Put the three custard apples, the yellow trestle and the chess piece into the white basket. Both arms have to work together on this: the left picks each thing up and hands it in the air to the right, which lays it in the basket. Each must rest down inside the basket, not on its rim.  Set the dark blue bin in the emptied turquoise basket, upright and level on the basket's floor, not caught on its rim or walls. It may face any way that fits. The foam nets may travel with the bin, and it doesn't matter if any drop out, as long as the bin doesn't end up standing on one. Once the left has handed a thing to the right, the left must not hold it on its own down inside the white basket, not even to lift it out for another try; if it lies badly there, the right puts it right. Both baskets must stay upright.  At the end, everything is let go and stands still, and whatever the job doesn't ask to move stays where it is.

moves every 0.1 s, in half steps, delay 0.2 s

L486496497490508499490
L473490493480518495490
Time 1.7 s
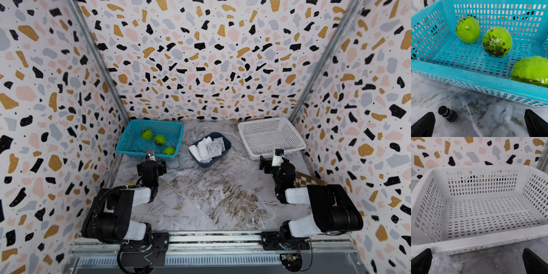C549 R593689381501527596600496500091 L435696375474542587597509524091

L460480492473526493483
L463470496469536491488
L475482493461544490483
L482500485455548488488
L488514481453550488483
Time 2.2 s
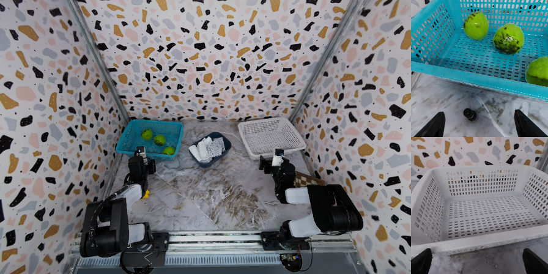C549 R593689381501527596600496500091 L424691374483554582599508515065

L494524481456548487489
L505528480464540487495
L516528484474530489500
L518524491484522492500
L513518500491516495500
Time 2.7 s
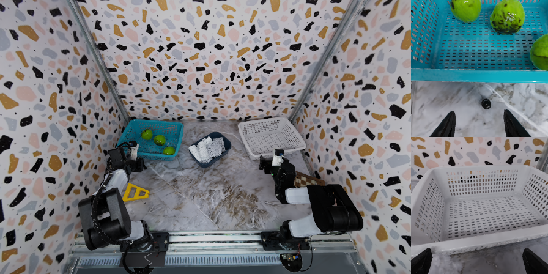C549 R593689381501527596600496500091 L419694373503573569600502493048

L504512506495512496500
L500506511499508497500
L497502514499508497500
L497500514501506498500
L497494514
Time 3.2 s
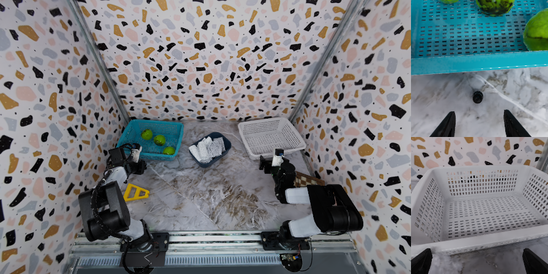C549 R593689381501527596600496500091 L420699372509577563599499486048

L497492509
L497488509
L496488511
L499488510
L497488509
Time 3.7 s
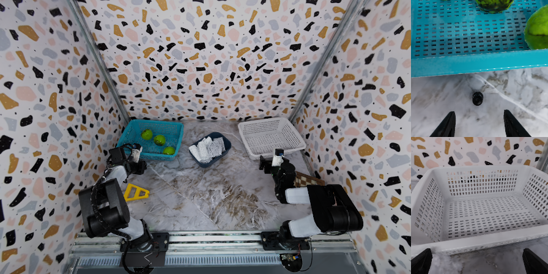C549 R593689381501527596600496500091 L420700372510577563599499485048

L497490509
L498494506
hold
hold
hold
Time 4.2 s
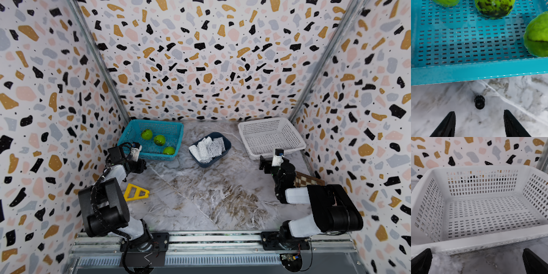C549 R593689381501527596600496500091 L420698374511576564599499484048

hold
L502516507
L503532516
L503546520
L503548522
L504538518
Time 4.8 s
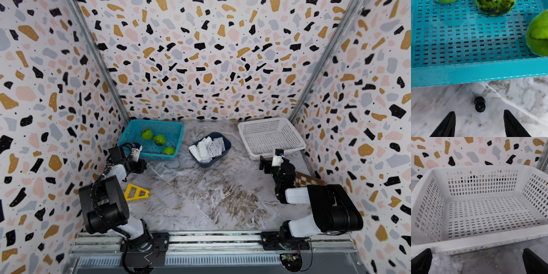C549 R593689381501527596600496500091 L419703375512577563599498484048

L506532513
L504522506501498503489
L504514501499498502489
L503512497499496502494
L504510495
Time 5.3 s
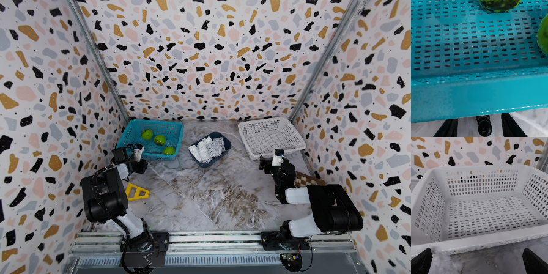C549 R593689381501527596600496500091 L419707378512576564599498483038

L504512495
L505512493
L505510493497498501462
L501506496497498501462
L501502498500498500486
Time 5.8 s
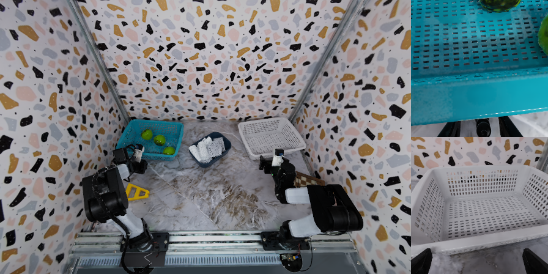C549 R593689381501527596600496500091 L420708378511576564599499484014

L499502497500500500489
L501502498500500500489
L501502498498500499489
R484486497498490499500 L500474487498500495490
R469472493496478499500 L500446477497500490490
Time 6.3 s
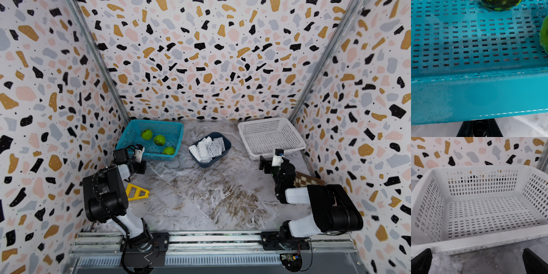C549 R593689381501527596600496500091 L420708378510576564599499485012

R453456490497468497492 L515422469496502482490
R442448490499462497492 L530402475498502476490
R449462495497466497495 L531414484500502477490
R442472490493462495495 L553430483497502471490
R433472487493458495495 L571444479494502464490
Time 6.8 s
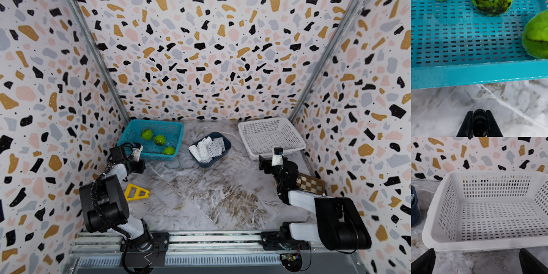C549 R587683379487528595599496515083 L422697374515576563599492485012

R421462485495454496493 L585446481495502460490
R413458482497450497495 L595440489498502459490
R409462481495450496494 L598440494499502460490
R411468477495450496500 L597444496498500459490
R411470475495450496494 L595446495498498459490
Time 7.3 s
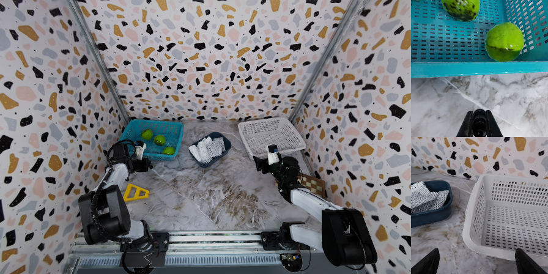C549 R573678376462533586591496542073 L438691370532574559594470486012

R414468474495450496500 L595448495498498459490
R412466473497450497494 L594448493498498459490
R412466473497450497500 L594452491496498458490
R412472473497450497494 L594454493498498459490
R414478472495450496495 L593452495498498457490
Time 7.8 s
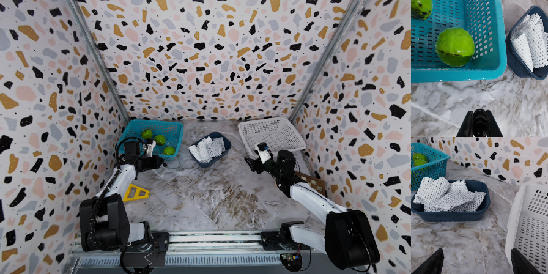C549 R559674372441536572577497564065 L455685369546569556587452488012

R414478472495450496493 L592450497500498458490
R415474470495450496500 L592446499500496458490
R415474470494450498494 L591444500502496458490
R418474469494452498500 L590442502502496458490
R418478467494452498494 L590442504502496458490
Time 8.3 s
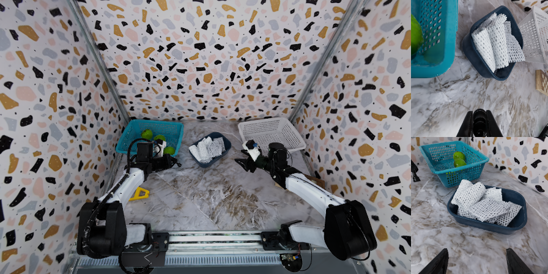C549 R542670368422540548552498585054 L475681367561558553572431492012

R418478467494452498500 L588440504502496458490
R444484474496464499500 L559448506505496468490
R449486476496468499500 L550450509506496472490
R453488477496472499500 L545452510505496474490
R448484479496472499500 L548456508507496475490
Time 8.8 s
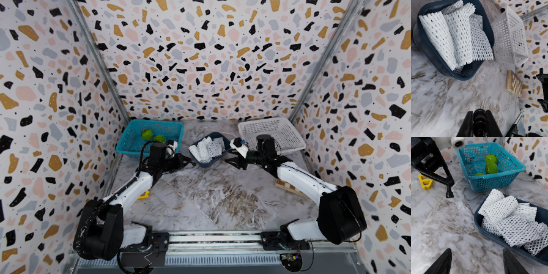C549 R530668365415543530534500594050 L489676366571548552559419495012

R460486482497476501500 L540466506505498480490
R469490485497482501495 L531472509503496484490
R474494489497486501495 L524474511505496487490
R472492490499486502500 L525476509505496487490
R473490493501488503500 L523476508507498487490
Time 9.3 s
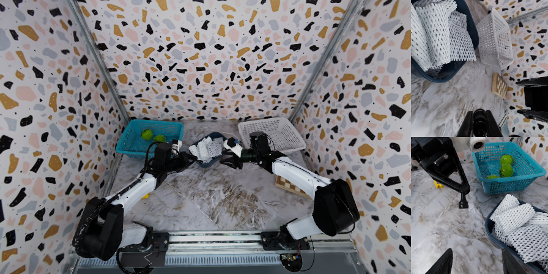C549 R524668363413544520523502597045 L497672366575541552549413497012

R475488493501488503500 L521478507506498489490
R477488494501490503500 L518480509506498489490
R476486496501490503500 L519480507505498491490
R479488495501490503500 L517482506505498491490
R482488496501492503500 L511482506506500494490
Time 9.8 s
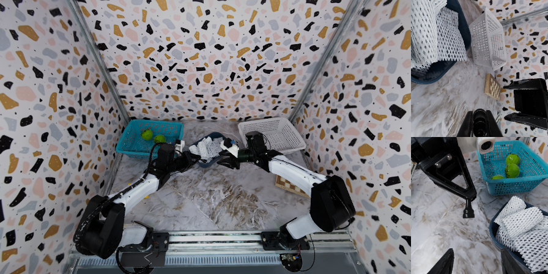C549 R521669363412545517520503598045 L501671366577537553545410497012

R487488495501492503500 L504484508506500496490
R489486496501494503500 L502486507505500498490
R489486496501494503500 L502486507505500498490
R491486497501494503500 L502486507507500498490
R491488495501494503500 L502486507507500498490
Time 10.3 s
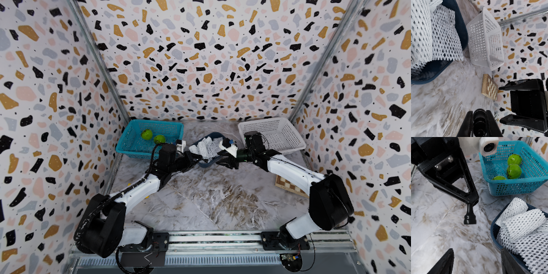C549 R520669363412545516519502598045 L502670366577536553543410498012

R495494496 L501488504
R498500495 L501492503
L501494503
L499496502
L499496502
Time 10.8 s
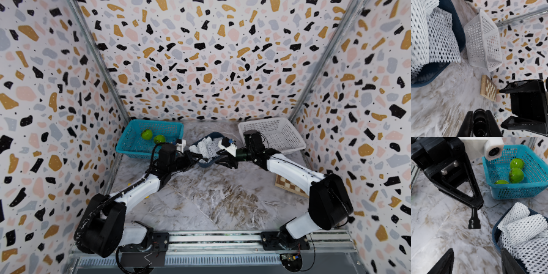C549 R518667362411544514516502599045 L502669366578534553542409496012

hold
R479510499
R456518497500498500500
R438528501
R431530514
R446518526503508503500
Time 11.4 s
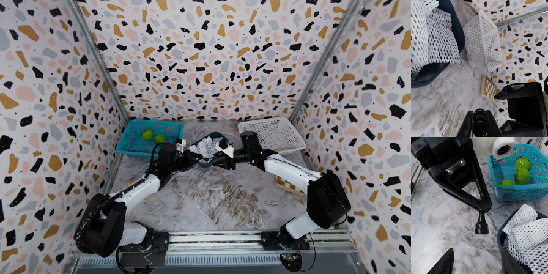C549 R513671359411545508511504599045 L502669366578533554542409495012

R460504530505510504500
R475494523505510504492 L502494501
R488488521507510505492 L503496499
R496488518505508504495
R497490514505506504500
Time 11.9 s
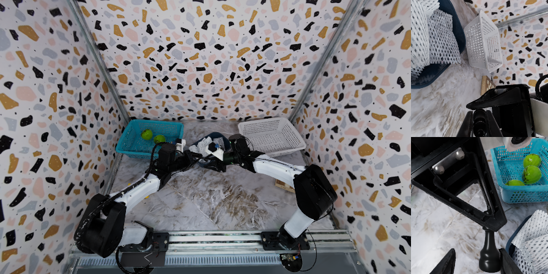C549 R505675361411545509512504599038 L502669367577534554543410496012

R498492512504506501500
R500494513504506501500
R500494511502506501462
R499496508502504501462
R497496497499498502483
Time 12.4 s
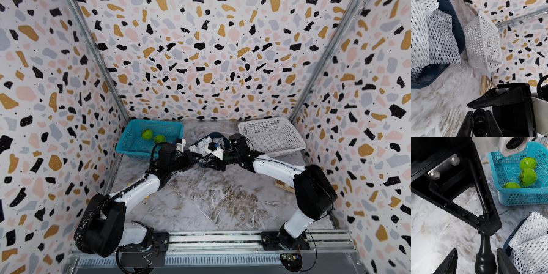C549 R505674363411545513515502599018 L502669366578534553542409495012

R497496497499498502483
R497496497499498502483
R497496497 L499498502500498500522
R497496497 L499498502500498500522
R496496499 L499500502500500500517
hold
R503500503
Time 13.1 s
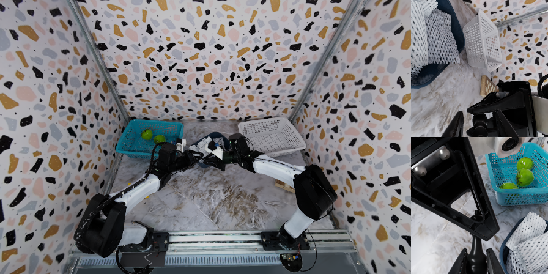C549 R504674362411544512514502599018 L502669366577533554542410495032

R505504504
R527512503 L477494500497500503500
R548520502499502496490 L454486503496502505500
R571518510498504493490 L431488497493504513500
R587512518497504490490 L417494488489508519500
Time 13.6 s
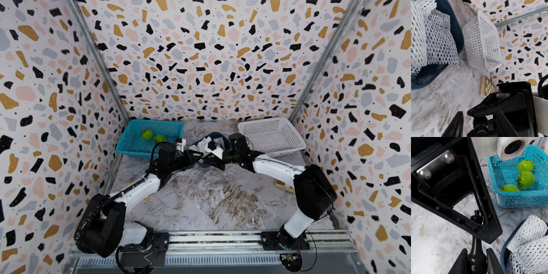C549 R505673363410543511514502599018 L500667368577534554543410495032

R588494521498504489490 L420514469485514524500
R584482521500502489490 L422532457479518529500
R578472525500500489490 L424550445476520532500
R575468527500498489490 L425554442473520533500
R578478525498498487490 L427556438475522534500
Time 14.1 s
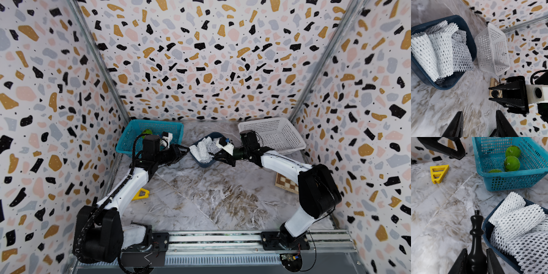C549 R522673372414548517520503598018 L480665369571547552556417498032

R577494521495498485490 L428558439474522531500
R578516519488498485490 L429564437472522530500
R580530520484500484490 L430564435470520530500
R577536521484500484490 L430560435470520530505
R578532519486498485490 L427556436472518532505
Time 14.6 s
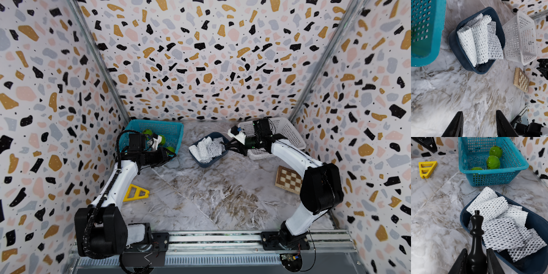C549 R535668382417552520523499597018 L466671364564563544570429500032

R576532519488498487490 L425554437472518532500
R576534519488498487490 L423554437472518532500
R575538516487498489490 L423552437472518532500
R572538517487498489490 L423552435472518530500
R572536517487500489490 L425548435470516530500
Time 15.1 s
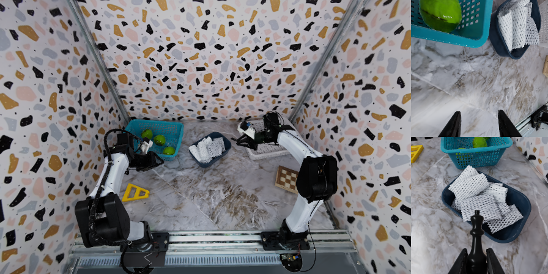C549 R550672391422559521526500597018 L449677359551579534584445501037

R572536517488500487490 L425546437470516530500
R572536517488500487490 L424546439470516530500
R576538519488500487490 L425544437470516530500
R577542517486502486490 L425544437471516528505
R579542515484502486490 L425542437471514528505
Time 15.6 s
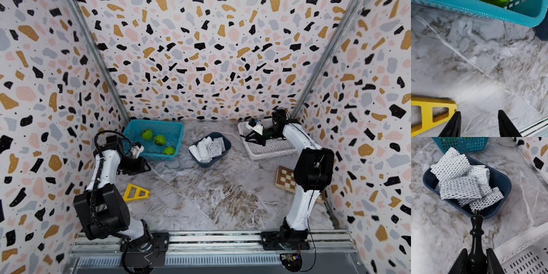C549 R563676401426563522528499596018 L432684353534591523593464500037

R578542515484502486490 L424542439471514528500
R576542514484502486490 L425542442471514528500
R573548511484502486490 L427546442471514528500
R571552510481502487490 L430550446472514526500
R550546497482500490490 L453540454477510517500
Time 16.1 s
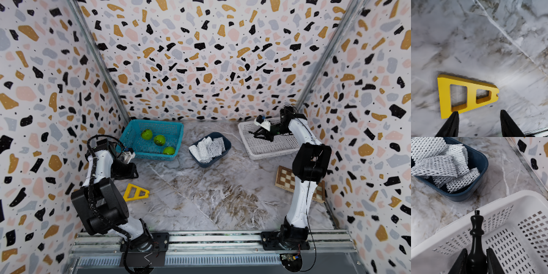C549 R578680411431568525531497595018 L416691347516598512599484497041

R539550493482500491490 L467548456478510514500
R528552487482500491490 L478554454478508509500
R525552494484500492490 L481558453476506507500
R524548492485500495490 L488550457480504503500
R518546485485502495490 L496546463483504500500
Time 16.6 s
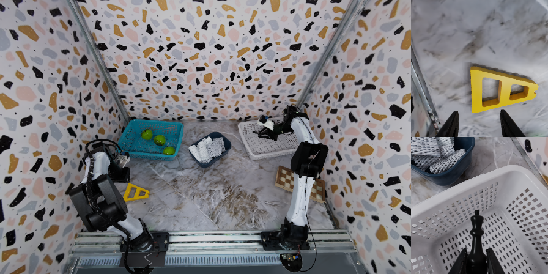C549 R585687416435571525532497595018 L406697344502600507600498493041

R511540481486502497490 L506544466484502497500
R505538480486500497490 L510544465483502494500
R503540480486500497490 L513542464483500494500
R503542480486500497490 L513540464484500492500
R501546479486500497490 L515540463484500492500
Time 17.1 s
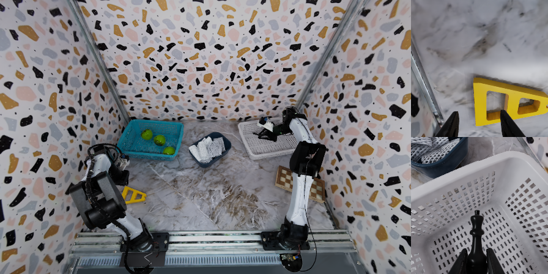C549 R586690417436573524532497595018 L404701344498600506600502492041

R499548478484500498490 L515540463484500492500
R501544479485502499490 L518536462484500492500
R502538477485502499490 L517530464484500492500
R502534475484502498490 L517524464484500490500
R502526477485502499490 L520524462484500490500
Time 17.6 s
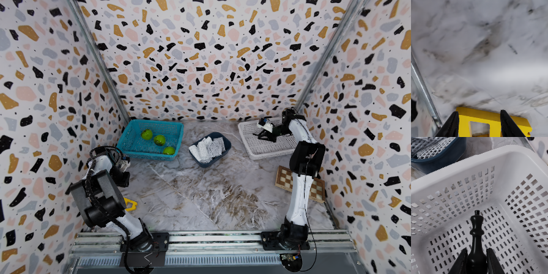C549 R586694417436573525533496594018 L403704344497600505600503491041

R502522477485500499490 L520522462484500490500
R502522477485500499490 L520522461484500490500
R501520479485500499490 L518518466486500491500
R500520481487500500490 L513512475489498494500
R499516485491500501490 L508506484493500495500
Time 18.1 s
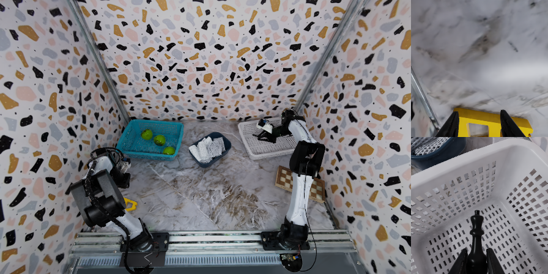C549 R586695416437574524533498594018 L404707341499600502600501491041

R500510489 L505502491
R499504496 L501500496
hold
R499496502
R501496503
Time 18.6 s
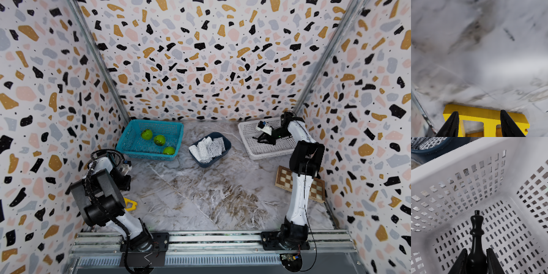C549 R586697414436575520533503594018 L405707339501600499600499491041

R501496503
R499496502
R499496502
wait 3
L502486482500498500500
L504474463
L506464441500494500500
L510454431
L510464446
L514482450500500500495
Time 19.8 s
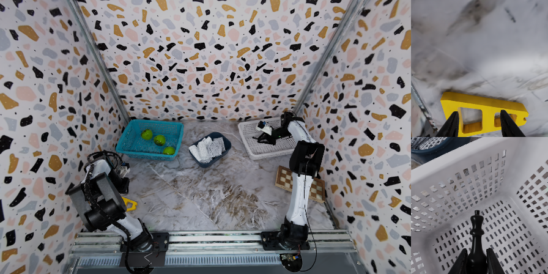C549 R586697414436575520533503594018 L405704332501600499600499495041

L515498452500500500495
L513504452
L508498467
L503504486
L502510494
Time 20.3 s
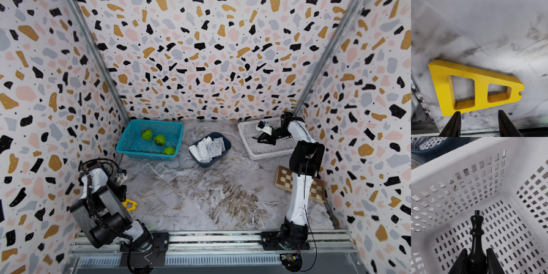C549 R586697414436575520533503594018 L407703323502600498600498497037

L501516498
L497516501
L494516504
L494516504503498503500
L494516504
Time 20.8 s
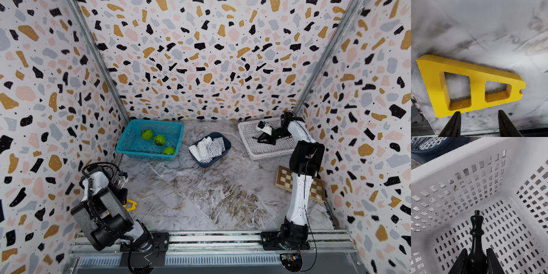C549 R586697414436574520533503594018 L408705322502600498600498495037

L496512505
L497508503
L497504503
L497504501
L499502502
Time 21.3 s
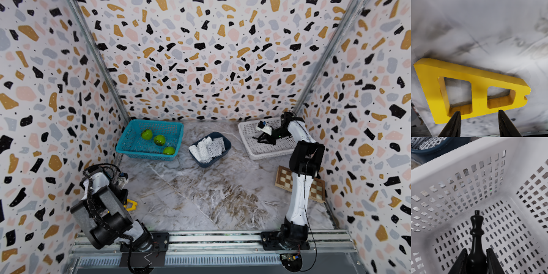C549 R586697414436574520533503594018 L407707322502600498600498496037

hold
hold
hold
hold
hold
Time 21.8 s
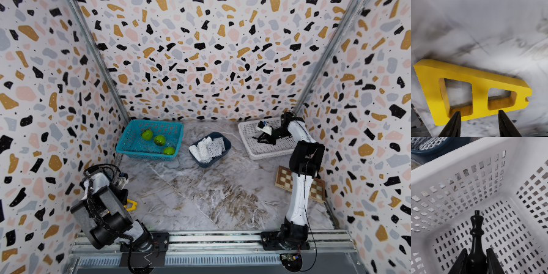C549 R586697414436574520533503594018 L407708322502600499600498496037

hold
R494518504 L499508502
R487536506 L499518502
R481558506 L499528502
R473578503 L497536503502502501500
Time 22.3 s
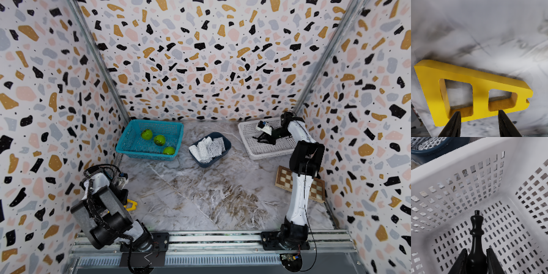C549 R586697415436574522533500594018 L407709322501600499600499496037

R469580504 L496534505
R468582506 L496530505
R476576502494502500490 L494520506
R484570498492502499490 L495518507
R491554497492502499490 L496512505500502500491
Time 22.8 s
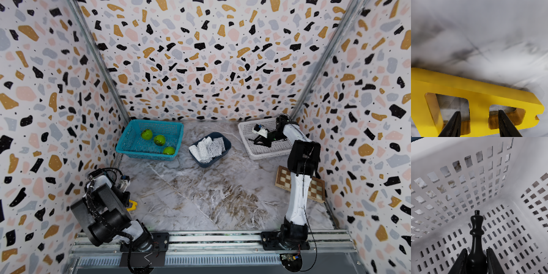C549 R582706417436574522532499595018 L407714322501600499600499496037

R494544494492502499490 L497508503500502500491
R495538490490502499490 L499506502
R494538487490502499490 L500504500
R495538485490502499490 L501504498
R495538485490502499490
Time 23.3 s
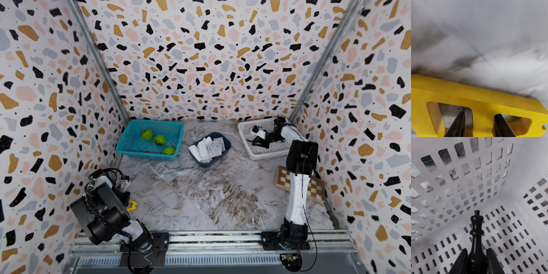C549 R581709418436573523533498594018 L407715322500600500600500496028

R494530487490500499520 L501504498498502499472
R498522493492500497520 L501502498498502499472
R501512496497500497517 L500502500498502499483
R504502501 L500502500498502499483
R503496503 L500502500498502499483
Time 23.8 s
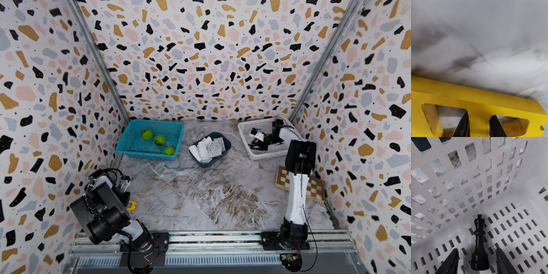C549 R580714416436574520533503594036 L407715322500600500600500496018

R504494501
R508468503499506502500 L504476501501502496490
R513442505497512503500 L509448503505504491490
R519412507495518507500 L523438508509506486490
R522386510495520507500 L532432518514506484490
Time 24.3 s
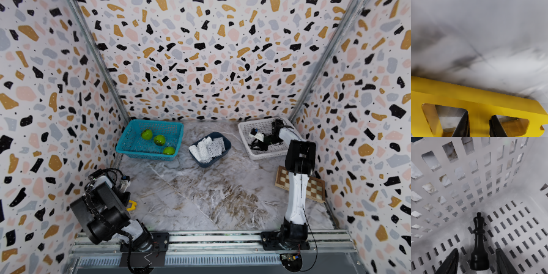C549 R580714416437575519534505594036 L407715322502600499600498495018

R524368511497522508500 L544438520517506483490
R526354505497524509500 L554446521518506479490
R524350498494526511500 L559450525519506477490
R517356493492526512500 L560452528521506478490
R501364479482526515506 L566450534524508475490
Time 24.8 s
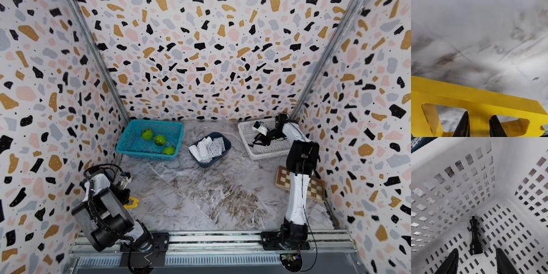C549 R583699418437574523545511589036 L413706324511599505599489491018

R487370466474526520506 L574448537527508471490
R485396465477520517500 L558456533523506476490
R470410453472520520505 L564454535523504476490
R458418445466518524505 L571452538525504473490
R442418437461518526509 L582446544528506470490
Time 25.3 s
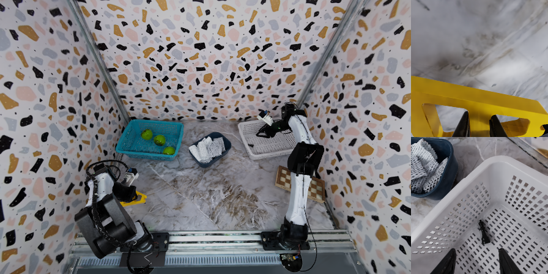C549 R583684416436574523557525578043 L424702328525596513596478483018

R428414434463516527506 L588444544529506466490
R422416432462516529509 L591444543530506464490
R423420430462516529506 L592444541530506464490
R427428430460516530509 L592446541530506462490
R429436432458516530506 L592448541529506461490
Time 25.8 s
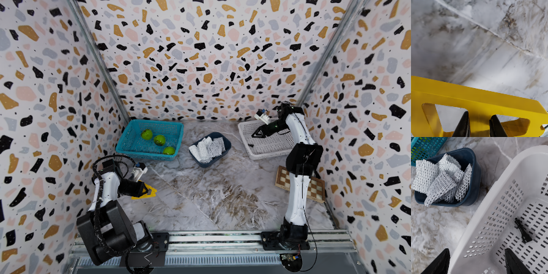C549 R571677406429570510560551562057 L439695334541588523590466472018

R428438434458516530508 L592448541529506461490
R428436434458518530505 L591446543529506459490
R428432434460518530508 L591444543531504460490
R429430437461518531506 L588442544531504460490
R429428443464518530509 L588440546531506460490
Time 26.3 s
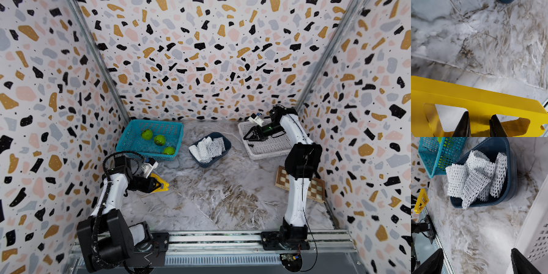C549 R558673394421561497557575535069 L455690340559575530580454461018

R428430445464518530506 L587436548533506461490
R430434447464518530508 L586434550534508459490
R431438450463518532505 L585432547534508459490
R434442453465520532507 L584428549536508460490
R435444456465520532505 L584426549536510460490
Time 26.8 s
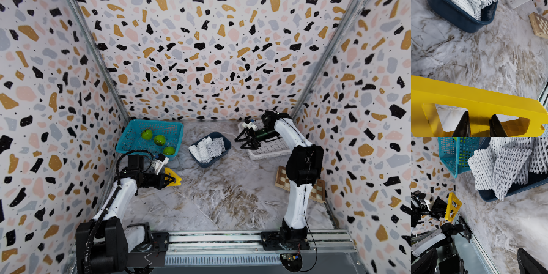C549 R545668382413549490549587506081 L471686346573559535568445451018

R436448460466520530506 L584422549538510458490
R437450467468520531500 L584418551538510458490
R439460474468522531500 L584420549538510458490
R443466480468522529500 L583416546537510460490
R462460495483516524500 L558422535535508468490
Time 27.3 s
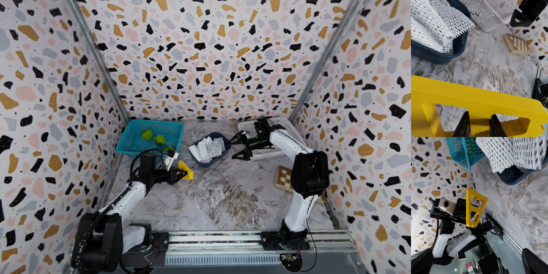C549 R533668371407535489537589472089 L487681352585539537553440440018

R463456502489516524500 L550420533534508470490
R463456502492514523500 L547424529533506472490
R464462489492512523500 L551432524531508473490
R470456496500508519500 L539438516527508478490
R474452501505506515500 L529438514528504480490
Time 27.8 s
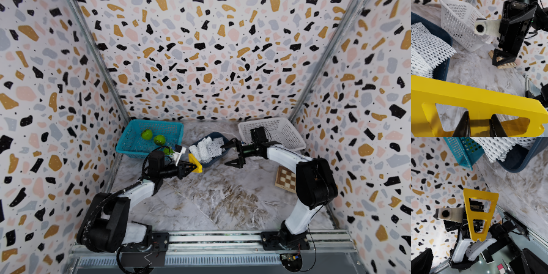C549 R525672367404526494525582449089 L498676358591522536542439432018

R480450503511506512500 L524440515526502482490
R479456499513504511500 L528446512525504483490
R482464496512504508500 L526450511522504486490
R484464498512504508500 L521448512522502486490
R485466499513506507500 L521446514522502486490
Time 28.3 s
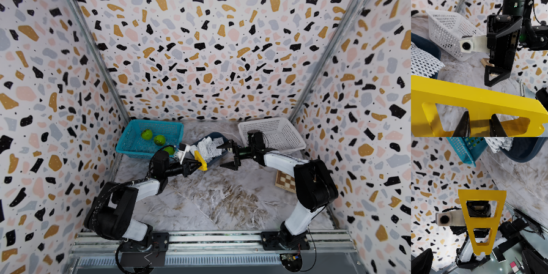C549 R521670366402521495520580444089 L502674360593514535536441428018

R486466497513506507500 L520444516522502485490
R488466498514504507500 L518446515522502486490
R494464500516504508500 L514444514521502488490
R497464503517502506500 L511444510521500488490
R499466502517502506500 L507448509520500490490
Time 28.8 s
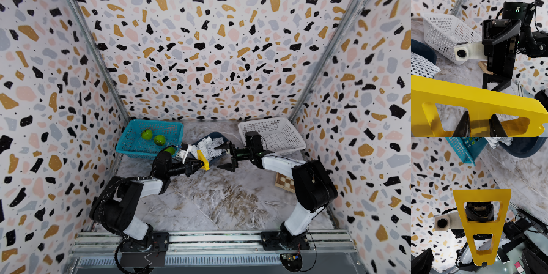C549 R518671365402520496519579442089 L505673361593510534533441427018

R499466502517502506500 L508452507518500491490
R499466502517502506500 L506456506515502493490
R500466500517502506500 L506458506515502493490
R500470500515500505500 L504460506515502493490
R500480500509500503500 L504472501512502496490
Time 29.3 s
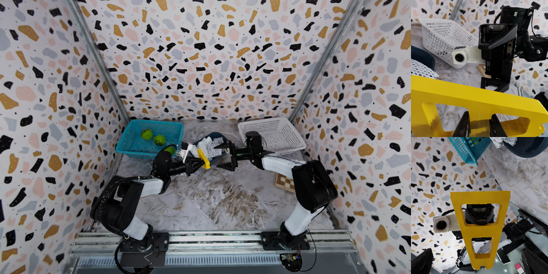C549 R518669366402519498517581444089 L506670362594507535532443425018

R500494500 L503484499505502498490
L501492496
L501496498
hold
hold
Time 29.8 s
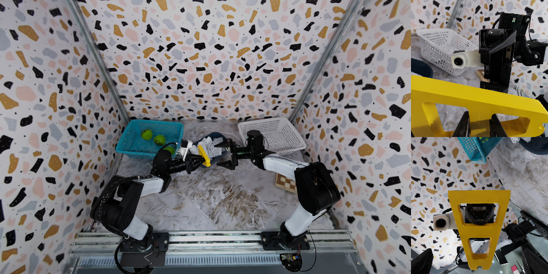C549 R518666366402518498516583447089 L506667362594504534531446422018

R486502497
R470502494502498501500
R458502492
R454502492
R449506495
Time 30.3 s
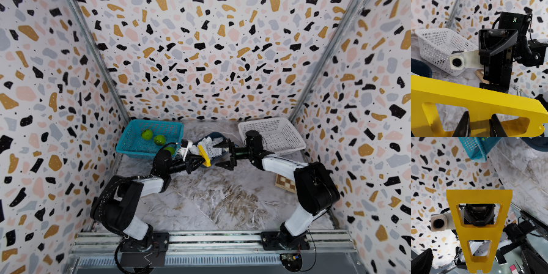C549 R514665364402517497517585449089 L506667362594504534530446422018

R446510496
R453512500
R464514506494504498500
R480514514494506498494
R490510518496504499494
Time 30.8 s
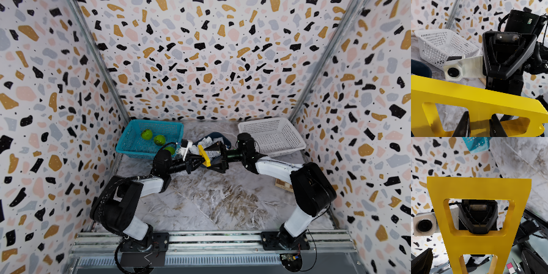C549 R505665359402517496517585450089 L506666362594503534530446421018

R491508518
R493508514
R493508514
R493506514
R493506513498502499460
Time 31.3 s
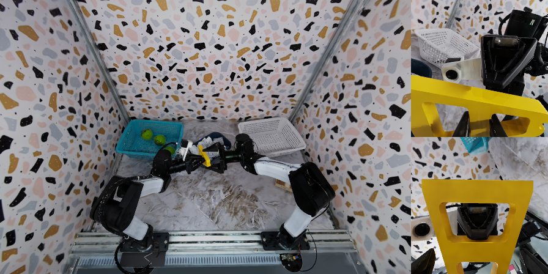C549 R504666360402518497517584449083 L506667362594504534530446422018

R497500509500502500460
R499498504500500500460
R499498504500500500460
R499498504500500500460
R501496503 L501500498502500501522
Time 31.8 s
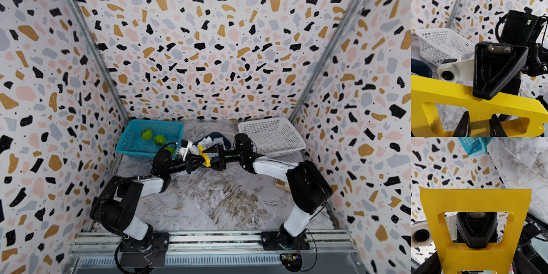C549 R504667361402518497517584448066 L506667362594504534531446422018

R501496503 L501500498502500501522
L501500498502500501518
hold
R503504499 L501504498
R503504499 L501504498
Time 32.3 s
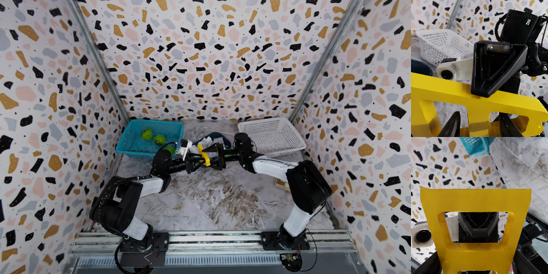C549 R503666362402518497517584449066 L506666362594503535531446422038

R525502507501500498490 L481504493499498502500
R547502517504500495490 L460504486497498503500
R569498527509496486490 L438508491493494508500
R583488534515494482490 L424516499487490512500
R585480530519488475490 L423530513481488519506
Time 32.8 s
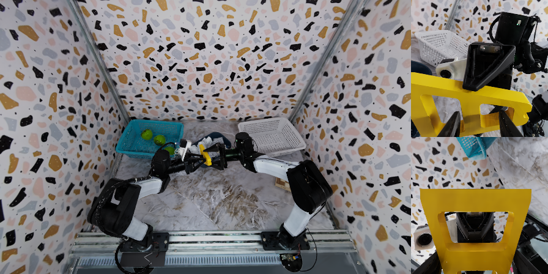C549 R508668365402521499519583448066 L502664361594503535532448421038

R583484517521484471490 L429542521476488521506
R584496509516482466490 L433544534473488522507
R585514505511480464490 L435540539473488522500
R587534505506482460490 L437540539474488525506
R589542506506484458490 L439544540472486524500
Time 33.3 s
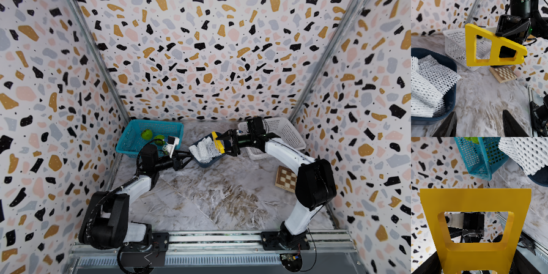C549 R523658377407536502533588465066 L488665367588516544546448428047

R590542504506484458490 L438552542470486523506
R591536507508484458490 L436560543468484525500
R590536509510484459490 L433558546468482525506
R590540509510486459490 L433554546470482525500
R588544510510486459490 L433552544470480523506
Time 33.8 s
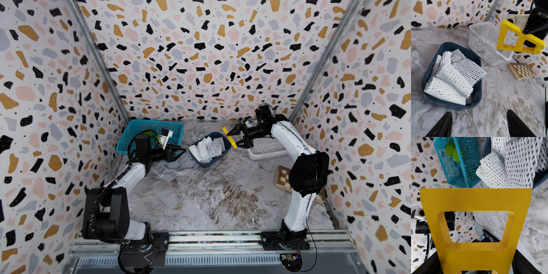C549 R539661386418557503555580477066 L476667377581532550559449438057

R586546514510486459490 L431554544470480523500
R587548518510486459490 L430554543470480523506
R586548520510488461490 L429552545472480524500
R588548521510488461490 L428550542472480524506
R588546523511488462490 L428550540470480523500
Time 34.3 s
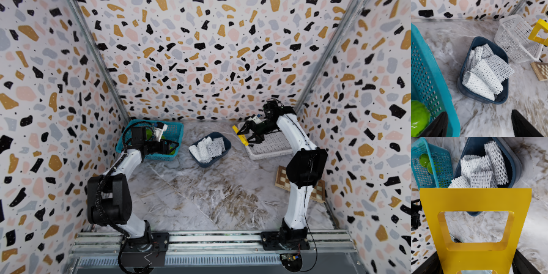C549 R555667394434575508574567490066 L465671388569548554572452450066

R587544524511488462490 L428550540470480523506
R587544524511488462490 L427552540470480523500
R586542526511488462490 L427554540470478523506
R586544528511488462490 L425554537470478523500
R587544531513488462490 L423552537470478523506
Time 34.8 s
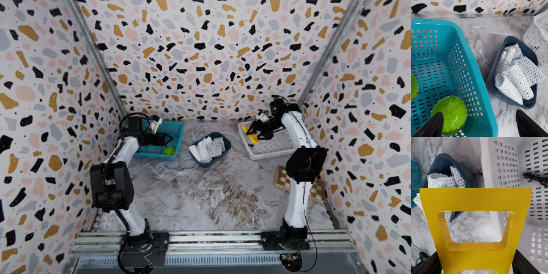C549 R571673402452587516588548501066 L453674399555562555583460463075

R588544533516488461490 L423552537470478523500
R588542538516488461490 L423556537469478523506
R587544541516490461490 L424560535469478523500
R585554543515490463490 L427568532469478523506
R583556542515490465490 L431574528469478523500
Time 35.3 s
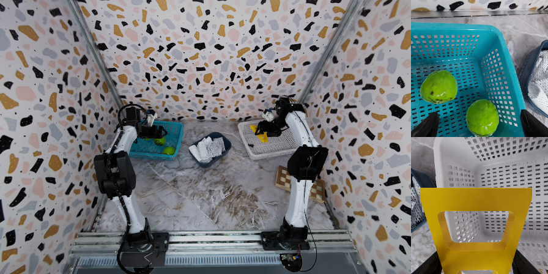C549 R586678409472593525596526511066 L442677411539574555592470476084

R560548528509492474490 L447566511473482516500
R549554524505492479490 L459568507474484512500
R539558520504494482490 L467568503478486509500
R536562517502494484490 L469566510480486508500
R532556511500496487490 L477564505481488506500
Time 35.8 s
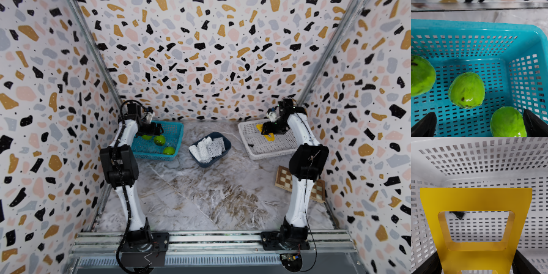C549 R597683416487593534598508516066 L434684417526582551597479485088

R525552509499496491490 L485560499484490503500
R516548503498498493490 L489554496485492501500
R511548500 L491552497487492500500
R508548496494498498490 L492554499487492500500
R506544496 L492556499489492500500
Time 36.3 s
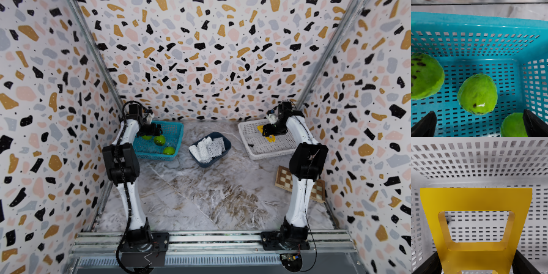C549 R600689419492593536598502518066 L432688418522585548598481488088

R505544498 L494556500489492500500
R506548494494500500490 L496556499489494500500
R505546491492500499490 L498558495488494498500
R506540489492500499490 L496558492486494497500
R505532491492500499490 L495554490486494497500
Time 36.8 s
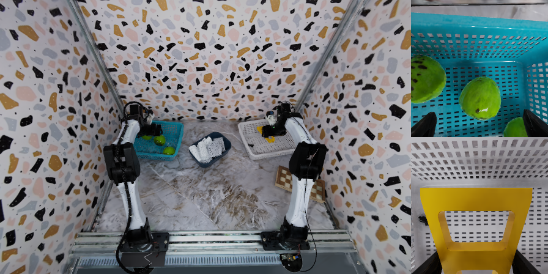C549 R601693420492593537598501518066 L432690420521585549598483489088

R504530489494500500490 L495552490486494497500
R504530489494498500490 L495548490486494497500
R502528488494498500490 L495548490486494497500
R502522488494498500490 L495544490488494498500
R505512493 L497528490492496499500
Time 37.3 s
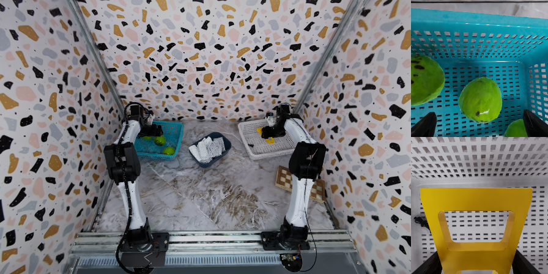C549 R601695420493593536598501519066 L432693420521586547598482490088

R504510495 L498510493
R503506497
R501504498
R498502499
hold
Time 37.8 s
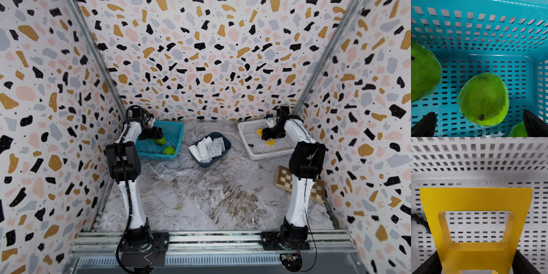C549 R601697419493593535598501519066 L431697419520587544598481493088

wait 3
R497514501 L504504499
R497526503 L509512499
R495544507 L513516500
R496556511 L516514503
R495558515 L516514510
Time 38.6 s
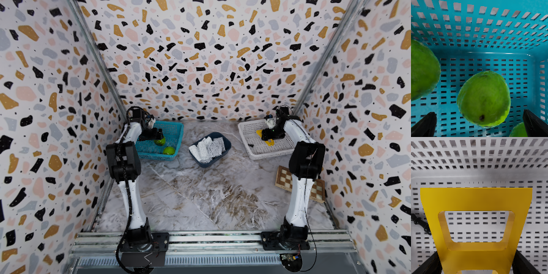C549 R601700419493594534598501519066 L432700417520588543598481493088

R493556519 L514518514
R493546519 L513532517
R495538521 L514548522
R496526518 L512552519
R495518515 L511552517
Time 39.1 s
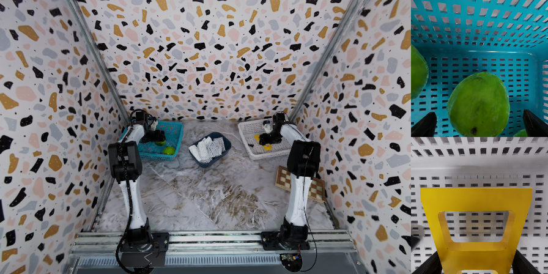C549 R601711420492594532598501519066 L435704419520587544598481493088

R494510511 L507534511500500500494
R495504509 L502516511502498501494
R496502505 L501506509
R497502503 L502506507
R495502502 L502506505
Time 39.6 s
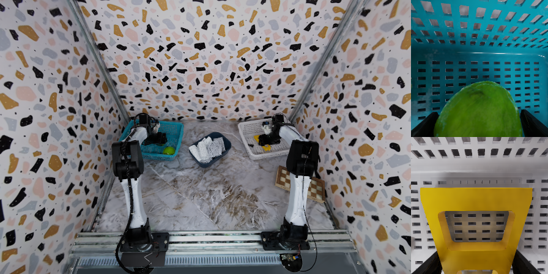C549 R602714422493594534598501519066 L436709420520587544598481493083

R495502502 L503508503
R496502501500502500523 L503508503500502500460
R497502501500502500523 L502508501500500500460
R497502501500502500520 L502506501498500499460
L501508498498500499460
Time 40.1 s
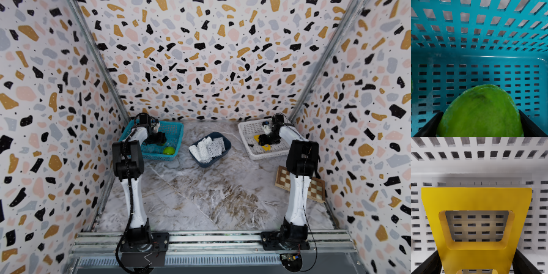C549 R602714422493593535598501519087 L436709421520587545598481493069

L501506498498500499460
R497502497 L501506498498500499460
R498476493499496502500 L496480492496502492490
R500450489502492505500 L491452484496502486490
R500408481506486506500 L484408473494504475490
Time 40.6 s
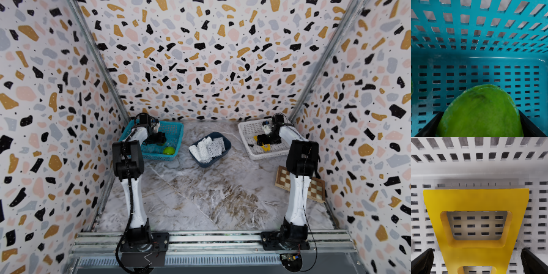C549 R601714422492594534598501518087 L436709421521587545598480493069

R502364477511480510500 L477366469497504467490
R490330473519474513500 L482334466499504461490
R495346483521480512500 L494364468502506471490
R488346481523478512500 L517364453499508468490
R471374473521474514500 L541376444497510465490
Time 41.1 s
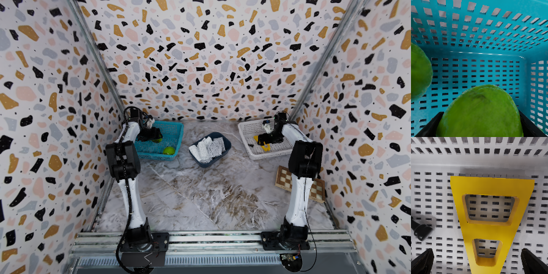C549 R600702418485593534596506527087 L431695418533585542594465496069

R460386464520468516500 L557368446500510464490
R447396458523466519500 L574376448504508465490
R436408452523464519500 L583384451506506466490
R428422451524462521500 L589400451508504467490
R423428460529462521500 L599416454507504469490
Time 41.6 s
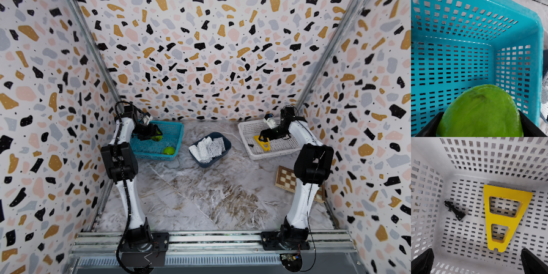C549 R593688411472588538591512540087 L439684411549579536586449496069

R413432463531460521500 L599428461506504470490
R410430466532460522500 L592428469510502472490
R412428467533462520500 L588426472513500471490
R416426468535462521500 L587422471513500471490
R417426466534462523500 L586418473514500471490
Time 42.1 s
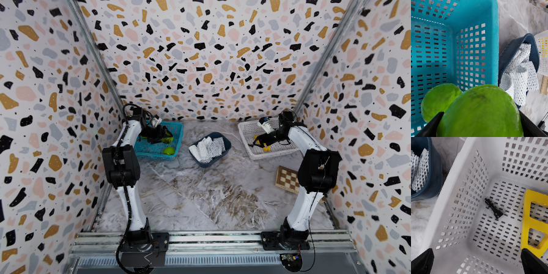C549 R579685402454581537579518558087 L458682402562573530577436498069

R417428464534462523500 L587418476514500471490
R416430462534462523500 L588422474513500471490
R417430460534462523500 L588424474513500469490
R416428462534462525500 L586426473513502469490
R416428462534464525500 L586424473513502469490
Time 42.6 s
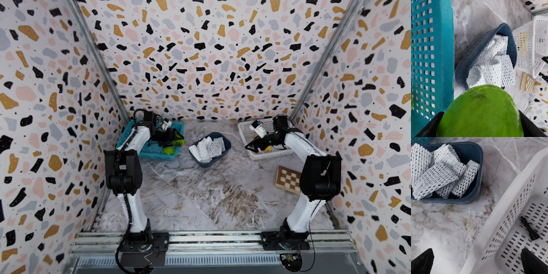C549 R564682394439571535564519574087 L475679396571564529567426499069

R419430461534464525500 L583424474513502469490
R418430456532464524500 L584426472513500469490
R420430457534462525500 L584430472513500469490
R420428457534462525500 L582432472514500467490
R421430455534464525500 L581434474516500467490
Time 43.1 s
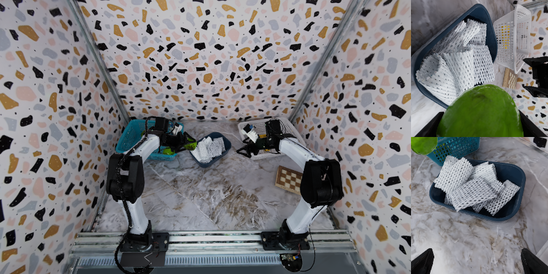C549 R549678387425559528546517587087 L492678389579555527556417502069

R422432456532464524500 L579436475516500467490
R446438468527474520500 L553432487518500473490
R452440473527476520500 L548432490518500474490
R458444475525478519500 L542432489519500475490
R455444471524478517500 L541438487519500477490
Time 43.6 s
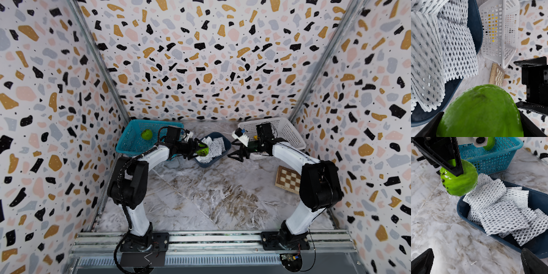C549 R537675381415549520530512595087 L506680383586545526545411504069

R462444476520482516500 L534438487517502481490
R468450482519486513500 L531436492519502481490
R475456487515488512500 L523436495519500483490
R477460488513490511500 L519442494518500485490
R477462488511492510500 L517446493517500487490
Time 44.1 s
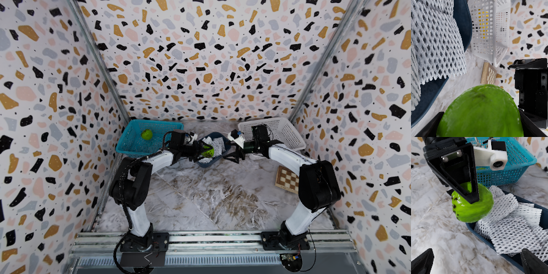C549 R530673378412544516521507597087 L512680380589538526538408504069

R479466488509492510500 L517446495517500487490
R481470489509492510500 L514450496517500489490
R482472491509492510500 L514450496517500489490
R486474493507494509500 L511452498516498491490
R490476492506494506500 L506454500516498491490
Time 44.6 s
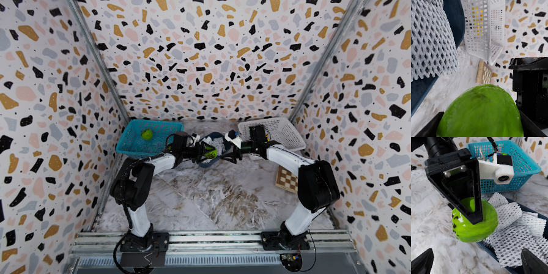C549 R526672377410542515519504598087 L516679379590534526535406504069

R494478492504494506500 L501456503515498493490
R496478492504496506500 L499454504515500493490
R496478492504496506500 L497454503515500495490
R496480492504496506500 L497456501515500495490
R496480492504496506500 L497458501513500494490
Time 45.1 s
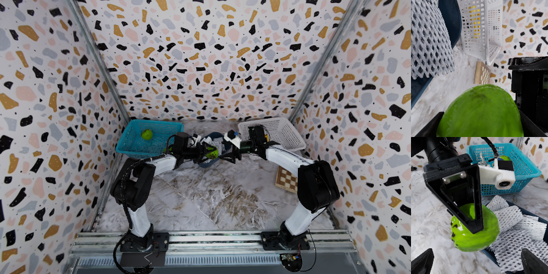C549 R525672377410541515518504598087 L517679378591533526533406503069

R498482493503496503500 L500462500512500496490
R498482495 L500476500508500496490
R499484497 L501492498
R501486498
R500488500 L498506499
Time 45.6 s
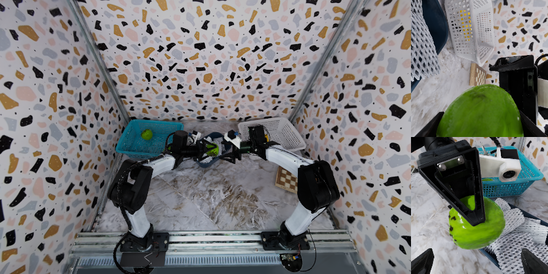C549 R525671376409539514516504599087 L517673379591529529531405497069

R502492501 L498506499
R501496503 L501504498
R501496503 L501504498
R501496504
R501496504
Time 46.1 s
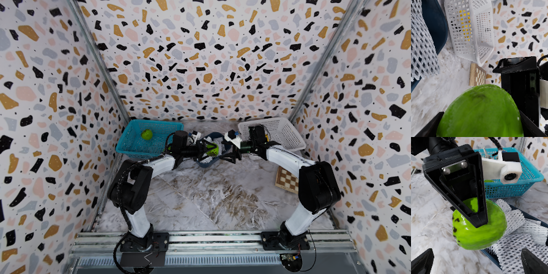C549 R525670376409539513516504599087 L517673378591529528531405497069

R501498504
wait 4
R491502501
R480502502
R471502503
R466504505
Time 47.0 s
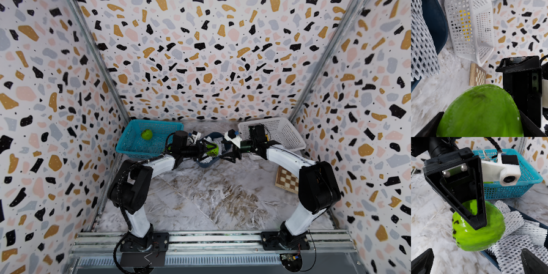C549 R524669376409539513515503599087 L517673378591529528531405497069

R466510511
R467518516
R459530519496506499500
R450540521496506499500
R454540522496506499500
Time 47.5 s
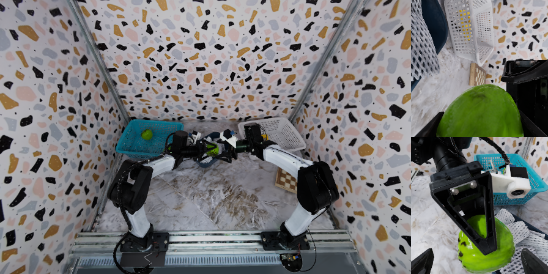C549 R518667375408538512513501599087 L517673378592529528531405497069

R461534520496506499500
R475526517496506499495
R486520514496506499495
R492518512496506499500
R492518510
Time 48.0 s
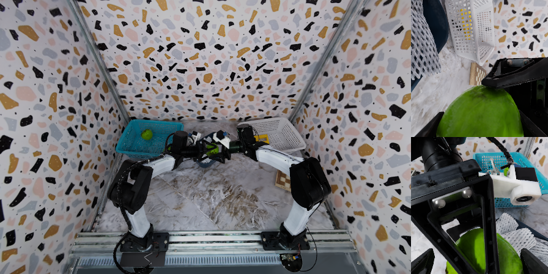C549 R512671376408538513514501599083 L517673378592529528531405498069

R492518510
R492518510
R495518509498504499460
R498512506498502499460
R497506497497498501460 L501498504
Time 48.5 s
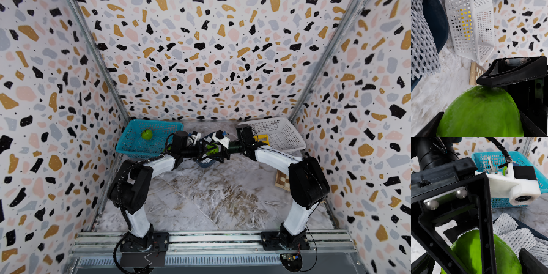C549 R511672378409539515517501599066 L517674378592529527531405498069

R498506495498498499460 L501498504
R499506496498498499460 L501498504
R499506496498498499460 L501498504
R499506496 L501498504502500501522
R499506496 L501498504502500501522
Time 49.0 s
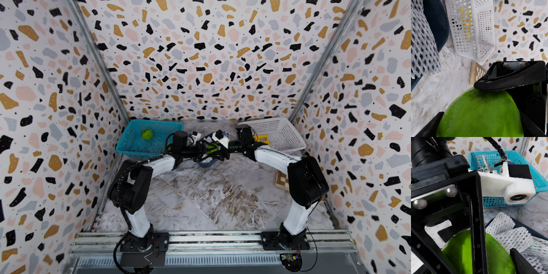C549 R511672378409538515517501599064 L517674378592529527531405498069

R499504496 L501498504502500501519
hold
R504494499
R504494499
R520500505498504499490 L477496494
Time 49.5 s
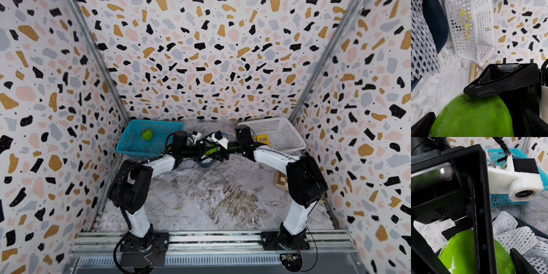C549 R510674378409539513516503599064 L517673378592529528531405497089

R536504511499506497490 L455488488501498504500
R552506514496512494490 L432484489501498509500
R569506522493516491490 L415478487502498513500
R576504520491520488490 L412480490504498518500
R576496519492522487490 L415488495503498522500
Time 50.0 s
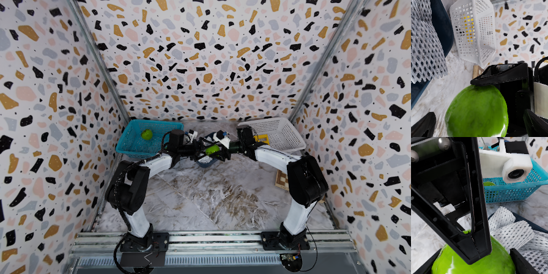C549 R515675380410541515519506598064 L509672380589531532534406496089

R576488519492526487490 L420490505504498525500
R576488520493528485490 L420492510505498527500
R576490525491530482490 L419494512506498530500
R578490525490530481490 L419502514506496532500
R579486528490530481490 L418512516503494533500
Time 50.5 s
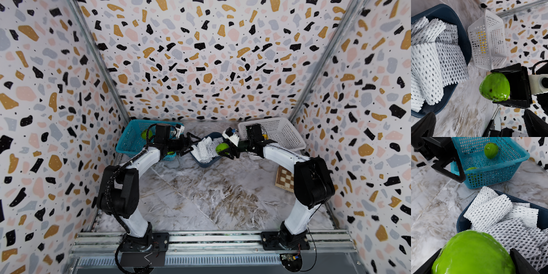C549 R528677383416550523533512594064 L492668386582542539548413492089

R579478530491532482490 L420522516501494534500
R579476530492532480490 L419530518501494534500
R577476527492532480490 L419536520498492535500
R580478526490532481490 L416538521501492534500
R582482525488534481490 L417534524501492534500
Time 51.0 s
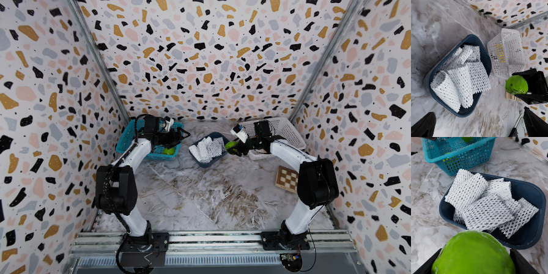C549 R541677389426560531549516586064 L477668393570553547565425489089

R582482525488534481490 L417536524501492532500
R582484525488534481490 L417534524501492532500
R583490523486532480490 L417534524503492533500
R583496523484532479490 L417534524503490533500
R583502523482534479490 L419534526503490533500
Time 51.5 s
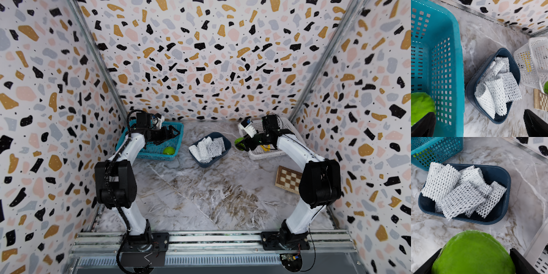C549 R555673394440570539566516573064 L459673402554564555581442489089

R583512523479534480490 L418532528503490533500
R584516519479534480490 L417530530504490531500
R586514520479534480490 L415530529506490532500
R586512520480534478490 L415528531506490532500
R584510521480534478490 L415526536508490532500
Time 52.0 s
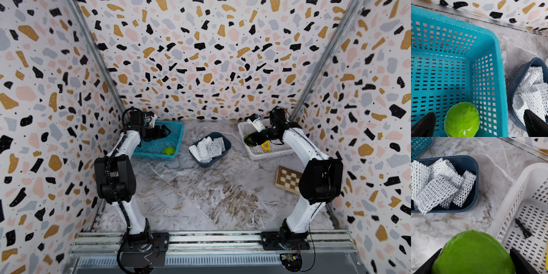C549 R567673399453578541578515561064 L446677408538570561590457492089

R584514519480534478490 L415522538510490533500
R585520517478536479490 L415520538511490534500
R585528517478536479490 L414520540512490532500
R583534517478538477490 L413522541512490532500
R576546514478536477490 L414526544510490531500
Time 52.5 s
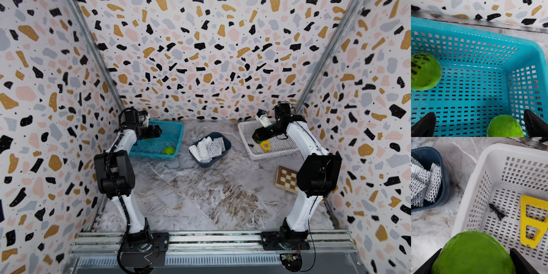C549 R579674404469586540589511545064 L430682415520572567597476496089

R567552513478536477490 L421530544511490529500
R552540508484528484490 L442520531507492522500
R540540506488524485490 L455524526507494517500
R534536506492520487490 L463522527505494515500
R529538508494518487490 L465524528506494513500
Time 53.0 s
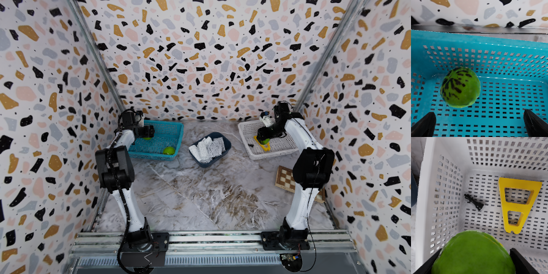C549 R588682407483592534595507529064 L418689423505570571600493499089

R525538509493514489490 L469524521505494510500
R521536507494512492490 L478524515504496506500
R520532505496512492490 L483520513
R517528506496510492490 L486520510
R516528503496510492490 L489522507
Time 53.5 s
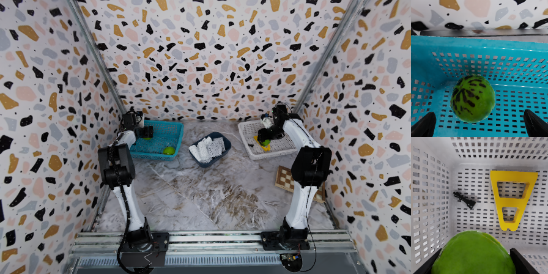C549 R589686408487594532597505524064 L415693427501569573600498500089

R516530503496510492490 L489522507
R514532503496508492490 L490522505
R512532502496508492490 L489524507
R511530500496506492490 L490518505
R511526500496506492490 L490510503
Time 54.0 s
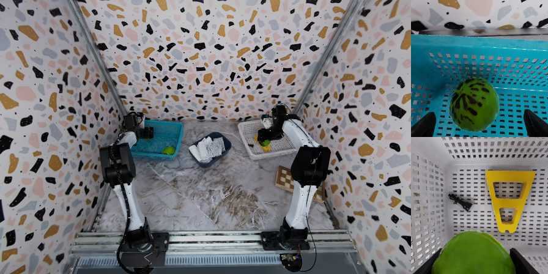C549 R590688409489594533598504521064 L414696428501568573600499500089

R509522499496504492490 L491504501
R509520499496504494490 L492502499
R507520498496504494490 L492502499
R507520498496504494490 L492504499
R507516498498504495490 L492504497
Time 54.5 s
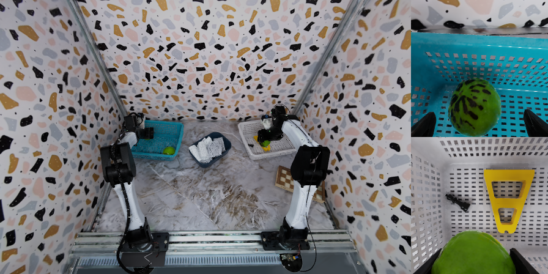C549 R591689409491594532598503520064 L414697429501568573600499500089

R505510498 L494504498
R503506499 L498504499
R502500501 L500504500
L503504499
hold
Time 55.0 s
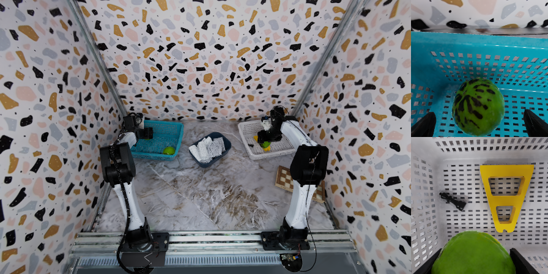C549 R592691409493595531598501518064 L413698429500568573600499501089

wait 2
R501520503 L501514504
R502538507 L499528510
R501558509 L498546516
R503568516 L497556520
R502566520 L498548523
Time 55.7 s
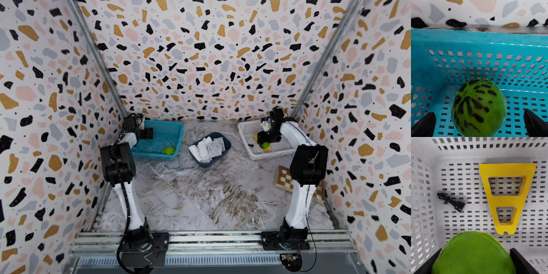C549 R592696409494595530598501518064 L413701430500569573600499501089

R501560522 L500536525
R501542522 L501518522
R500528519 L502508520
R500510517 L504500514504500501493
R502502511 L504496512504500501493
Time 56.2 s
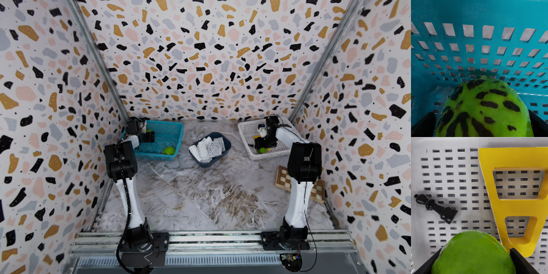C549 R592709410494595529598501518064 L412711432500570572600498502089

R501502504 L504496508
R501502503 L504496506
L505498504
L506498502
R500502500500500500526 L504500501500500500460
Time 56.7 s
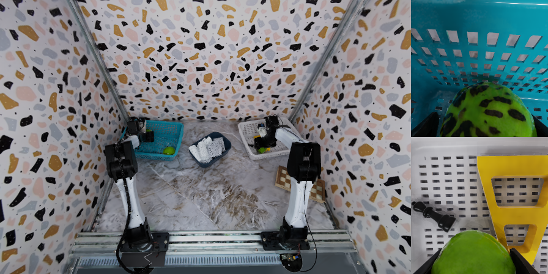C549 R592709411494595531598501518064 L411711433499569573600499502083

R500502500500500500526 L502500501500500500460
R502502501500500500522 L502500501500500500460
R501502498 L502500501500500500460
R501502498 L502500501500500500460
L502500501500500500460
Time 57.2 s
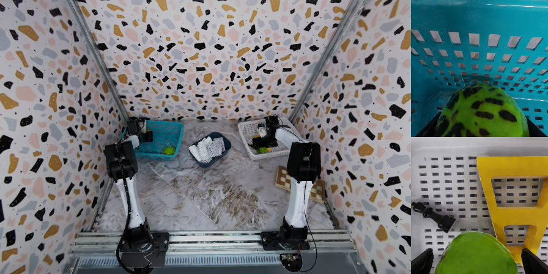C549 R592709412494595532598501518088 L411711433499568573600499502069

R501484496499496502500 L503474491498502493490
R502468494501494503500 L504450478494506487490
R501438490504490506500 L517424464491508478490
R498410487507484509500 L534400453491512471490
R499378485513482511500 L544386448494510470490
R502348488519480511500 L552382448496510469490
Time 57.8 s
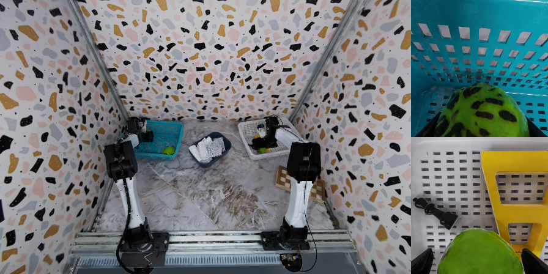C549 R591709409491595528598503521088 L414709430506573568600492500069

R492340487525476513500 L564398451494510468490
R481350483524472515500 L574418448492512468490
R469378474522470516500 L583434445490512469490
R463398472519470517500 L590440443490512469490
R458414468519470517500 L597442441490512469490
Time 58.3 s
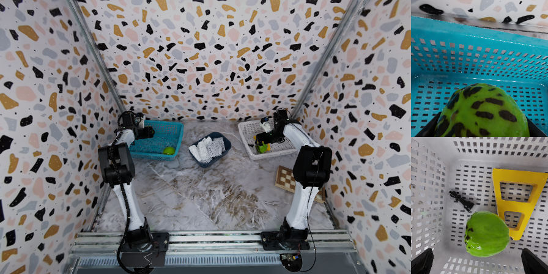C549 R589689407480591535594508533088 L422693424520572566597476497069

R453424464519468517500 L596446439488512468490
R446436460519468517500 L592446439487510470490
R441440464523468519500 L588448438487510470490
R437442469525468519500 L588448438489510471490
R431442473527466518500 L588448438489510471490
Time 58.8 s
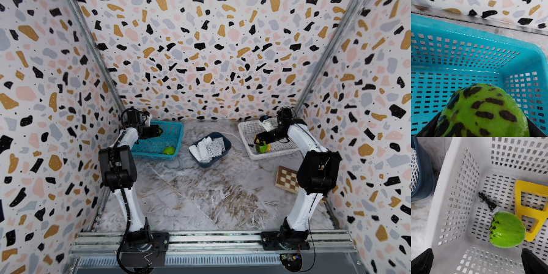C549 R582682401466586537587514547088 L439686418535571561592461493069

R428440477529466519500 L588448438490510469490
R428442475529466519500 L588446438490510469490
R430442475529466519500 L588446438488510468490
R430442475529466521500 L588446438487510470490
R429442473529466521500 L586446437487510470490
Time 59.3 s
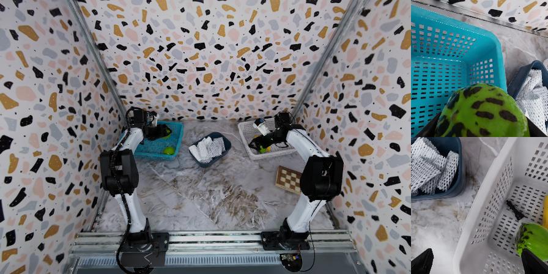C549 R571680395451579537576518562088 L454679411548568555584447492069

R430444471529466521500 L585448435487510470490
R430442471531466521500 L583448434487510470490
R430442471531466521500 L583448434490510469490
R432442470531468521500 L584448436490510469490
R432442470531468521500 L583448438490510469490
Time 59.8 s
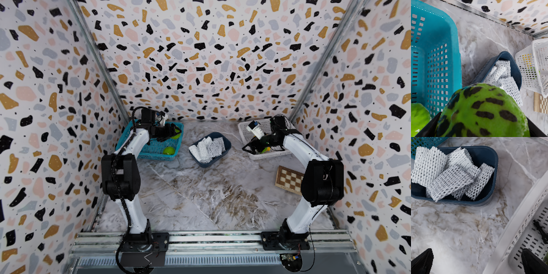C549 R560678390437570534562519576088 L470672404561562549574434492069

R432442470531468521500 L584450443492510469490
R432440470531466521500 L582454442492510468490
R433440468531466521500 L582462442492510468490
R434442466530468523500 L581468444494510468490
R434442464528468523500 L581474446494510468490
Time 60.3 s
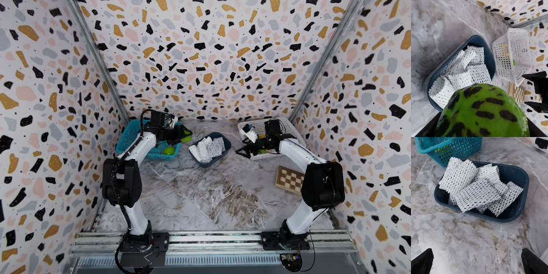C549 R548676385426560529547517587088 L487668395573555541562422494069

R434442466528468523500 L580478448497510467490
R433442468530468523500 L577484449497510467490
R435446467528468523500 L574486452499508468490
R454450473524476517500 L550478467502506475490
R459452479522480516500 L542476470504506476490
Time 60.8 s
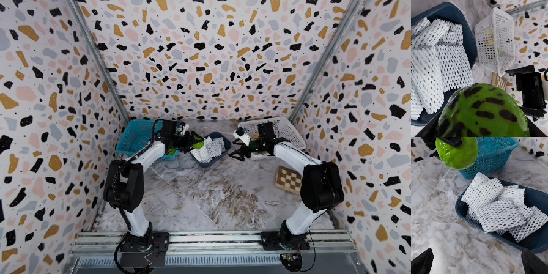C549 R537674380416550521531513594088 L503673386582546533549413498069

R462458480520482516500 L539474474506506477490
R461462478518482515500 L539484469504506478490
R467464480517484512500 L531486473502506484490
R473468486513488511500 L528484474503506484490
R478472490512490508500 L521488478503506486490
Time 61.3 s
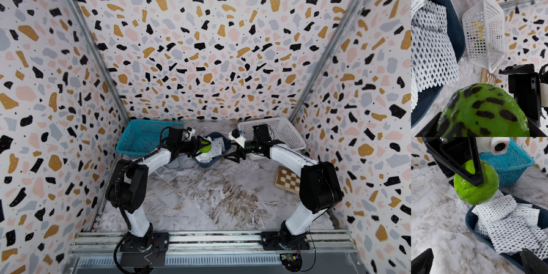C549 R530672378411543516521507597088 L511673383587538531540408499069

R480476491508492507500 L517498476501506490490
R480480491506492506500 L517500476501506492490
R482484491506494506500 L516502478501506492490
R481486493504494506500 L516506478499506491490
R481488493502494505500 L514510479498506493490
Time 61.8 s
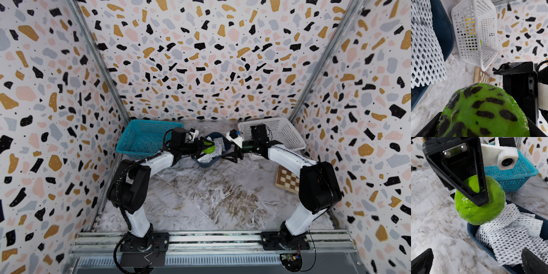C549 R527670377410541516519503598088 L515672381590532531535406497069

R486490493502494505500 L509510480498506495490
R489488494502496505500 L504506482499504496490
R493484495502496505500 L502504484
R494486494502496505500 L501504485
R494488494501496504500 L501504485
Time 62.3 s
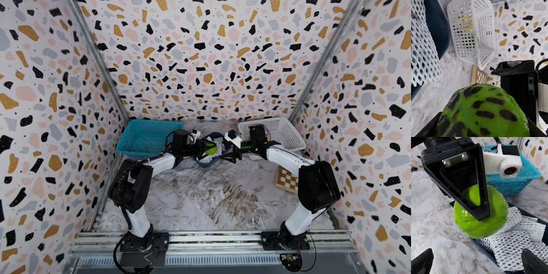C549 R526671377410540515518503598088 L517673380591530530532405498069

R494488494501496504500 L499506485
R494488494 L499506485
R496490494 L500500489
R497492497 L502494494
R499492497 L501490498
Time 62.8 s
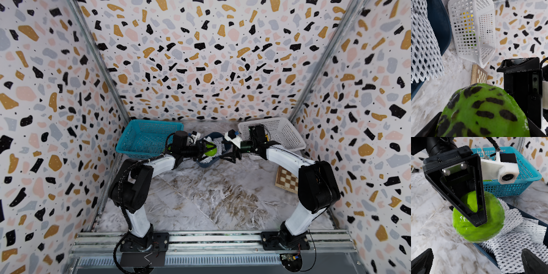C549 R525670376409539514516503599088 L517675379591530529532405499069

R500494500 L501492498
R500494500 L498494499
R500496500 L498494499
R500494500 L498494499
R502494501 L498494499
R502494501 L498494499
R502496501 L498494499
R500496500
R500496500
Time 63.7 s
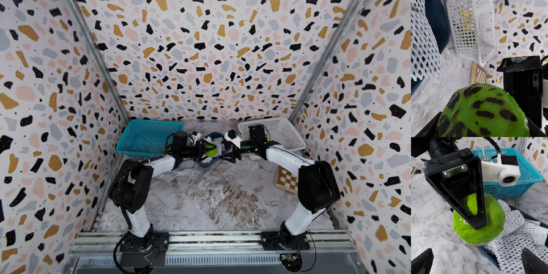C549 R525670376409539513516504599088 L517674378591529528531405498069

R502496501
R502496501
R502496501
R476494502
R450494503
R429502509
R421514521
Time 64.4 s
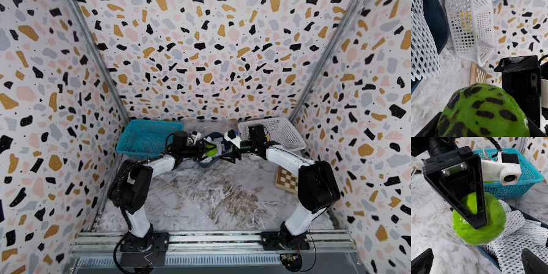C549 R522669375409539512515504599088 L517673378591529529531405497069

R437528533501508498500
R450538533499508497500
R465532521499506497494 L508496496
R478524514497504497494 L507494498
R486520510 L507494498
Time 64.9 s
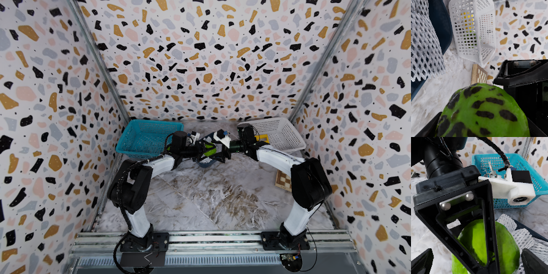C549 R511670377408538514515501599086 L516674379591530529532405499069

R487520506 L504494501
R490520509 L500494506
R492522510 L497496508
R495520509496502499460 L497496508
R498512506498502499460 L497496508
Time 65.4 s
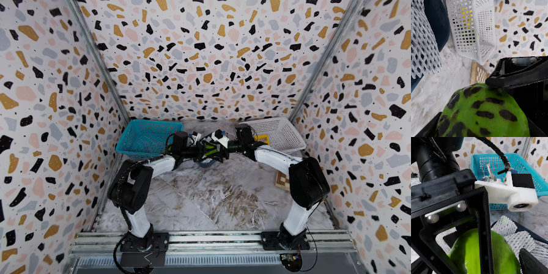C549 R510671378409538514516502599077 L517674378591529528531405498069

R498506499498500499460 L497496508
R500508500498500499460 L500496506
R500506500498500499460 L501496504
R500506500498500499460 L501496504
R500506500 L501496504500500500522
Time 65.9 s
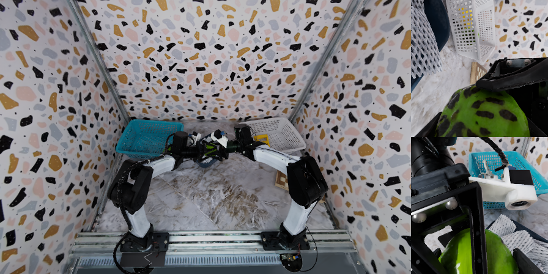C549 R509672378409539514516501599070 L517674378591530528531405498069

R501506498 L501496504500500500522
R501506498 L501496503500500500519
L501506498
L501506498
L498506499
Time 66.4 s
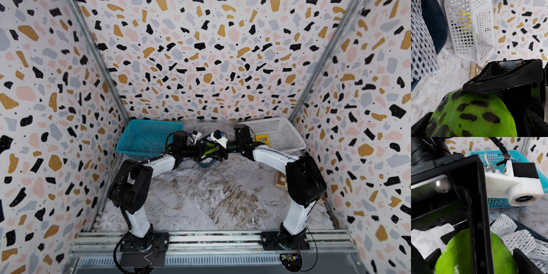C549 R510673378409539514516503599070 L517673378591529528531405497090

R526502505499502497490 L483500494
R548506513497506497490 L466494488499502504500
R573502522494512494490 L448488486498504506500
R594496529493520491490 L431480484499504508500
R600482529494522492490 L429480485496506511500
R595466525497524490490 L433486485493508514500
R593454525500524489490 L436492488490510518500
R592452528498526487490 L435498486487510519500
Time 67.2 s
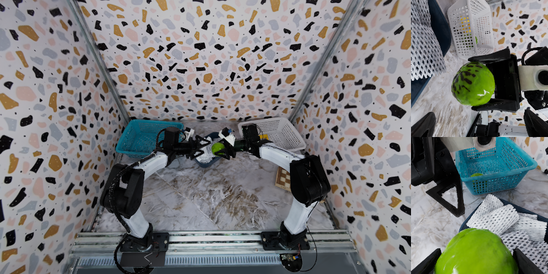C549 R524675384413545520528511595070 L506667380590531530534406493090

R594450533500526487490 L434502487484512520500
R595452536500528487490 L436508488484512522500
R599460533498528487490 L436522490481514523500
R597464532499528485490 L436542488477514524500
R597470532499528485490 L434558487473512522500
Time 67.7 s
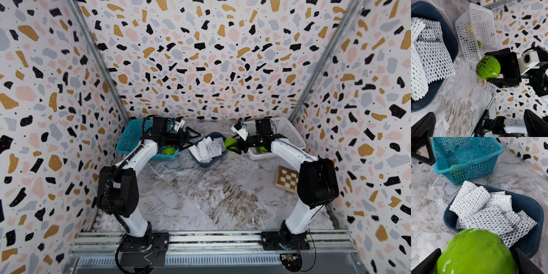C549 R541672390421554531545515588070 L493658385587540529545411487090

R597476530499528485490 L434558483471512522500
R597484530497528484490 L435556486474512520500
R597490532497528484490 L434554487476512521500
R596498534495528483490 L435560486477510522500
R598510535495528483490 L435564486476510521500
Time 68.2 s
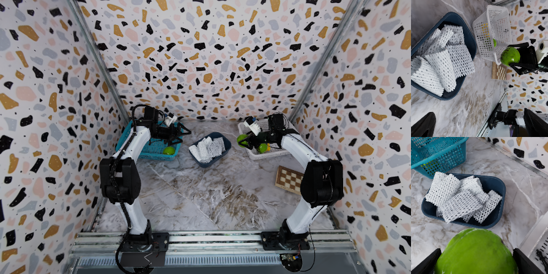C549 R558671396433562541562516577070 L480661390583551524555417487090

R597520537491528482490 L436566484476510521500
R598524535491528482490 L436564488476510521500
R597520537491528482490 L437564486476510519500
R600518535493528483490 L438562484476510519500
R602516536493528485490 L436562484476510519500
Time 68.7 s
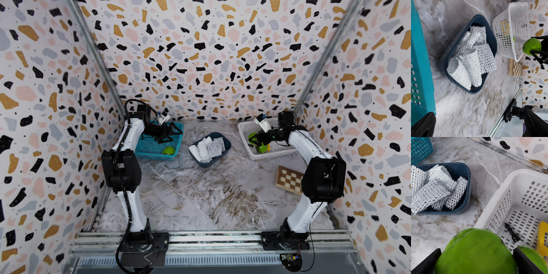C549 R574675402446571546575515564070 L467667395576562521565425486090

R602518536491530484490 L436560484476508519500
R601518534491530484490 L438560484474508518500
R599518533491530484490 L438560482474508518500
R601518532491530484490 L440562483474508518500
R603518532491532484490 L442564479473508516500
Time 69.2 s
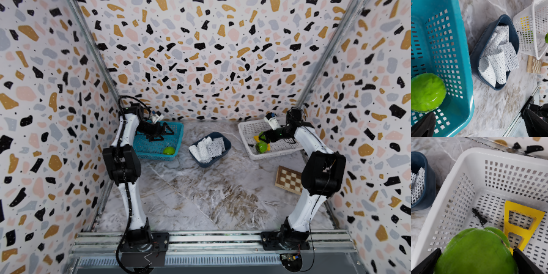C549 R593680410463578549587511548070 L454673400567572518574435483090

R603518532489532483490 L443568480475508517500
R600518529488532485490 L448572479475508517500
R576512519491524488490 L466562471475506510500
R567514513493522489490 L481562470474506508500
R562514511493518491490 L490560469473504505500
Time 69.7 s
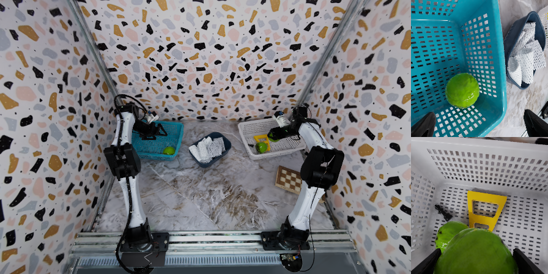C549 R607684416476584549594507533070 L444680404559579516580444480090

R562512518495518490490 L493564472473504505500
R559510514496516492490 L495560471473502503500
R550512509496514492490 L502554471476502502500
R539512510498512493490 L509548469477502500500
R533510509500510494490 L513548469477502498500
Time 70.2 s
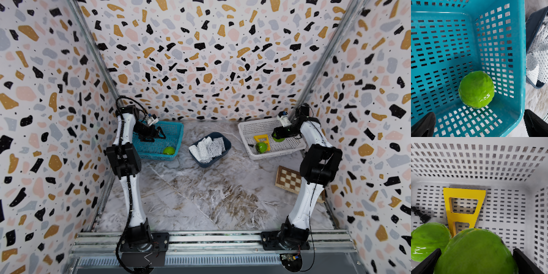C549 R615688418484587547597505525070 L442686404555582513583447480090

R530510511499510496490 L512548466477500498500
R531508513502510494490 L514544467477500498500
R533508514502508494490 L516536467480500497500
R533508514502508494490 L517528470482500498500
R531502513504508495490 L515522469482500498500
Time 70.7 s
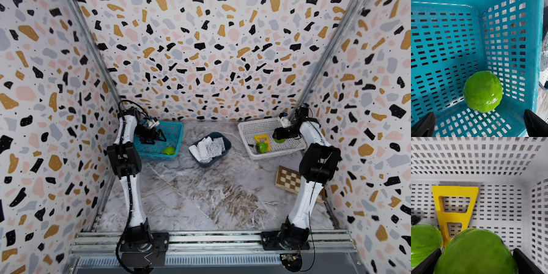C549 R616691418486588545597504522070 L442691403555583511583447481090

R529496513506506496490 L513514469482500498500
R526490509506506496490 L509510467482498498500
R526490511506506496490 L508510467482498498500
R524490511506504496490 L508510467482498498500
R524490511506504496490 L508510465480498497500
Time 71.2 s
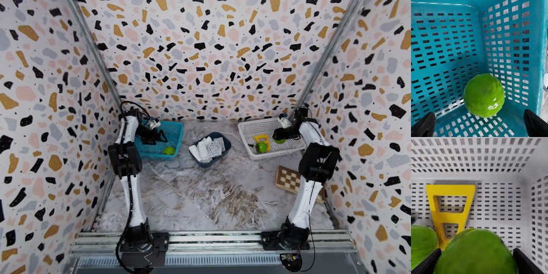C549 R617693419487589544598504521070 L443692404555583511583448480090

R522492510506504496490 L507508469484498498500
R514496507 L507502475488500498500
R507498505 L506500483492500499500
L503492492
L501490498
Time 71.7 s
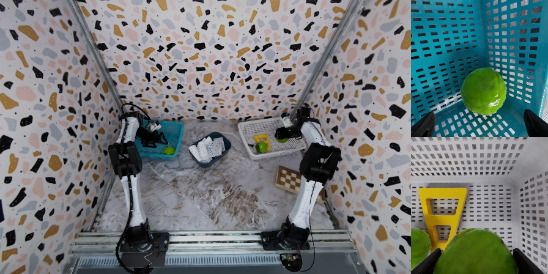C549 R620691420490588547598501519070 L444695400556583505582445485090

L499492502
L499492502
L499494504
L499496504
hold
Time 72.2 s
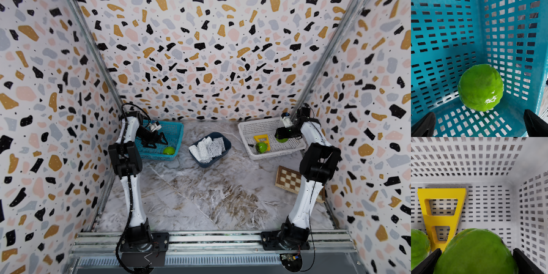C549 R620692420490588547598501519070 L444694399556583504583445485090

hold
hold
hold
hold
hold
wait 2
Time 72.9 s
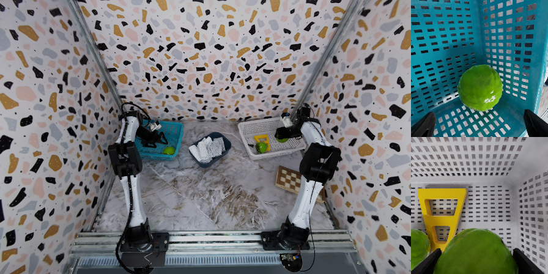C549 R620692420490588547598501519070 L444693400556583505583446485090

R499512502 L511520498499500496500
R501526504 L523538495501500492500
R501542509 L532552492499502491500
R499556508 L537550498501502492500
R498568506 L533534508505500493500
R499572504 L526522509506500494500
R498568506 L519514507506498494500
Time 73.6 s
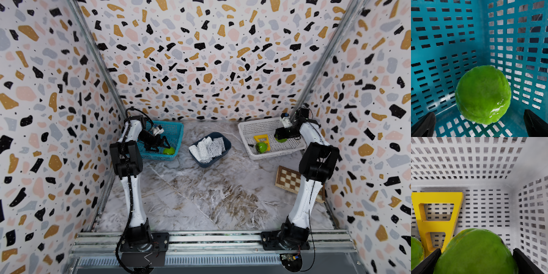C549 R621696423490587548598501519070 L448702398557582502582444486090

R497564508 L517510506506498494500
R496556505 L518510504504498495500
R497550503 L520512503504500495500
R496540499 L521514501
R494534498 L520516498
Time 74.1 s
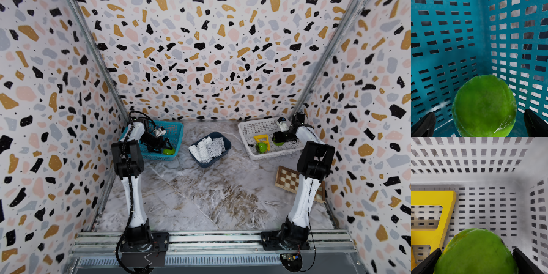C549 R622707425490587548598501519070 L450705399557582504582444485090

R494528494 L515510499
R494524492 L511504500
R493524489495500502490 L509502499
R493524489495500502490 L510500497
R491524488495500502490 L510500497
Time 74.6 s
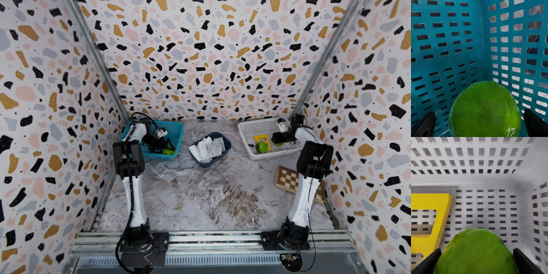C549 R622708426491587549598500519070 L451706399557582505582444484090

R492524487493500502490 L510500495500500494493
R492522487493500502490 L508500496499500496493
R494520487493500502490 L507500498
R494518487493500502490
R494518487493500502490
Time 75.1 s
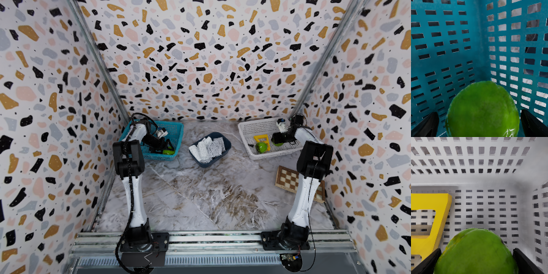C549 R622708426491586549598500519070 L452706399558581505581443485083

R494518487493500502490
R494518487493500502520 L498500499500500500460
R494518487493500502520 L498500499500500500460
R494518487493500502518 L498500499500500500460
R496502499 L498500499498500499460
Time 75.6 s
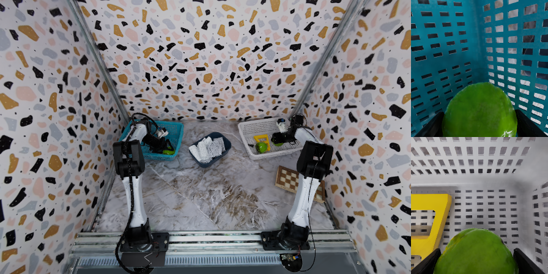C549 R621710425490587548598501519088 L453706399559581505580442484069

R500484506 L498500499498500499460
R503480510
R504452501506496500500 L494482498
R504424495508494503500 L488462498499498497490
R498382482513486507500 L479430499502498494490
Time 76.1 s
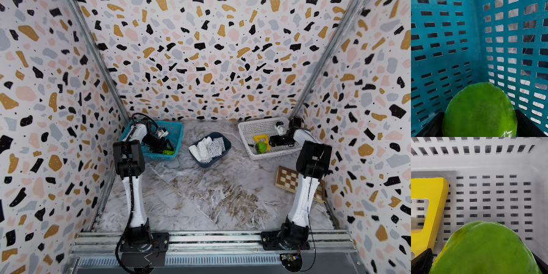C549 R620713423489589544598503519089 L453706398559581504580442485069

R492338474518478509500 L473406499503498492490
R495348483521480505500 L475422498502498494490
R487360483523480506500 L475414491501498492490
R473386475521476507500 L479412482497500490490
R455414465517472512500 L490402480498498487490
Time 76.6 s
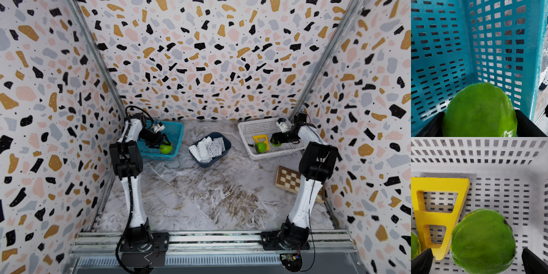C549 R618697419482587547596505526089 L449693400561579508579441485069

R443426457517470512500 L499406478499494485490
R449438465515474512500 L507440473493496485490
R444442467518474510500 L524446475495494483490
R430444469519470511500 L535442480502490482490
R413446465521466512500 L550444479507488481490
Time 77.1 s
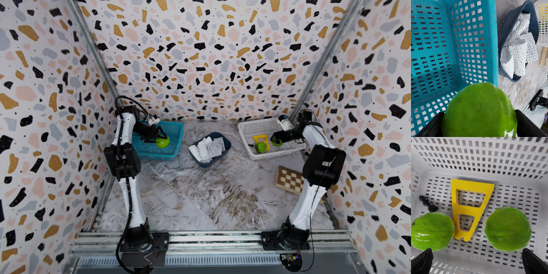C549 R611689413471583548592510538089 L449677397566574510575435486069

R407440469527464514500 L556450486511486481490
R410438472529466514500 L565462497516486480490
R413438471529466514500 L568474505516486480490
R414438472529466514500 L566482511516484480490
R413440471531466515500 L563480514517484481490
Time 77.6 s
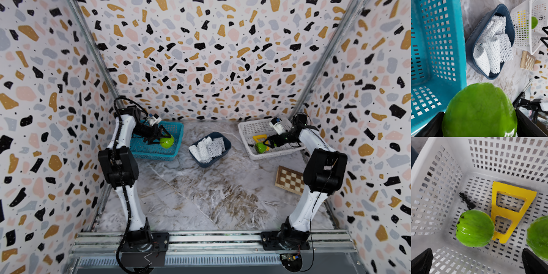C549 R594686404456578545583516554089 L459668390573567517568428491069

R411440469530466517500 L563476514517484481490
R412442467528466516500 L564472516519484481490
R411440469528466516500 L564470516519484481490
R412442467530466517500 L564472516519482481490
R413444465530466517500 L564472516519482481490
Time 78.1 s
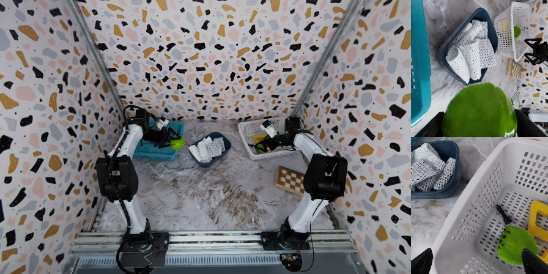C549 R576681397440569541568517571089 L474666386578557527561421493069

R413444463527466518500 L564470518519482481490
R415442466527466518500 L563472520519484481490
R415442464527466518500 L560474521519484481490
R416444462527466518500 L558482521517484483490
R415446459527468518500 L559488519515486482490
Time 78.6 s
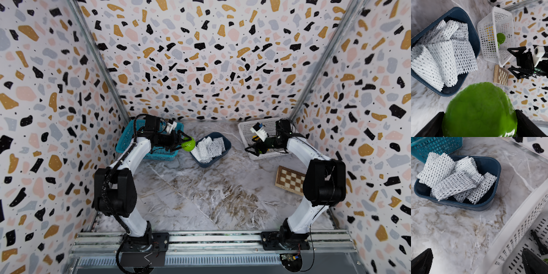C549 R561678390429561535554516583089 L487664382581548533553415493069

R415446459527468520500 L559492519513488481490
R417446460527468520500 L559494519510490482490
R418444462527468520500 L558500516509494482490
R420444463527470520500 L554502515509496482490
R444450472521478518500 L536502519507494486490
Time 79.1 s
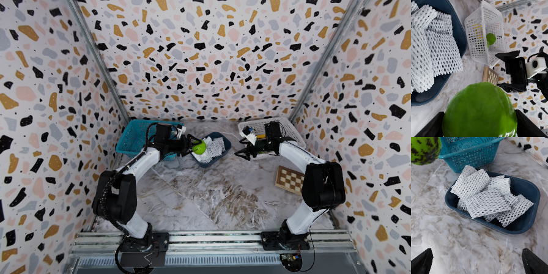C549 R545675383418552525536513592089 L500666379585540534544410495069

R449452476519480517500 L531510521504496489490
R456454480517482517500 L528518523501498490490
R455458478518482515500 L529528519501502492490
R461464478514484514500 L525532513498502493490
R467470484513488511500 L523526512500502494490
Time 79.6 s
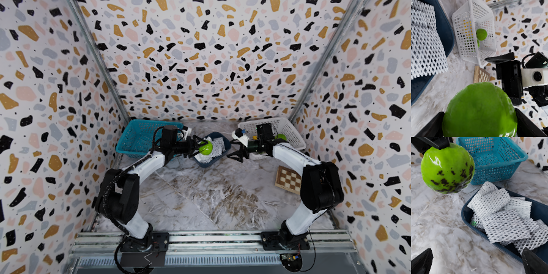C549 R533672379413545518523508597089 L507667378588534532537407496069

R474474491511492510500 L519520511503502492490
R475476491509494510500 L519518513503502492490
R477482492507494509500 L517522512502502494490
R480484495507494509500 L517522512
R480484495508494507500 L518522510501502496490
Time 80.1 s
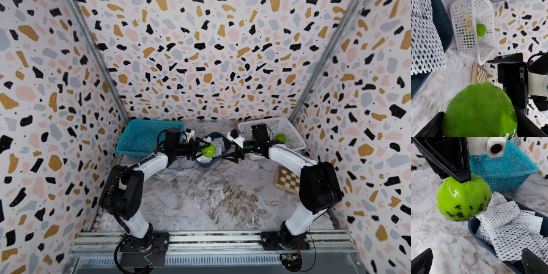C549 R528670377410542515519505598089 L510669378590531529533406499069

R480488495506494506500 L516522510
R484492497504496506500 L512520513
R492494499504496506500 L508518513
R497494501 L505516515
L505516515
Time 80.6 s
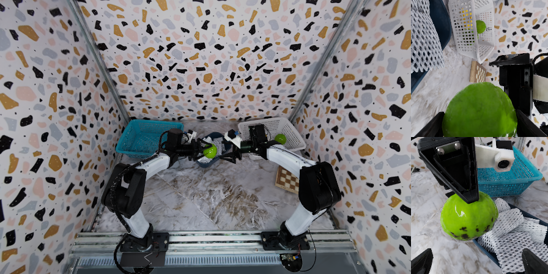C549 R525669376410540514517503599089 L511670377591531527532405499069

R500496500 L505516515
R500496500 L505518515
L504514512
L502506507
L500498506
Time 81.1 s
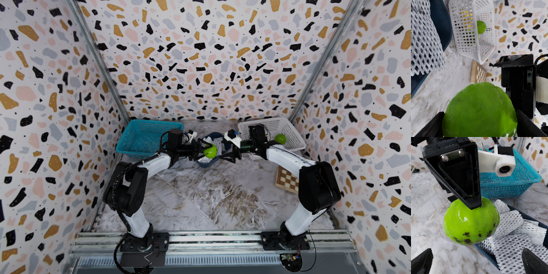C549 R525669376409539514516502599089 L512673378591530527532405499069

L501496504
hold
hold
hold
hold
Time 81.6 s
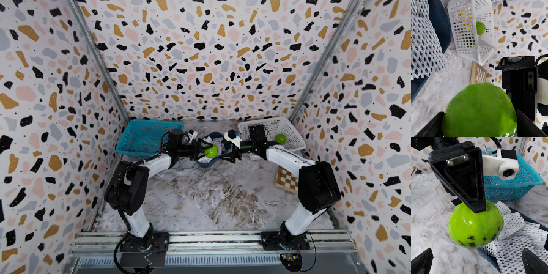C549 R524669376408538513515502599089 L512672379591529528531405497069

hold
hold
R475504498
R453510494
R432518499
R422524504
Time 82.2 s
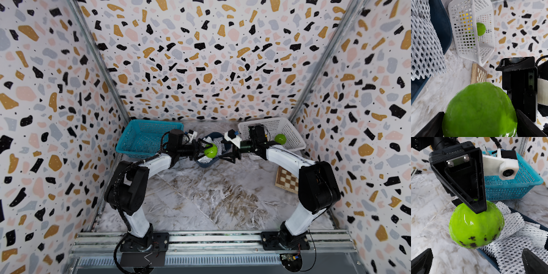C549 R522669376408538512514503599089 L512672379591530529532405497069

R439520517501508498500
R453510519503508499500 L503498499
R464498511502504501493 L505490498504504495490
R476486508504502501493 L504490499504504495490
R485480507 L501490503
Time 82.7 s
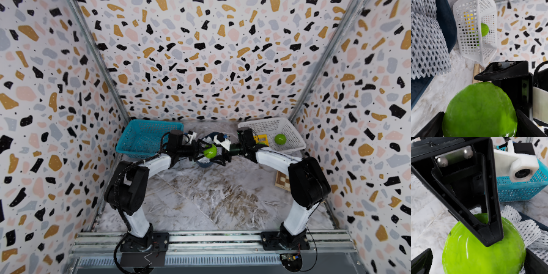C549 R512676376409540512515504599087 L512674379591531529533405500069

R485480505 L501494504
R487480506 L499498504
R487480506
R490484505504500501460
R493490502504500501460 L497504501
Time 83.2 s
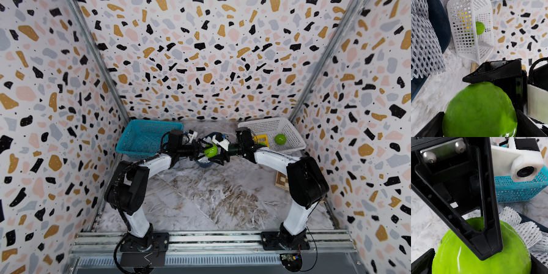C549 R511675376409539513516504599083 L512672379592528528530405496069

R494492498502498501460 L497506501
R494492498502498501460 L499506502
R494492498502498501460 L499506502
R494494498504498501460 L499508502
R496494499 L497506501499498504522
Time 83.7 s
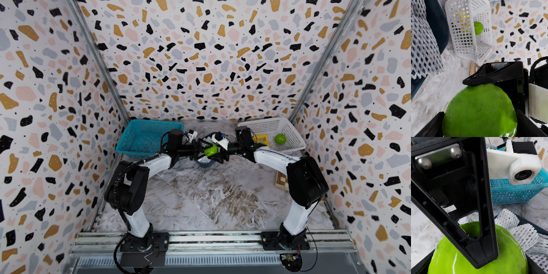C549 R511674377409540514517504599074 L512671379592528528530405496069

R497494497 L497506501499498504522
R496494499 L497506501497498503519
R505496504
R513498511
R512500508 L502494501
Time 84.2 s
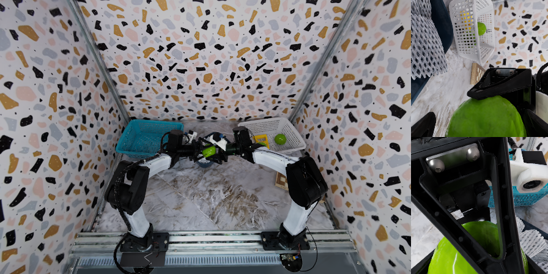C549 R508674375409539512514503599074 L512673379591530528531405499090

R533504516498504499490 L485488495506506506500
R553508523499506497490 L468484489510512514500
R575502535496510492490 L464486483511518523500
R583498540493514489490 L459492477510522531500
R581484539491516484490 L469498474509526535493
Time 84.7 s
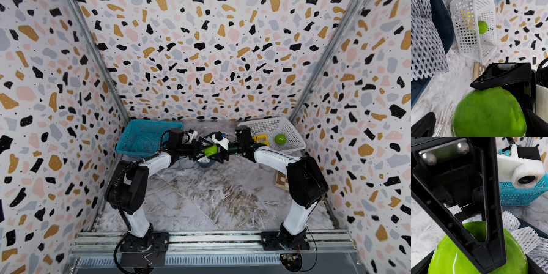C549 R514674379409539514517503599074 L510672379590534526537407494090

R573476532487516483490 L482500472511528536494
R572478530484516479490 L490514473508528537492
R577486529483520477490 L492532476505526540495
R582502531480522474490 L495544479502526541493
R582518531477524470490 L499544478502526541495
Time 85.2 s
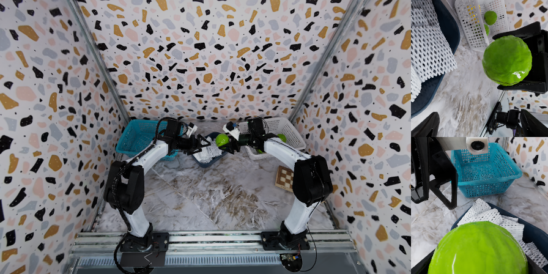C549 R529665391415546525529503596074 L506670380584552518555419477078

R584534532474524472490 L503538480505526540492
R583546534472524471490 L504534482505526540494
R586556533472524471490 L503534486505526540492
R586556533472524471490 L502534488504524542495
R585556530474524472490 L503536486504524542492
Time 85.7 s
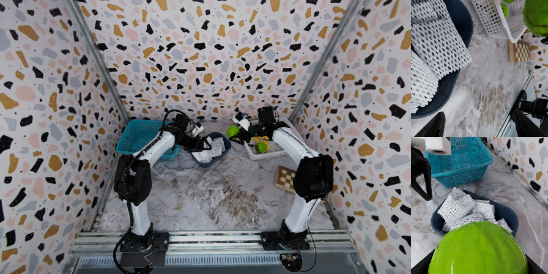C549 R543664400424557532542504591073 L509673380573568510566434464067

R585554530476524472490 L503536486504524542495
R585556530475524474490 L503534486504524542492
R585554530475524474490 L502536488504522542495
R587554531475524474490 L500536489504522542492
R586554528475524474490 L498536489504522542494
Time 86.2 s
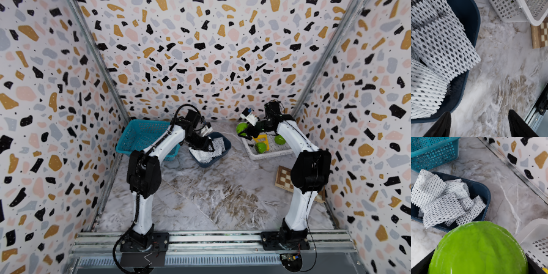C549 R557669409438569537555505583073 L512677381557582506572454449055

R586554526475524474490 L497536490506522542492
R585556524475524474490 L497536490505522544495
R585560524473522474490 L497538490505522544493
R581564522473522475490 L496538492504522544495
R561558509475516481490 L487532489501514534500
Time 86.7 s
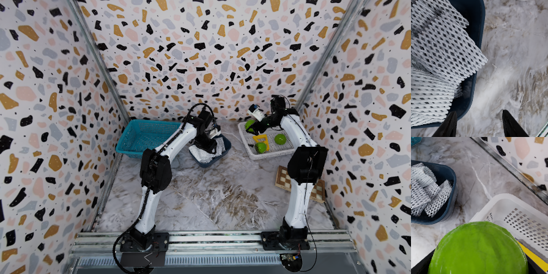C549 R572673420452578541567502574073 L516682382537593506572476435043

R549564498476514483490 L484532490500512530495
R538564494477512486490 L485530488498510529495
R535562502481512487490 L492528493501512526500
R534556501482512490490 L492526493498508523500
R527554497484510492490 L490528486497508520500
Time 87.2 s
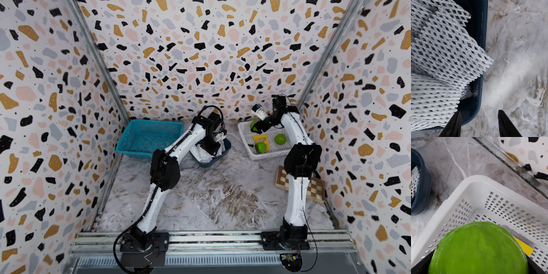C549 R579680425462584540572500569073 L516686383522597508568491427036

R520550492486508493490 L491526488497504516500
R513546492487506495490 L489526490497504514500
R511548493489506496490 L491528490496502511500
R509554493487506495490 L491532488496502511500
R508560490486506497490 L494536487494502511500
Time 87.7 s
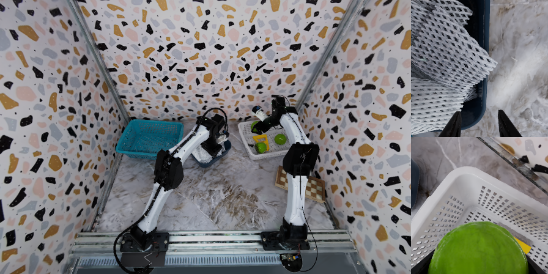C549 R581683426464585540574499568073 L516688383515598510565497424036

R507558492486506497490 L496536488494502511500
R506554489486506497490 L497528490495502509500
R506544489486506497490 L494526492495502507500
R507542487486504497490 L494522492495500507500
R507542486486504497490 L494520492494500504500
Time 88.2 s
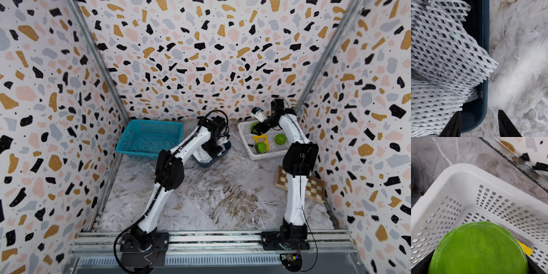C549 R582686427465585540574500567073 L516690382512599509563499423036

R507540486486504497490 L495518490494498504500
R507538486487504495490 L495518490494498504500
R505536487488504498490 L495516490494498504500
R505530487490504499490 L496512492
R501516490492502499490 L498508495
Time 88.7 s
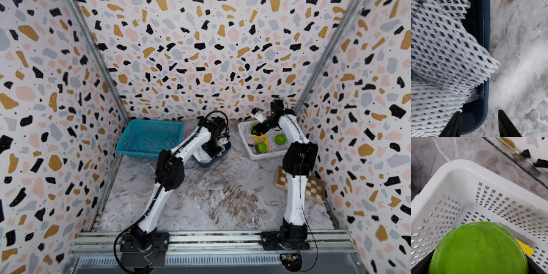C549 R582690426466587537575501566073 L516692382511599508563499423036

R501502496 L498506495
R500496500 L497502497
R499488502
R499484504
R499486504
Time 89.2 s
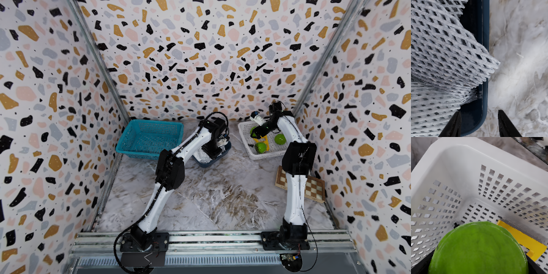C549 R583693425467588533576504565073 L516693381511599507564499423036

R499488504
R499492502
R500494500
hold
hold
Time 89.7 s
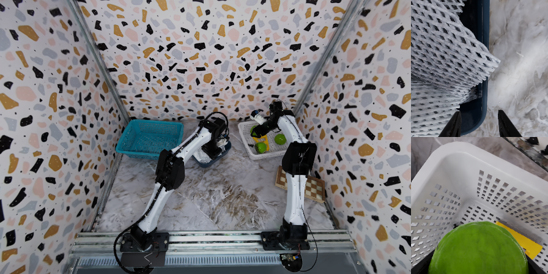C549 R583692425467588535576503565073 L516693381510599507564499423036

R497518501502510501490 L511508504500502500500
R494538504502522501490 L523516508500504500500
R493558508503528499490 L525532509
R491548518507530498490 L519542507503506499500
R486528533516522497490 L511540504
R487520538518514498490 L507538509506504496500
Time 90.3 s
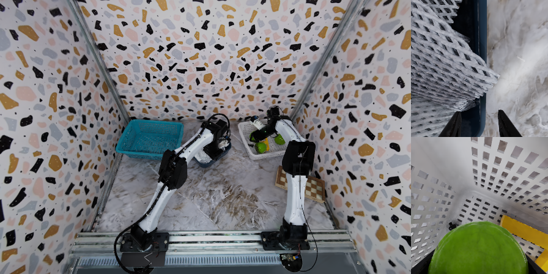C549 R583705423471590531583507556073 L518698381509600505563498422036

R490512535517508500490 L510518514508504494500
R495514526513506500490 L511504517509502493500
R495516515507504498490 L513490517511504493490
R495516507 L509490512508504494490
R494516504 L507488509506502496495
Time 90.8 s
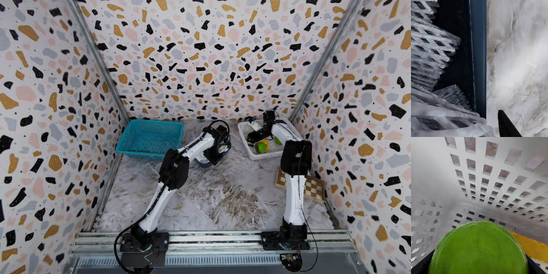C549 R582708427474588540586503551073 L518706381508600504563498422032

R493516502 L506486508506502496500
R494516500 L506486506506502496500
R494518498 L506486508506504496500
R497516497498500499518 L504486506506502496473
R500510500500500500518 L503486503503502497473
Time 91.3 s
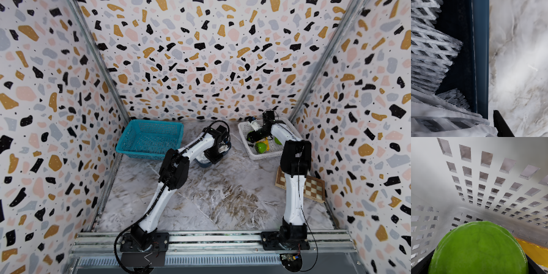C549 R581708428474588541586502551073 L518707381509600505562498422027

R502504501500500500516 L501486503503502497491
R501504498 L508498494498502495495
R501506498 L508502494496502494500
R501504498 L508502494496502494500
R501496496 L506480496501502498496
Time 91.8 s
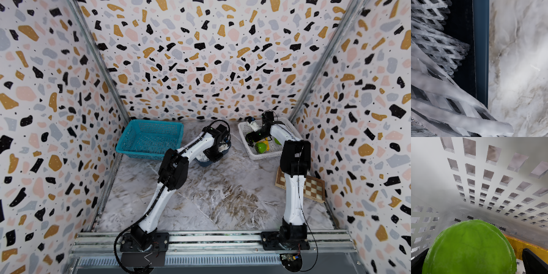C549 R581709428474588541586501551090 L518704383507599509562502422005

R504486495 L508460494506502502496
R505476493 L503430492509502503496
R506466489 L497404490513500505496
R506458489 L489386488517500506496
R510448489502502501500 L478370490520498505496
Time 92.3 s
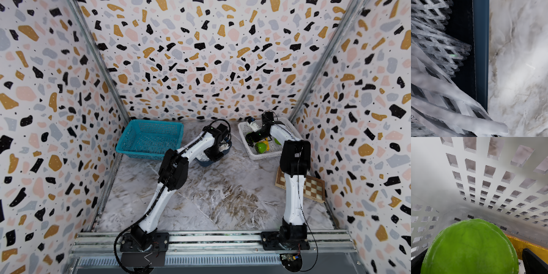C549 R581710427474588539586502551090 L519700380508599508560501420005

R513438488 L471360492522496504496
R513426488506502500500 L465360492523496502496
R510426489506502500500 L465394496520494505496
R513424488508504501500 L460400494517496506496
R515426486506504500500 L455402497517496506496
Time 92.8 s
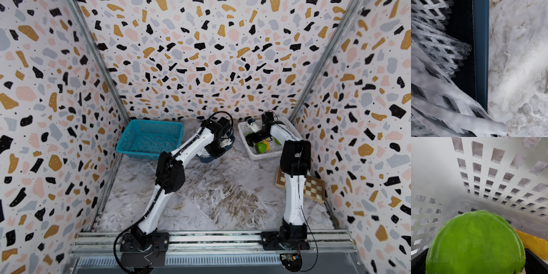C549 R581708425475589537586503551090 L518683377511599513559503420005

R517430483506504500500 L453398496517498506496
R521426482506504500500 L437396499520502505496
R527426478506506500500 L422400504520506505496
R530424475506508500500 L399420515519508507496
R531424473506508500500 L388444522516510508496
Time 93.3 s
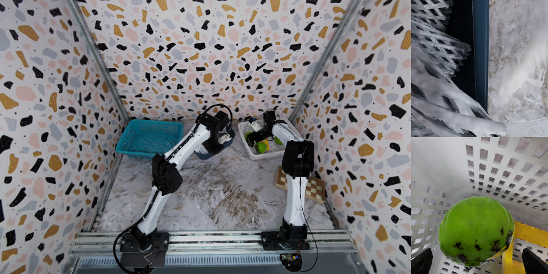C549 R582704423475589538586503550090 L514670375513598515556505418005

R532426471506508500500 L389468526513512511496
R530428470506506500500 L401476533516516510496
R530430468506506500500 L409476536517520506496
R530432468506506500500 L411472534519522507496
R528434468506506500500 L409468536520522505496
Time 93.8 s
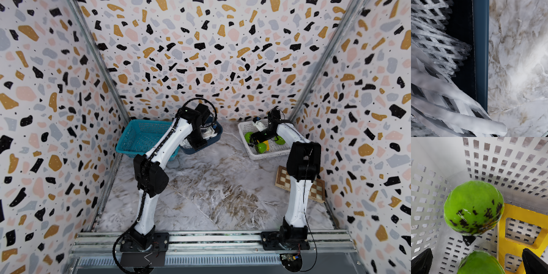C549 R585699418476589538588503547090 L494667378512598515550508414005

R528434468506506500500 L409466536520522505496
R528436468506506500500 L408468533519522507496
R529436466506508500500 L408472531519522507496
R529438466504508499500 L409474529516522508496
R529438466504508499500 L410472527516522508496
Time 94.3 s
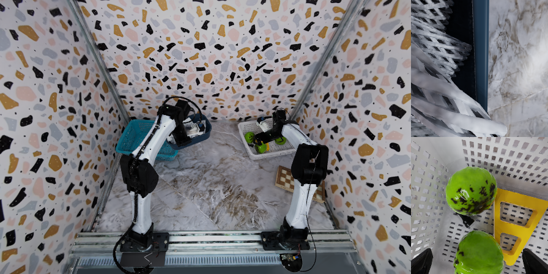C549 R589694413477589539589503545090 L477667383514598517539511409005

R529440466504506499500 L410472527516522508496
R530442462504506499500 L410472527516522508496
R529442461504506499500 L410474526514522507496
R529442461507506498500 L410476527514522507496
R527442461507506498500 L410480527514522507496
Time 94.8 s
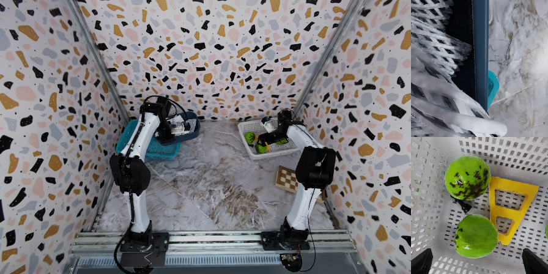C549 R593690408479589539591504541090 L460666387515597519528514405005

R529442461507506498500 L412488528512522508496
R530442464507506498500 L412500526507522509496
R528444463505506498500 L413508529506522508496
R527446461504506499500 L412514526504522508496
R527448461504506499500 L413516524504522508496
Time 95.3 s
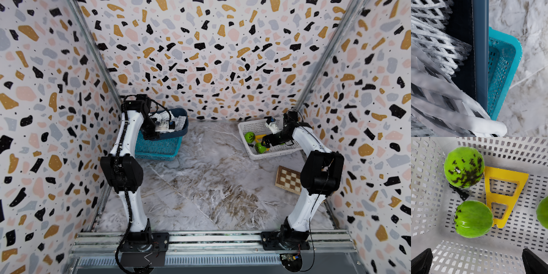C549 R597686402480589541593503538090 L443665392516596524516521404005

R527448459504506499500 L414514522504522508496
R527448459504504499500 L417514519504522508497
R518454468 L442508513502516507496
R515456469504502499500 L448508509500516506496
R513460471 L453508507501514504496
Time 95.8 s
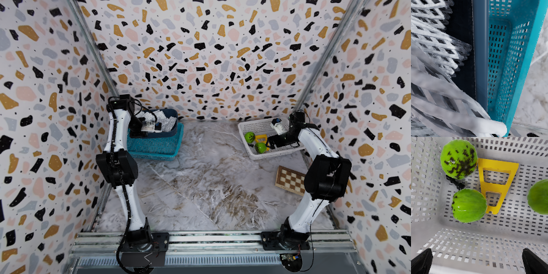C549 R601682397482589542594503534090 L426669397517595525503524403004

R513460469 L452508509501512504496
R514458473 L457510502499508504496
R511460474505500498500 L461508501499506504497
R508462477 L470506500497506503497
R508464477 L471504503
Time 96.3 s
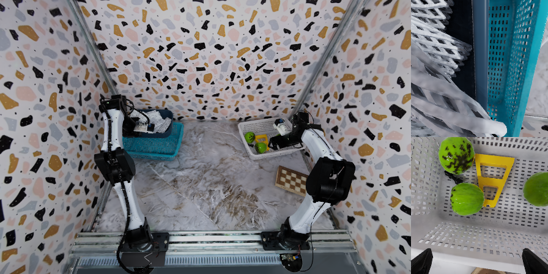C549 R603680395483589541594503533090 L420670399517595525496526404004

R507464479 L472506501
R509464480 L472508494495502502497
R509464480 L473508493
R510464478 L473506497
R509464480504500499500 L478506496
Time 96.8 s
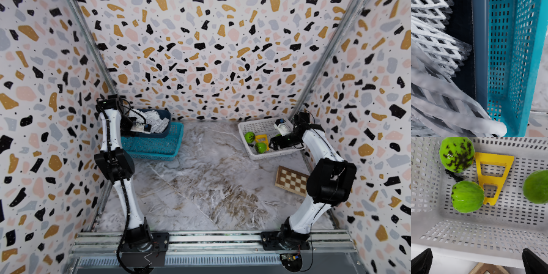C549 R603680394483590541595503532090 L415671400517595526491527404004

R509466482 L485506495
R506466483 L489506490
R505466487507500498500 L491504490
R507464487507500498500 L490504492
R507466487507500498500 L490504492
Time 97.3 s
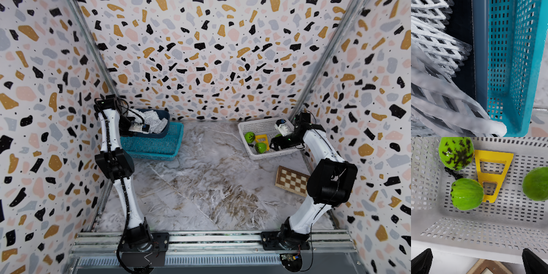C549 R604680393483590540595503532090 L414671401517595525491527404004

R506468489507500498500 L491504495
R503482492 L492504497
R499496496 L494504498
R498506499 L496502499
R498508499 L496502499
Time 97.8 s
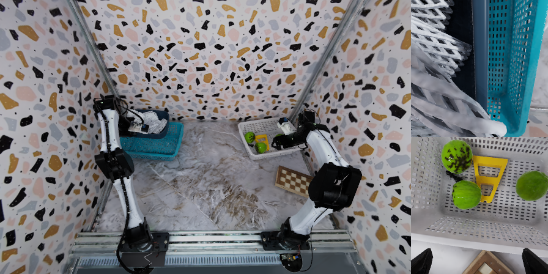C549 R604674392484588544595501532090 L414671400518595524491526404004

R500506500 L496500499
R499506502
R499504502
R499504502
hold
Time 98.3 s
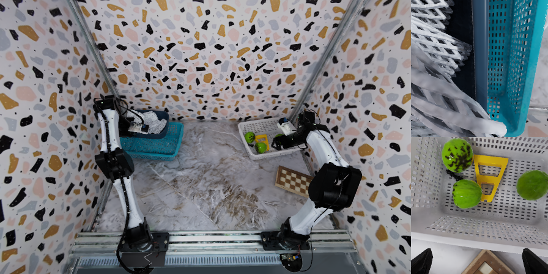C549 R604675391484589544595501532090 L413672400517596524492525404004

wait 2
L502520501497502501497
L502542501493502502497
L502560501489500502497
L504554506492500506497
L505552510494500506497
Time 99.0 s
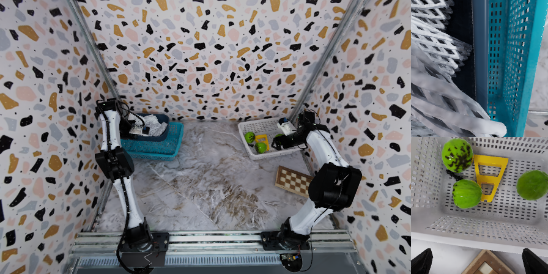C549 R604675391484589544595501532090 L413680398518597516493518402004

L504558508492500506497
L506566508490502505497
L508576507488502504497
L509584505486502504497
L508582503484502503497
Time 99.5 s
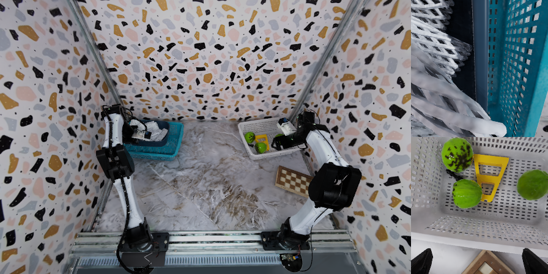C549 R604675391484589543595501532090 L412690399515598511494512401004

L508564503489502502497
L508548503491502501497
L508526501496504501497
L510514501
L511510500
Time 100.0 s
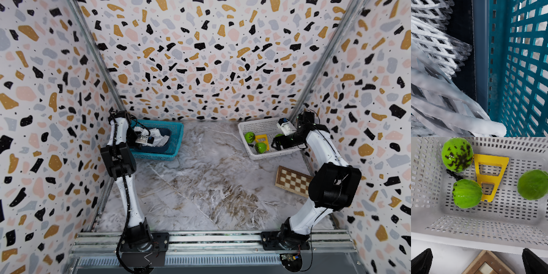C549 R604675391484589543595502532090 L412702399514599504494505400004

L511510500
L511510498496504501518
L511510498496504501519
L510508497496504501514
L506508496
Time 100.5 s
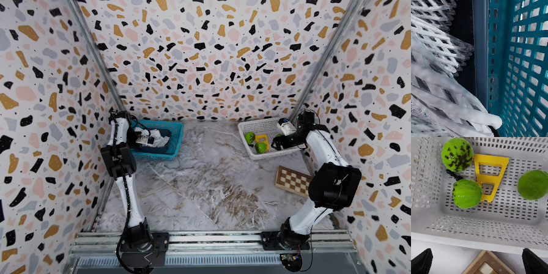C549 R604675391484589543595502532090 L412702399514599504494505400021

L501506496
L498502495
L499474497504500499500
L499448497511500500500
L501408492520500498500
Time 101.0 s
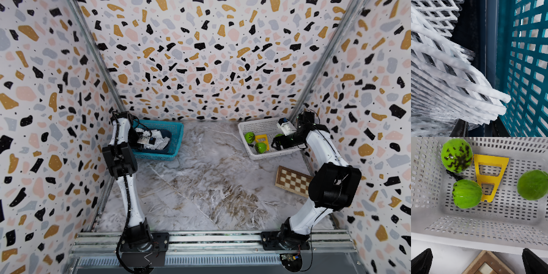C549 R604675391484589543595501532090 L413703399514599503493504400022

L505368487527500497500
L512354472527500497500
L515362459525500496500
L515392446514500496500
L514418443508500494500
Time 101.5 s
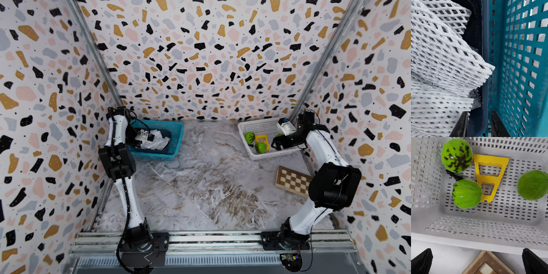C549 R604675391484589543595501532090 L415685396513598513492514401022

L509446463506500496500
L506464477504498495500
L502472488506498496500
L503476491506498496500
L503476492508500496500
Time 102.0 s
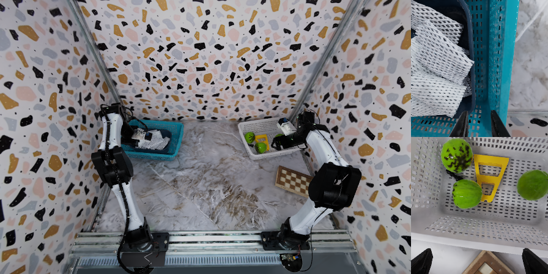C549 R604675391484589543595501532090 L416680391514598513491514401022

L503476492508500496500
L500474494507498498500
L500478500506500500500
L499486502
L501498503
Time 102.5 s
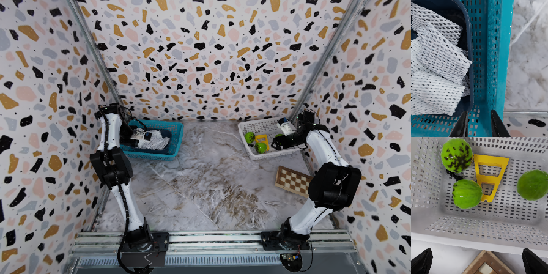C549 R604675391484589543595501532090 L416677390515598515492517402022

hold
hold
hold
hold
hold
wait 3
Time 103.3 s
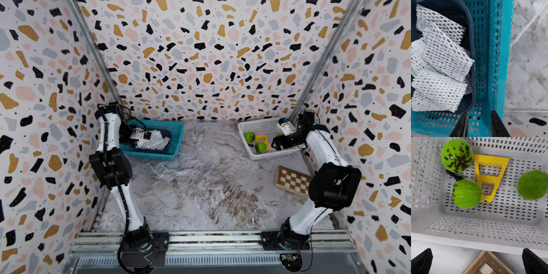C549 R604675391484589543595501532090 L416676390515598516492518402022

hold
hold
hold
hold
hold
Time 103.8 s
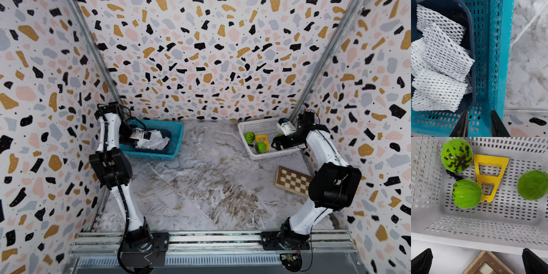C549 R604675391484589543595501532090 L416676390515598516492518402022

done
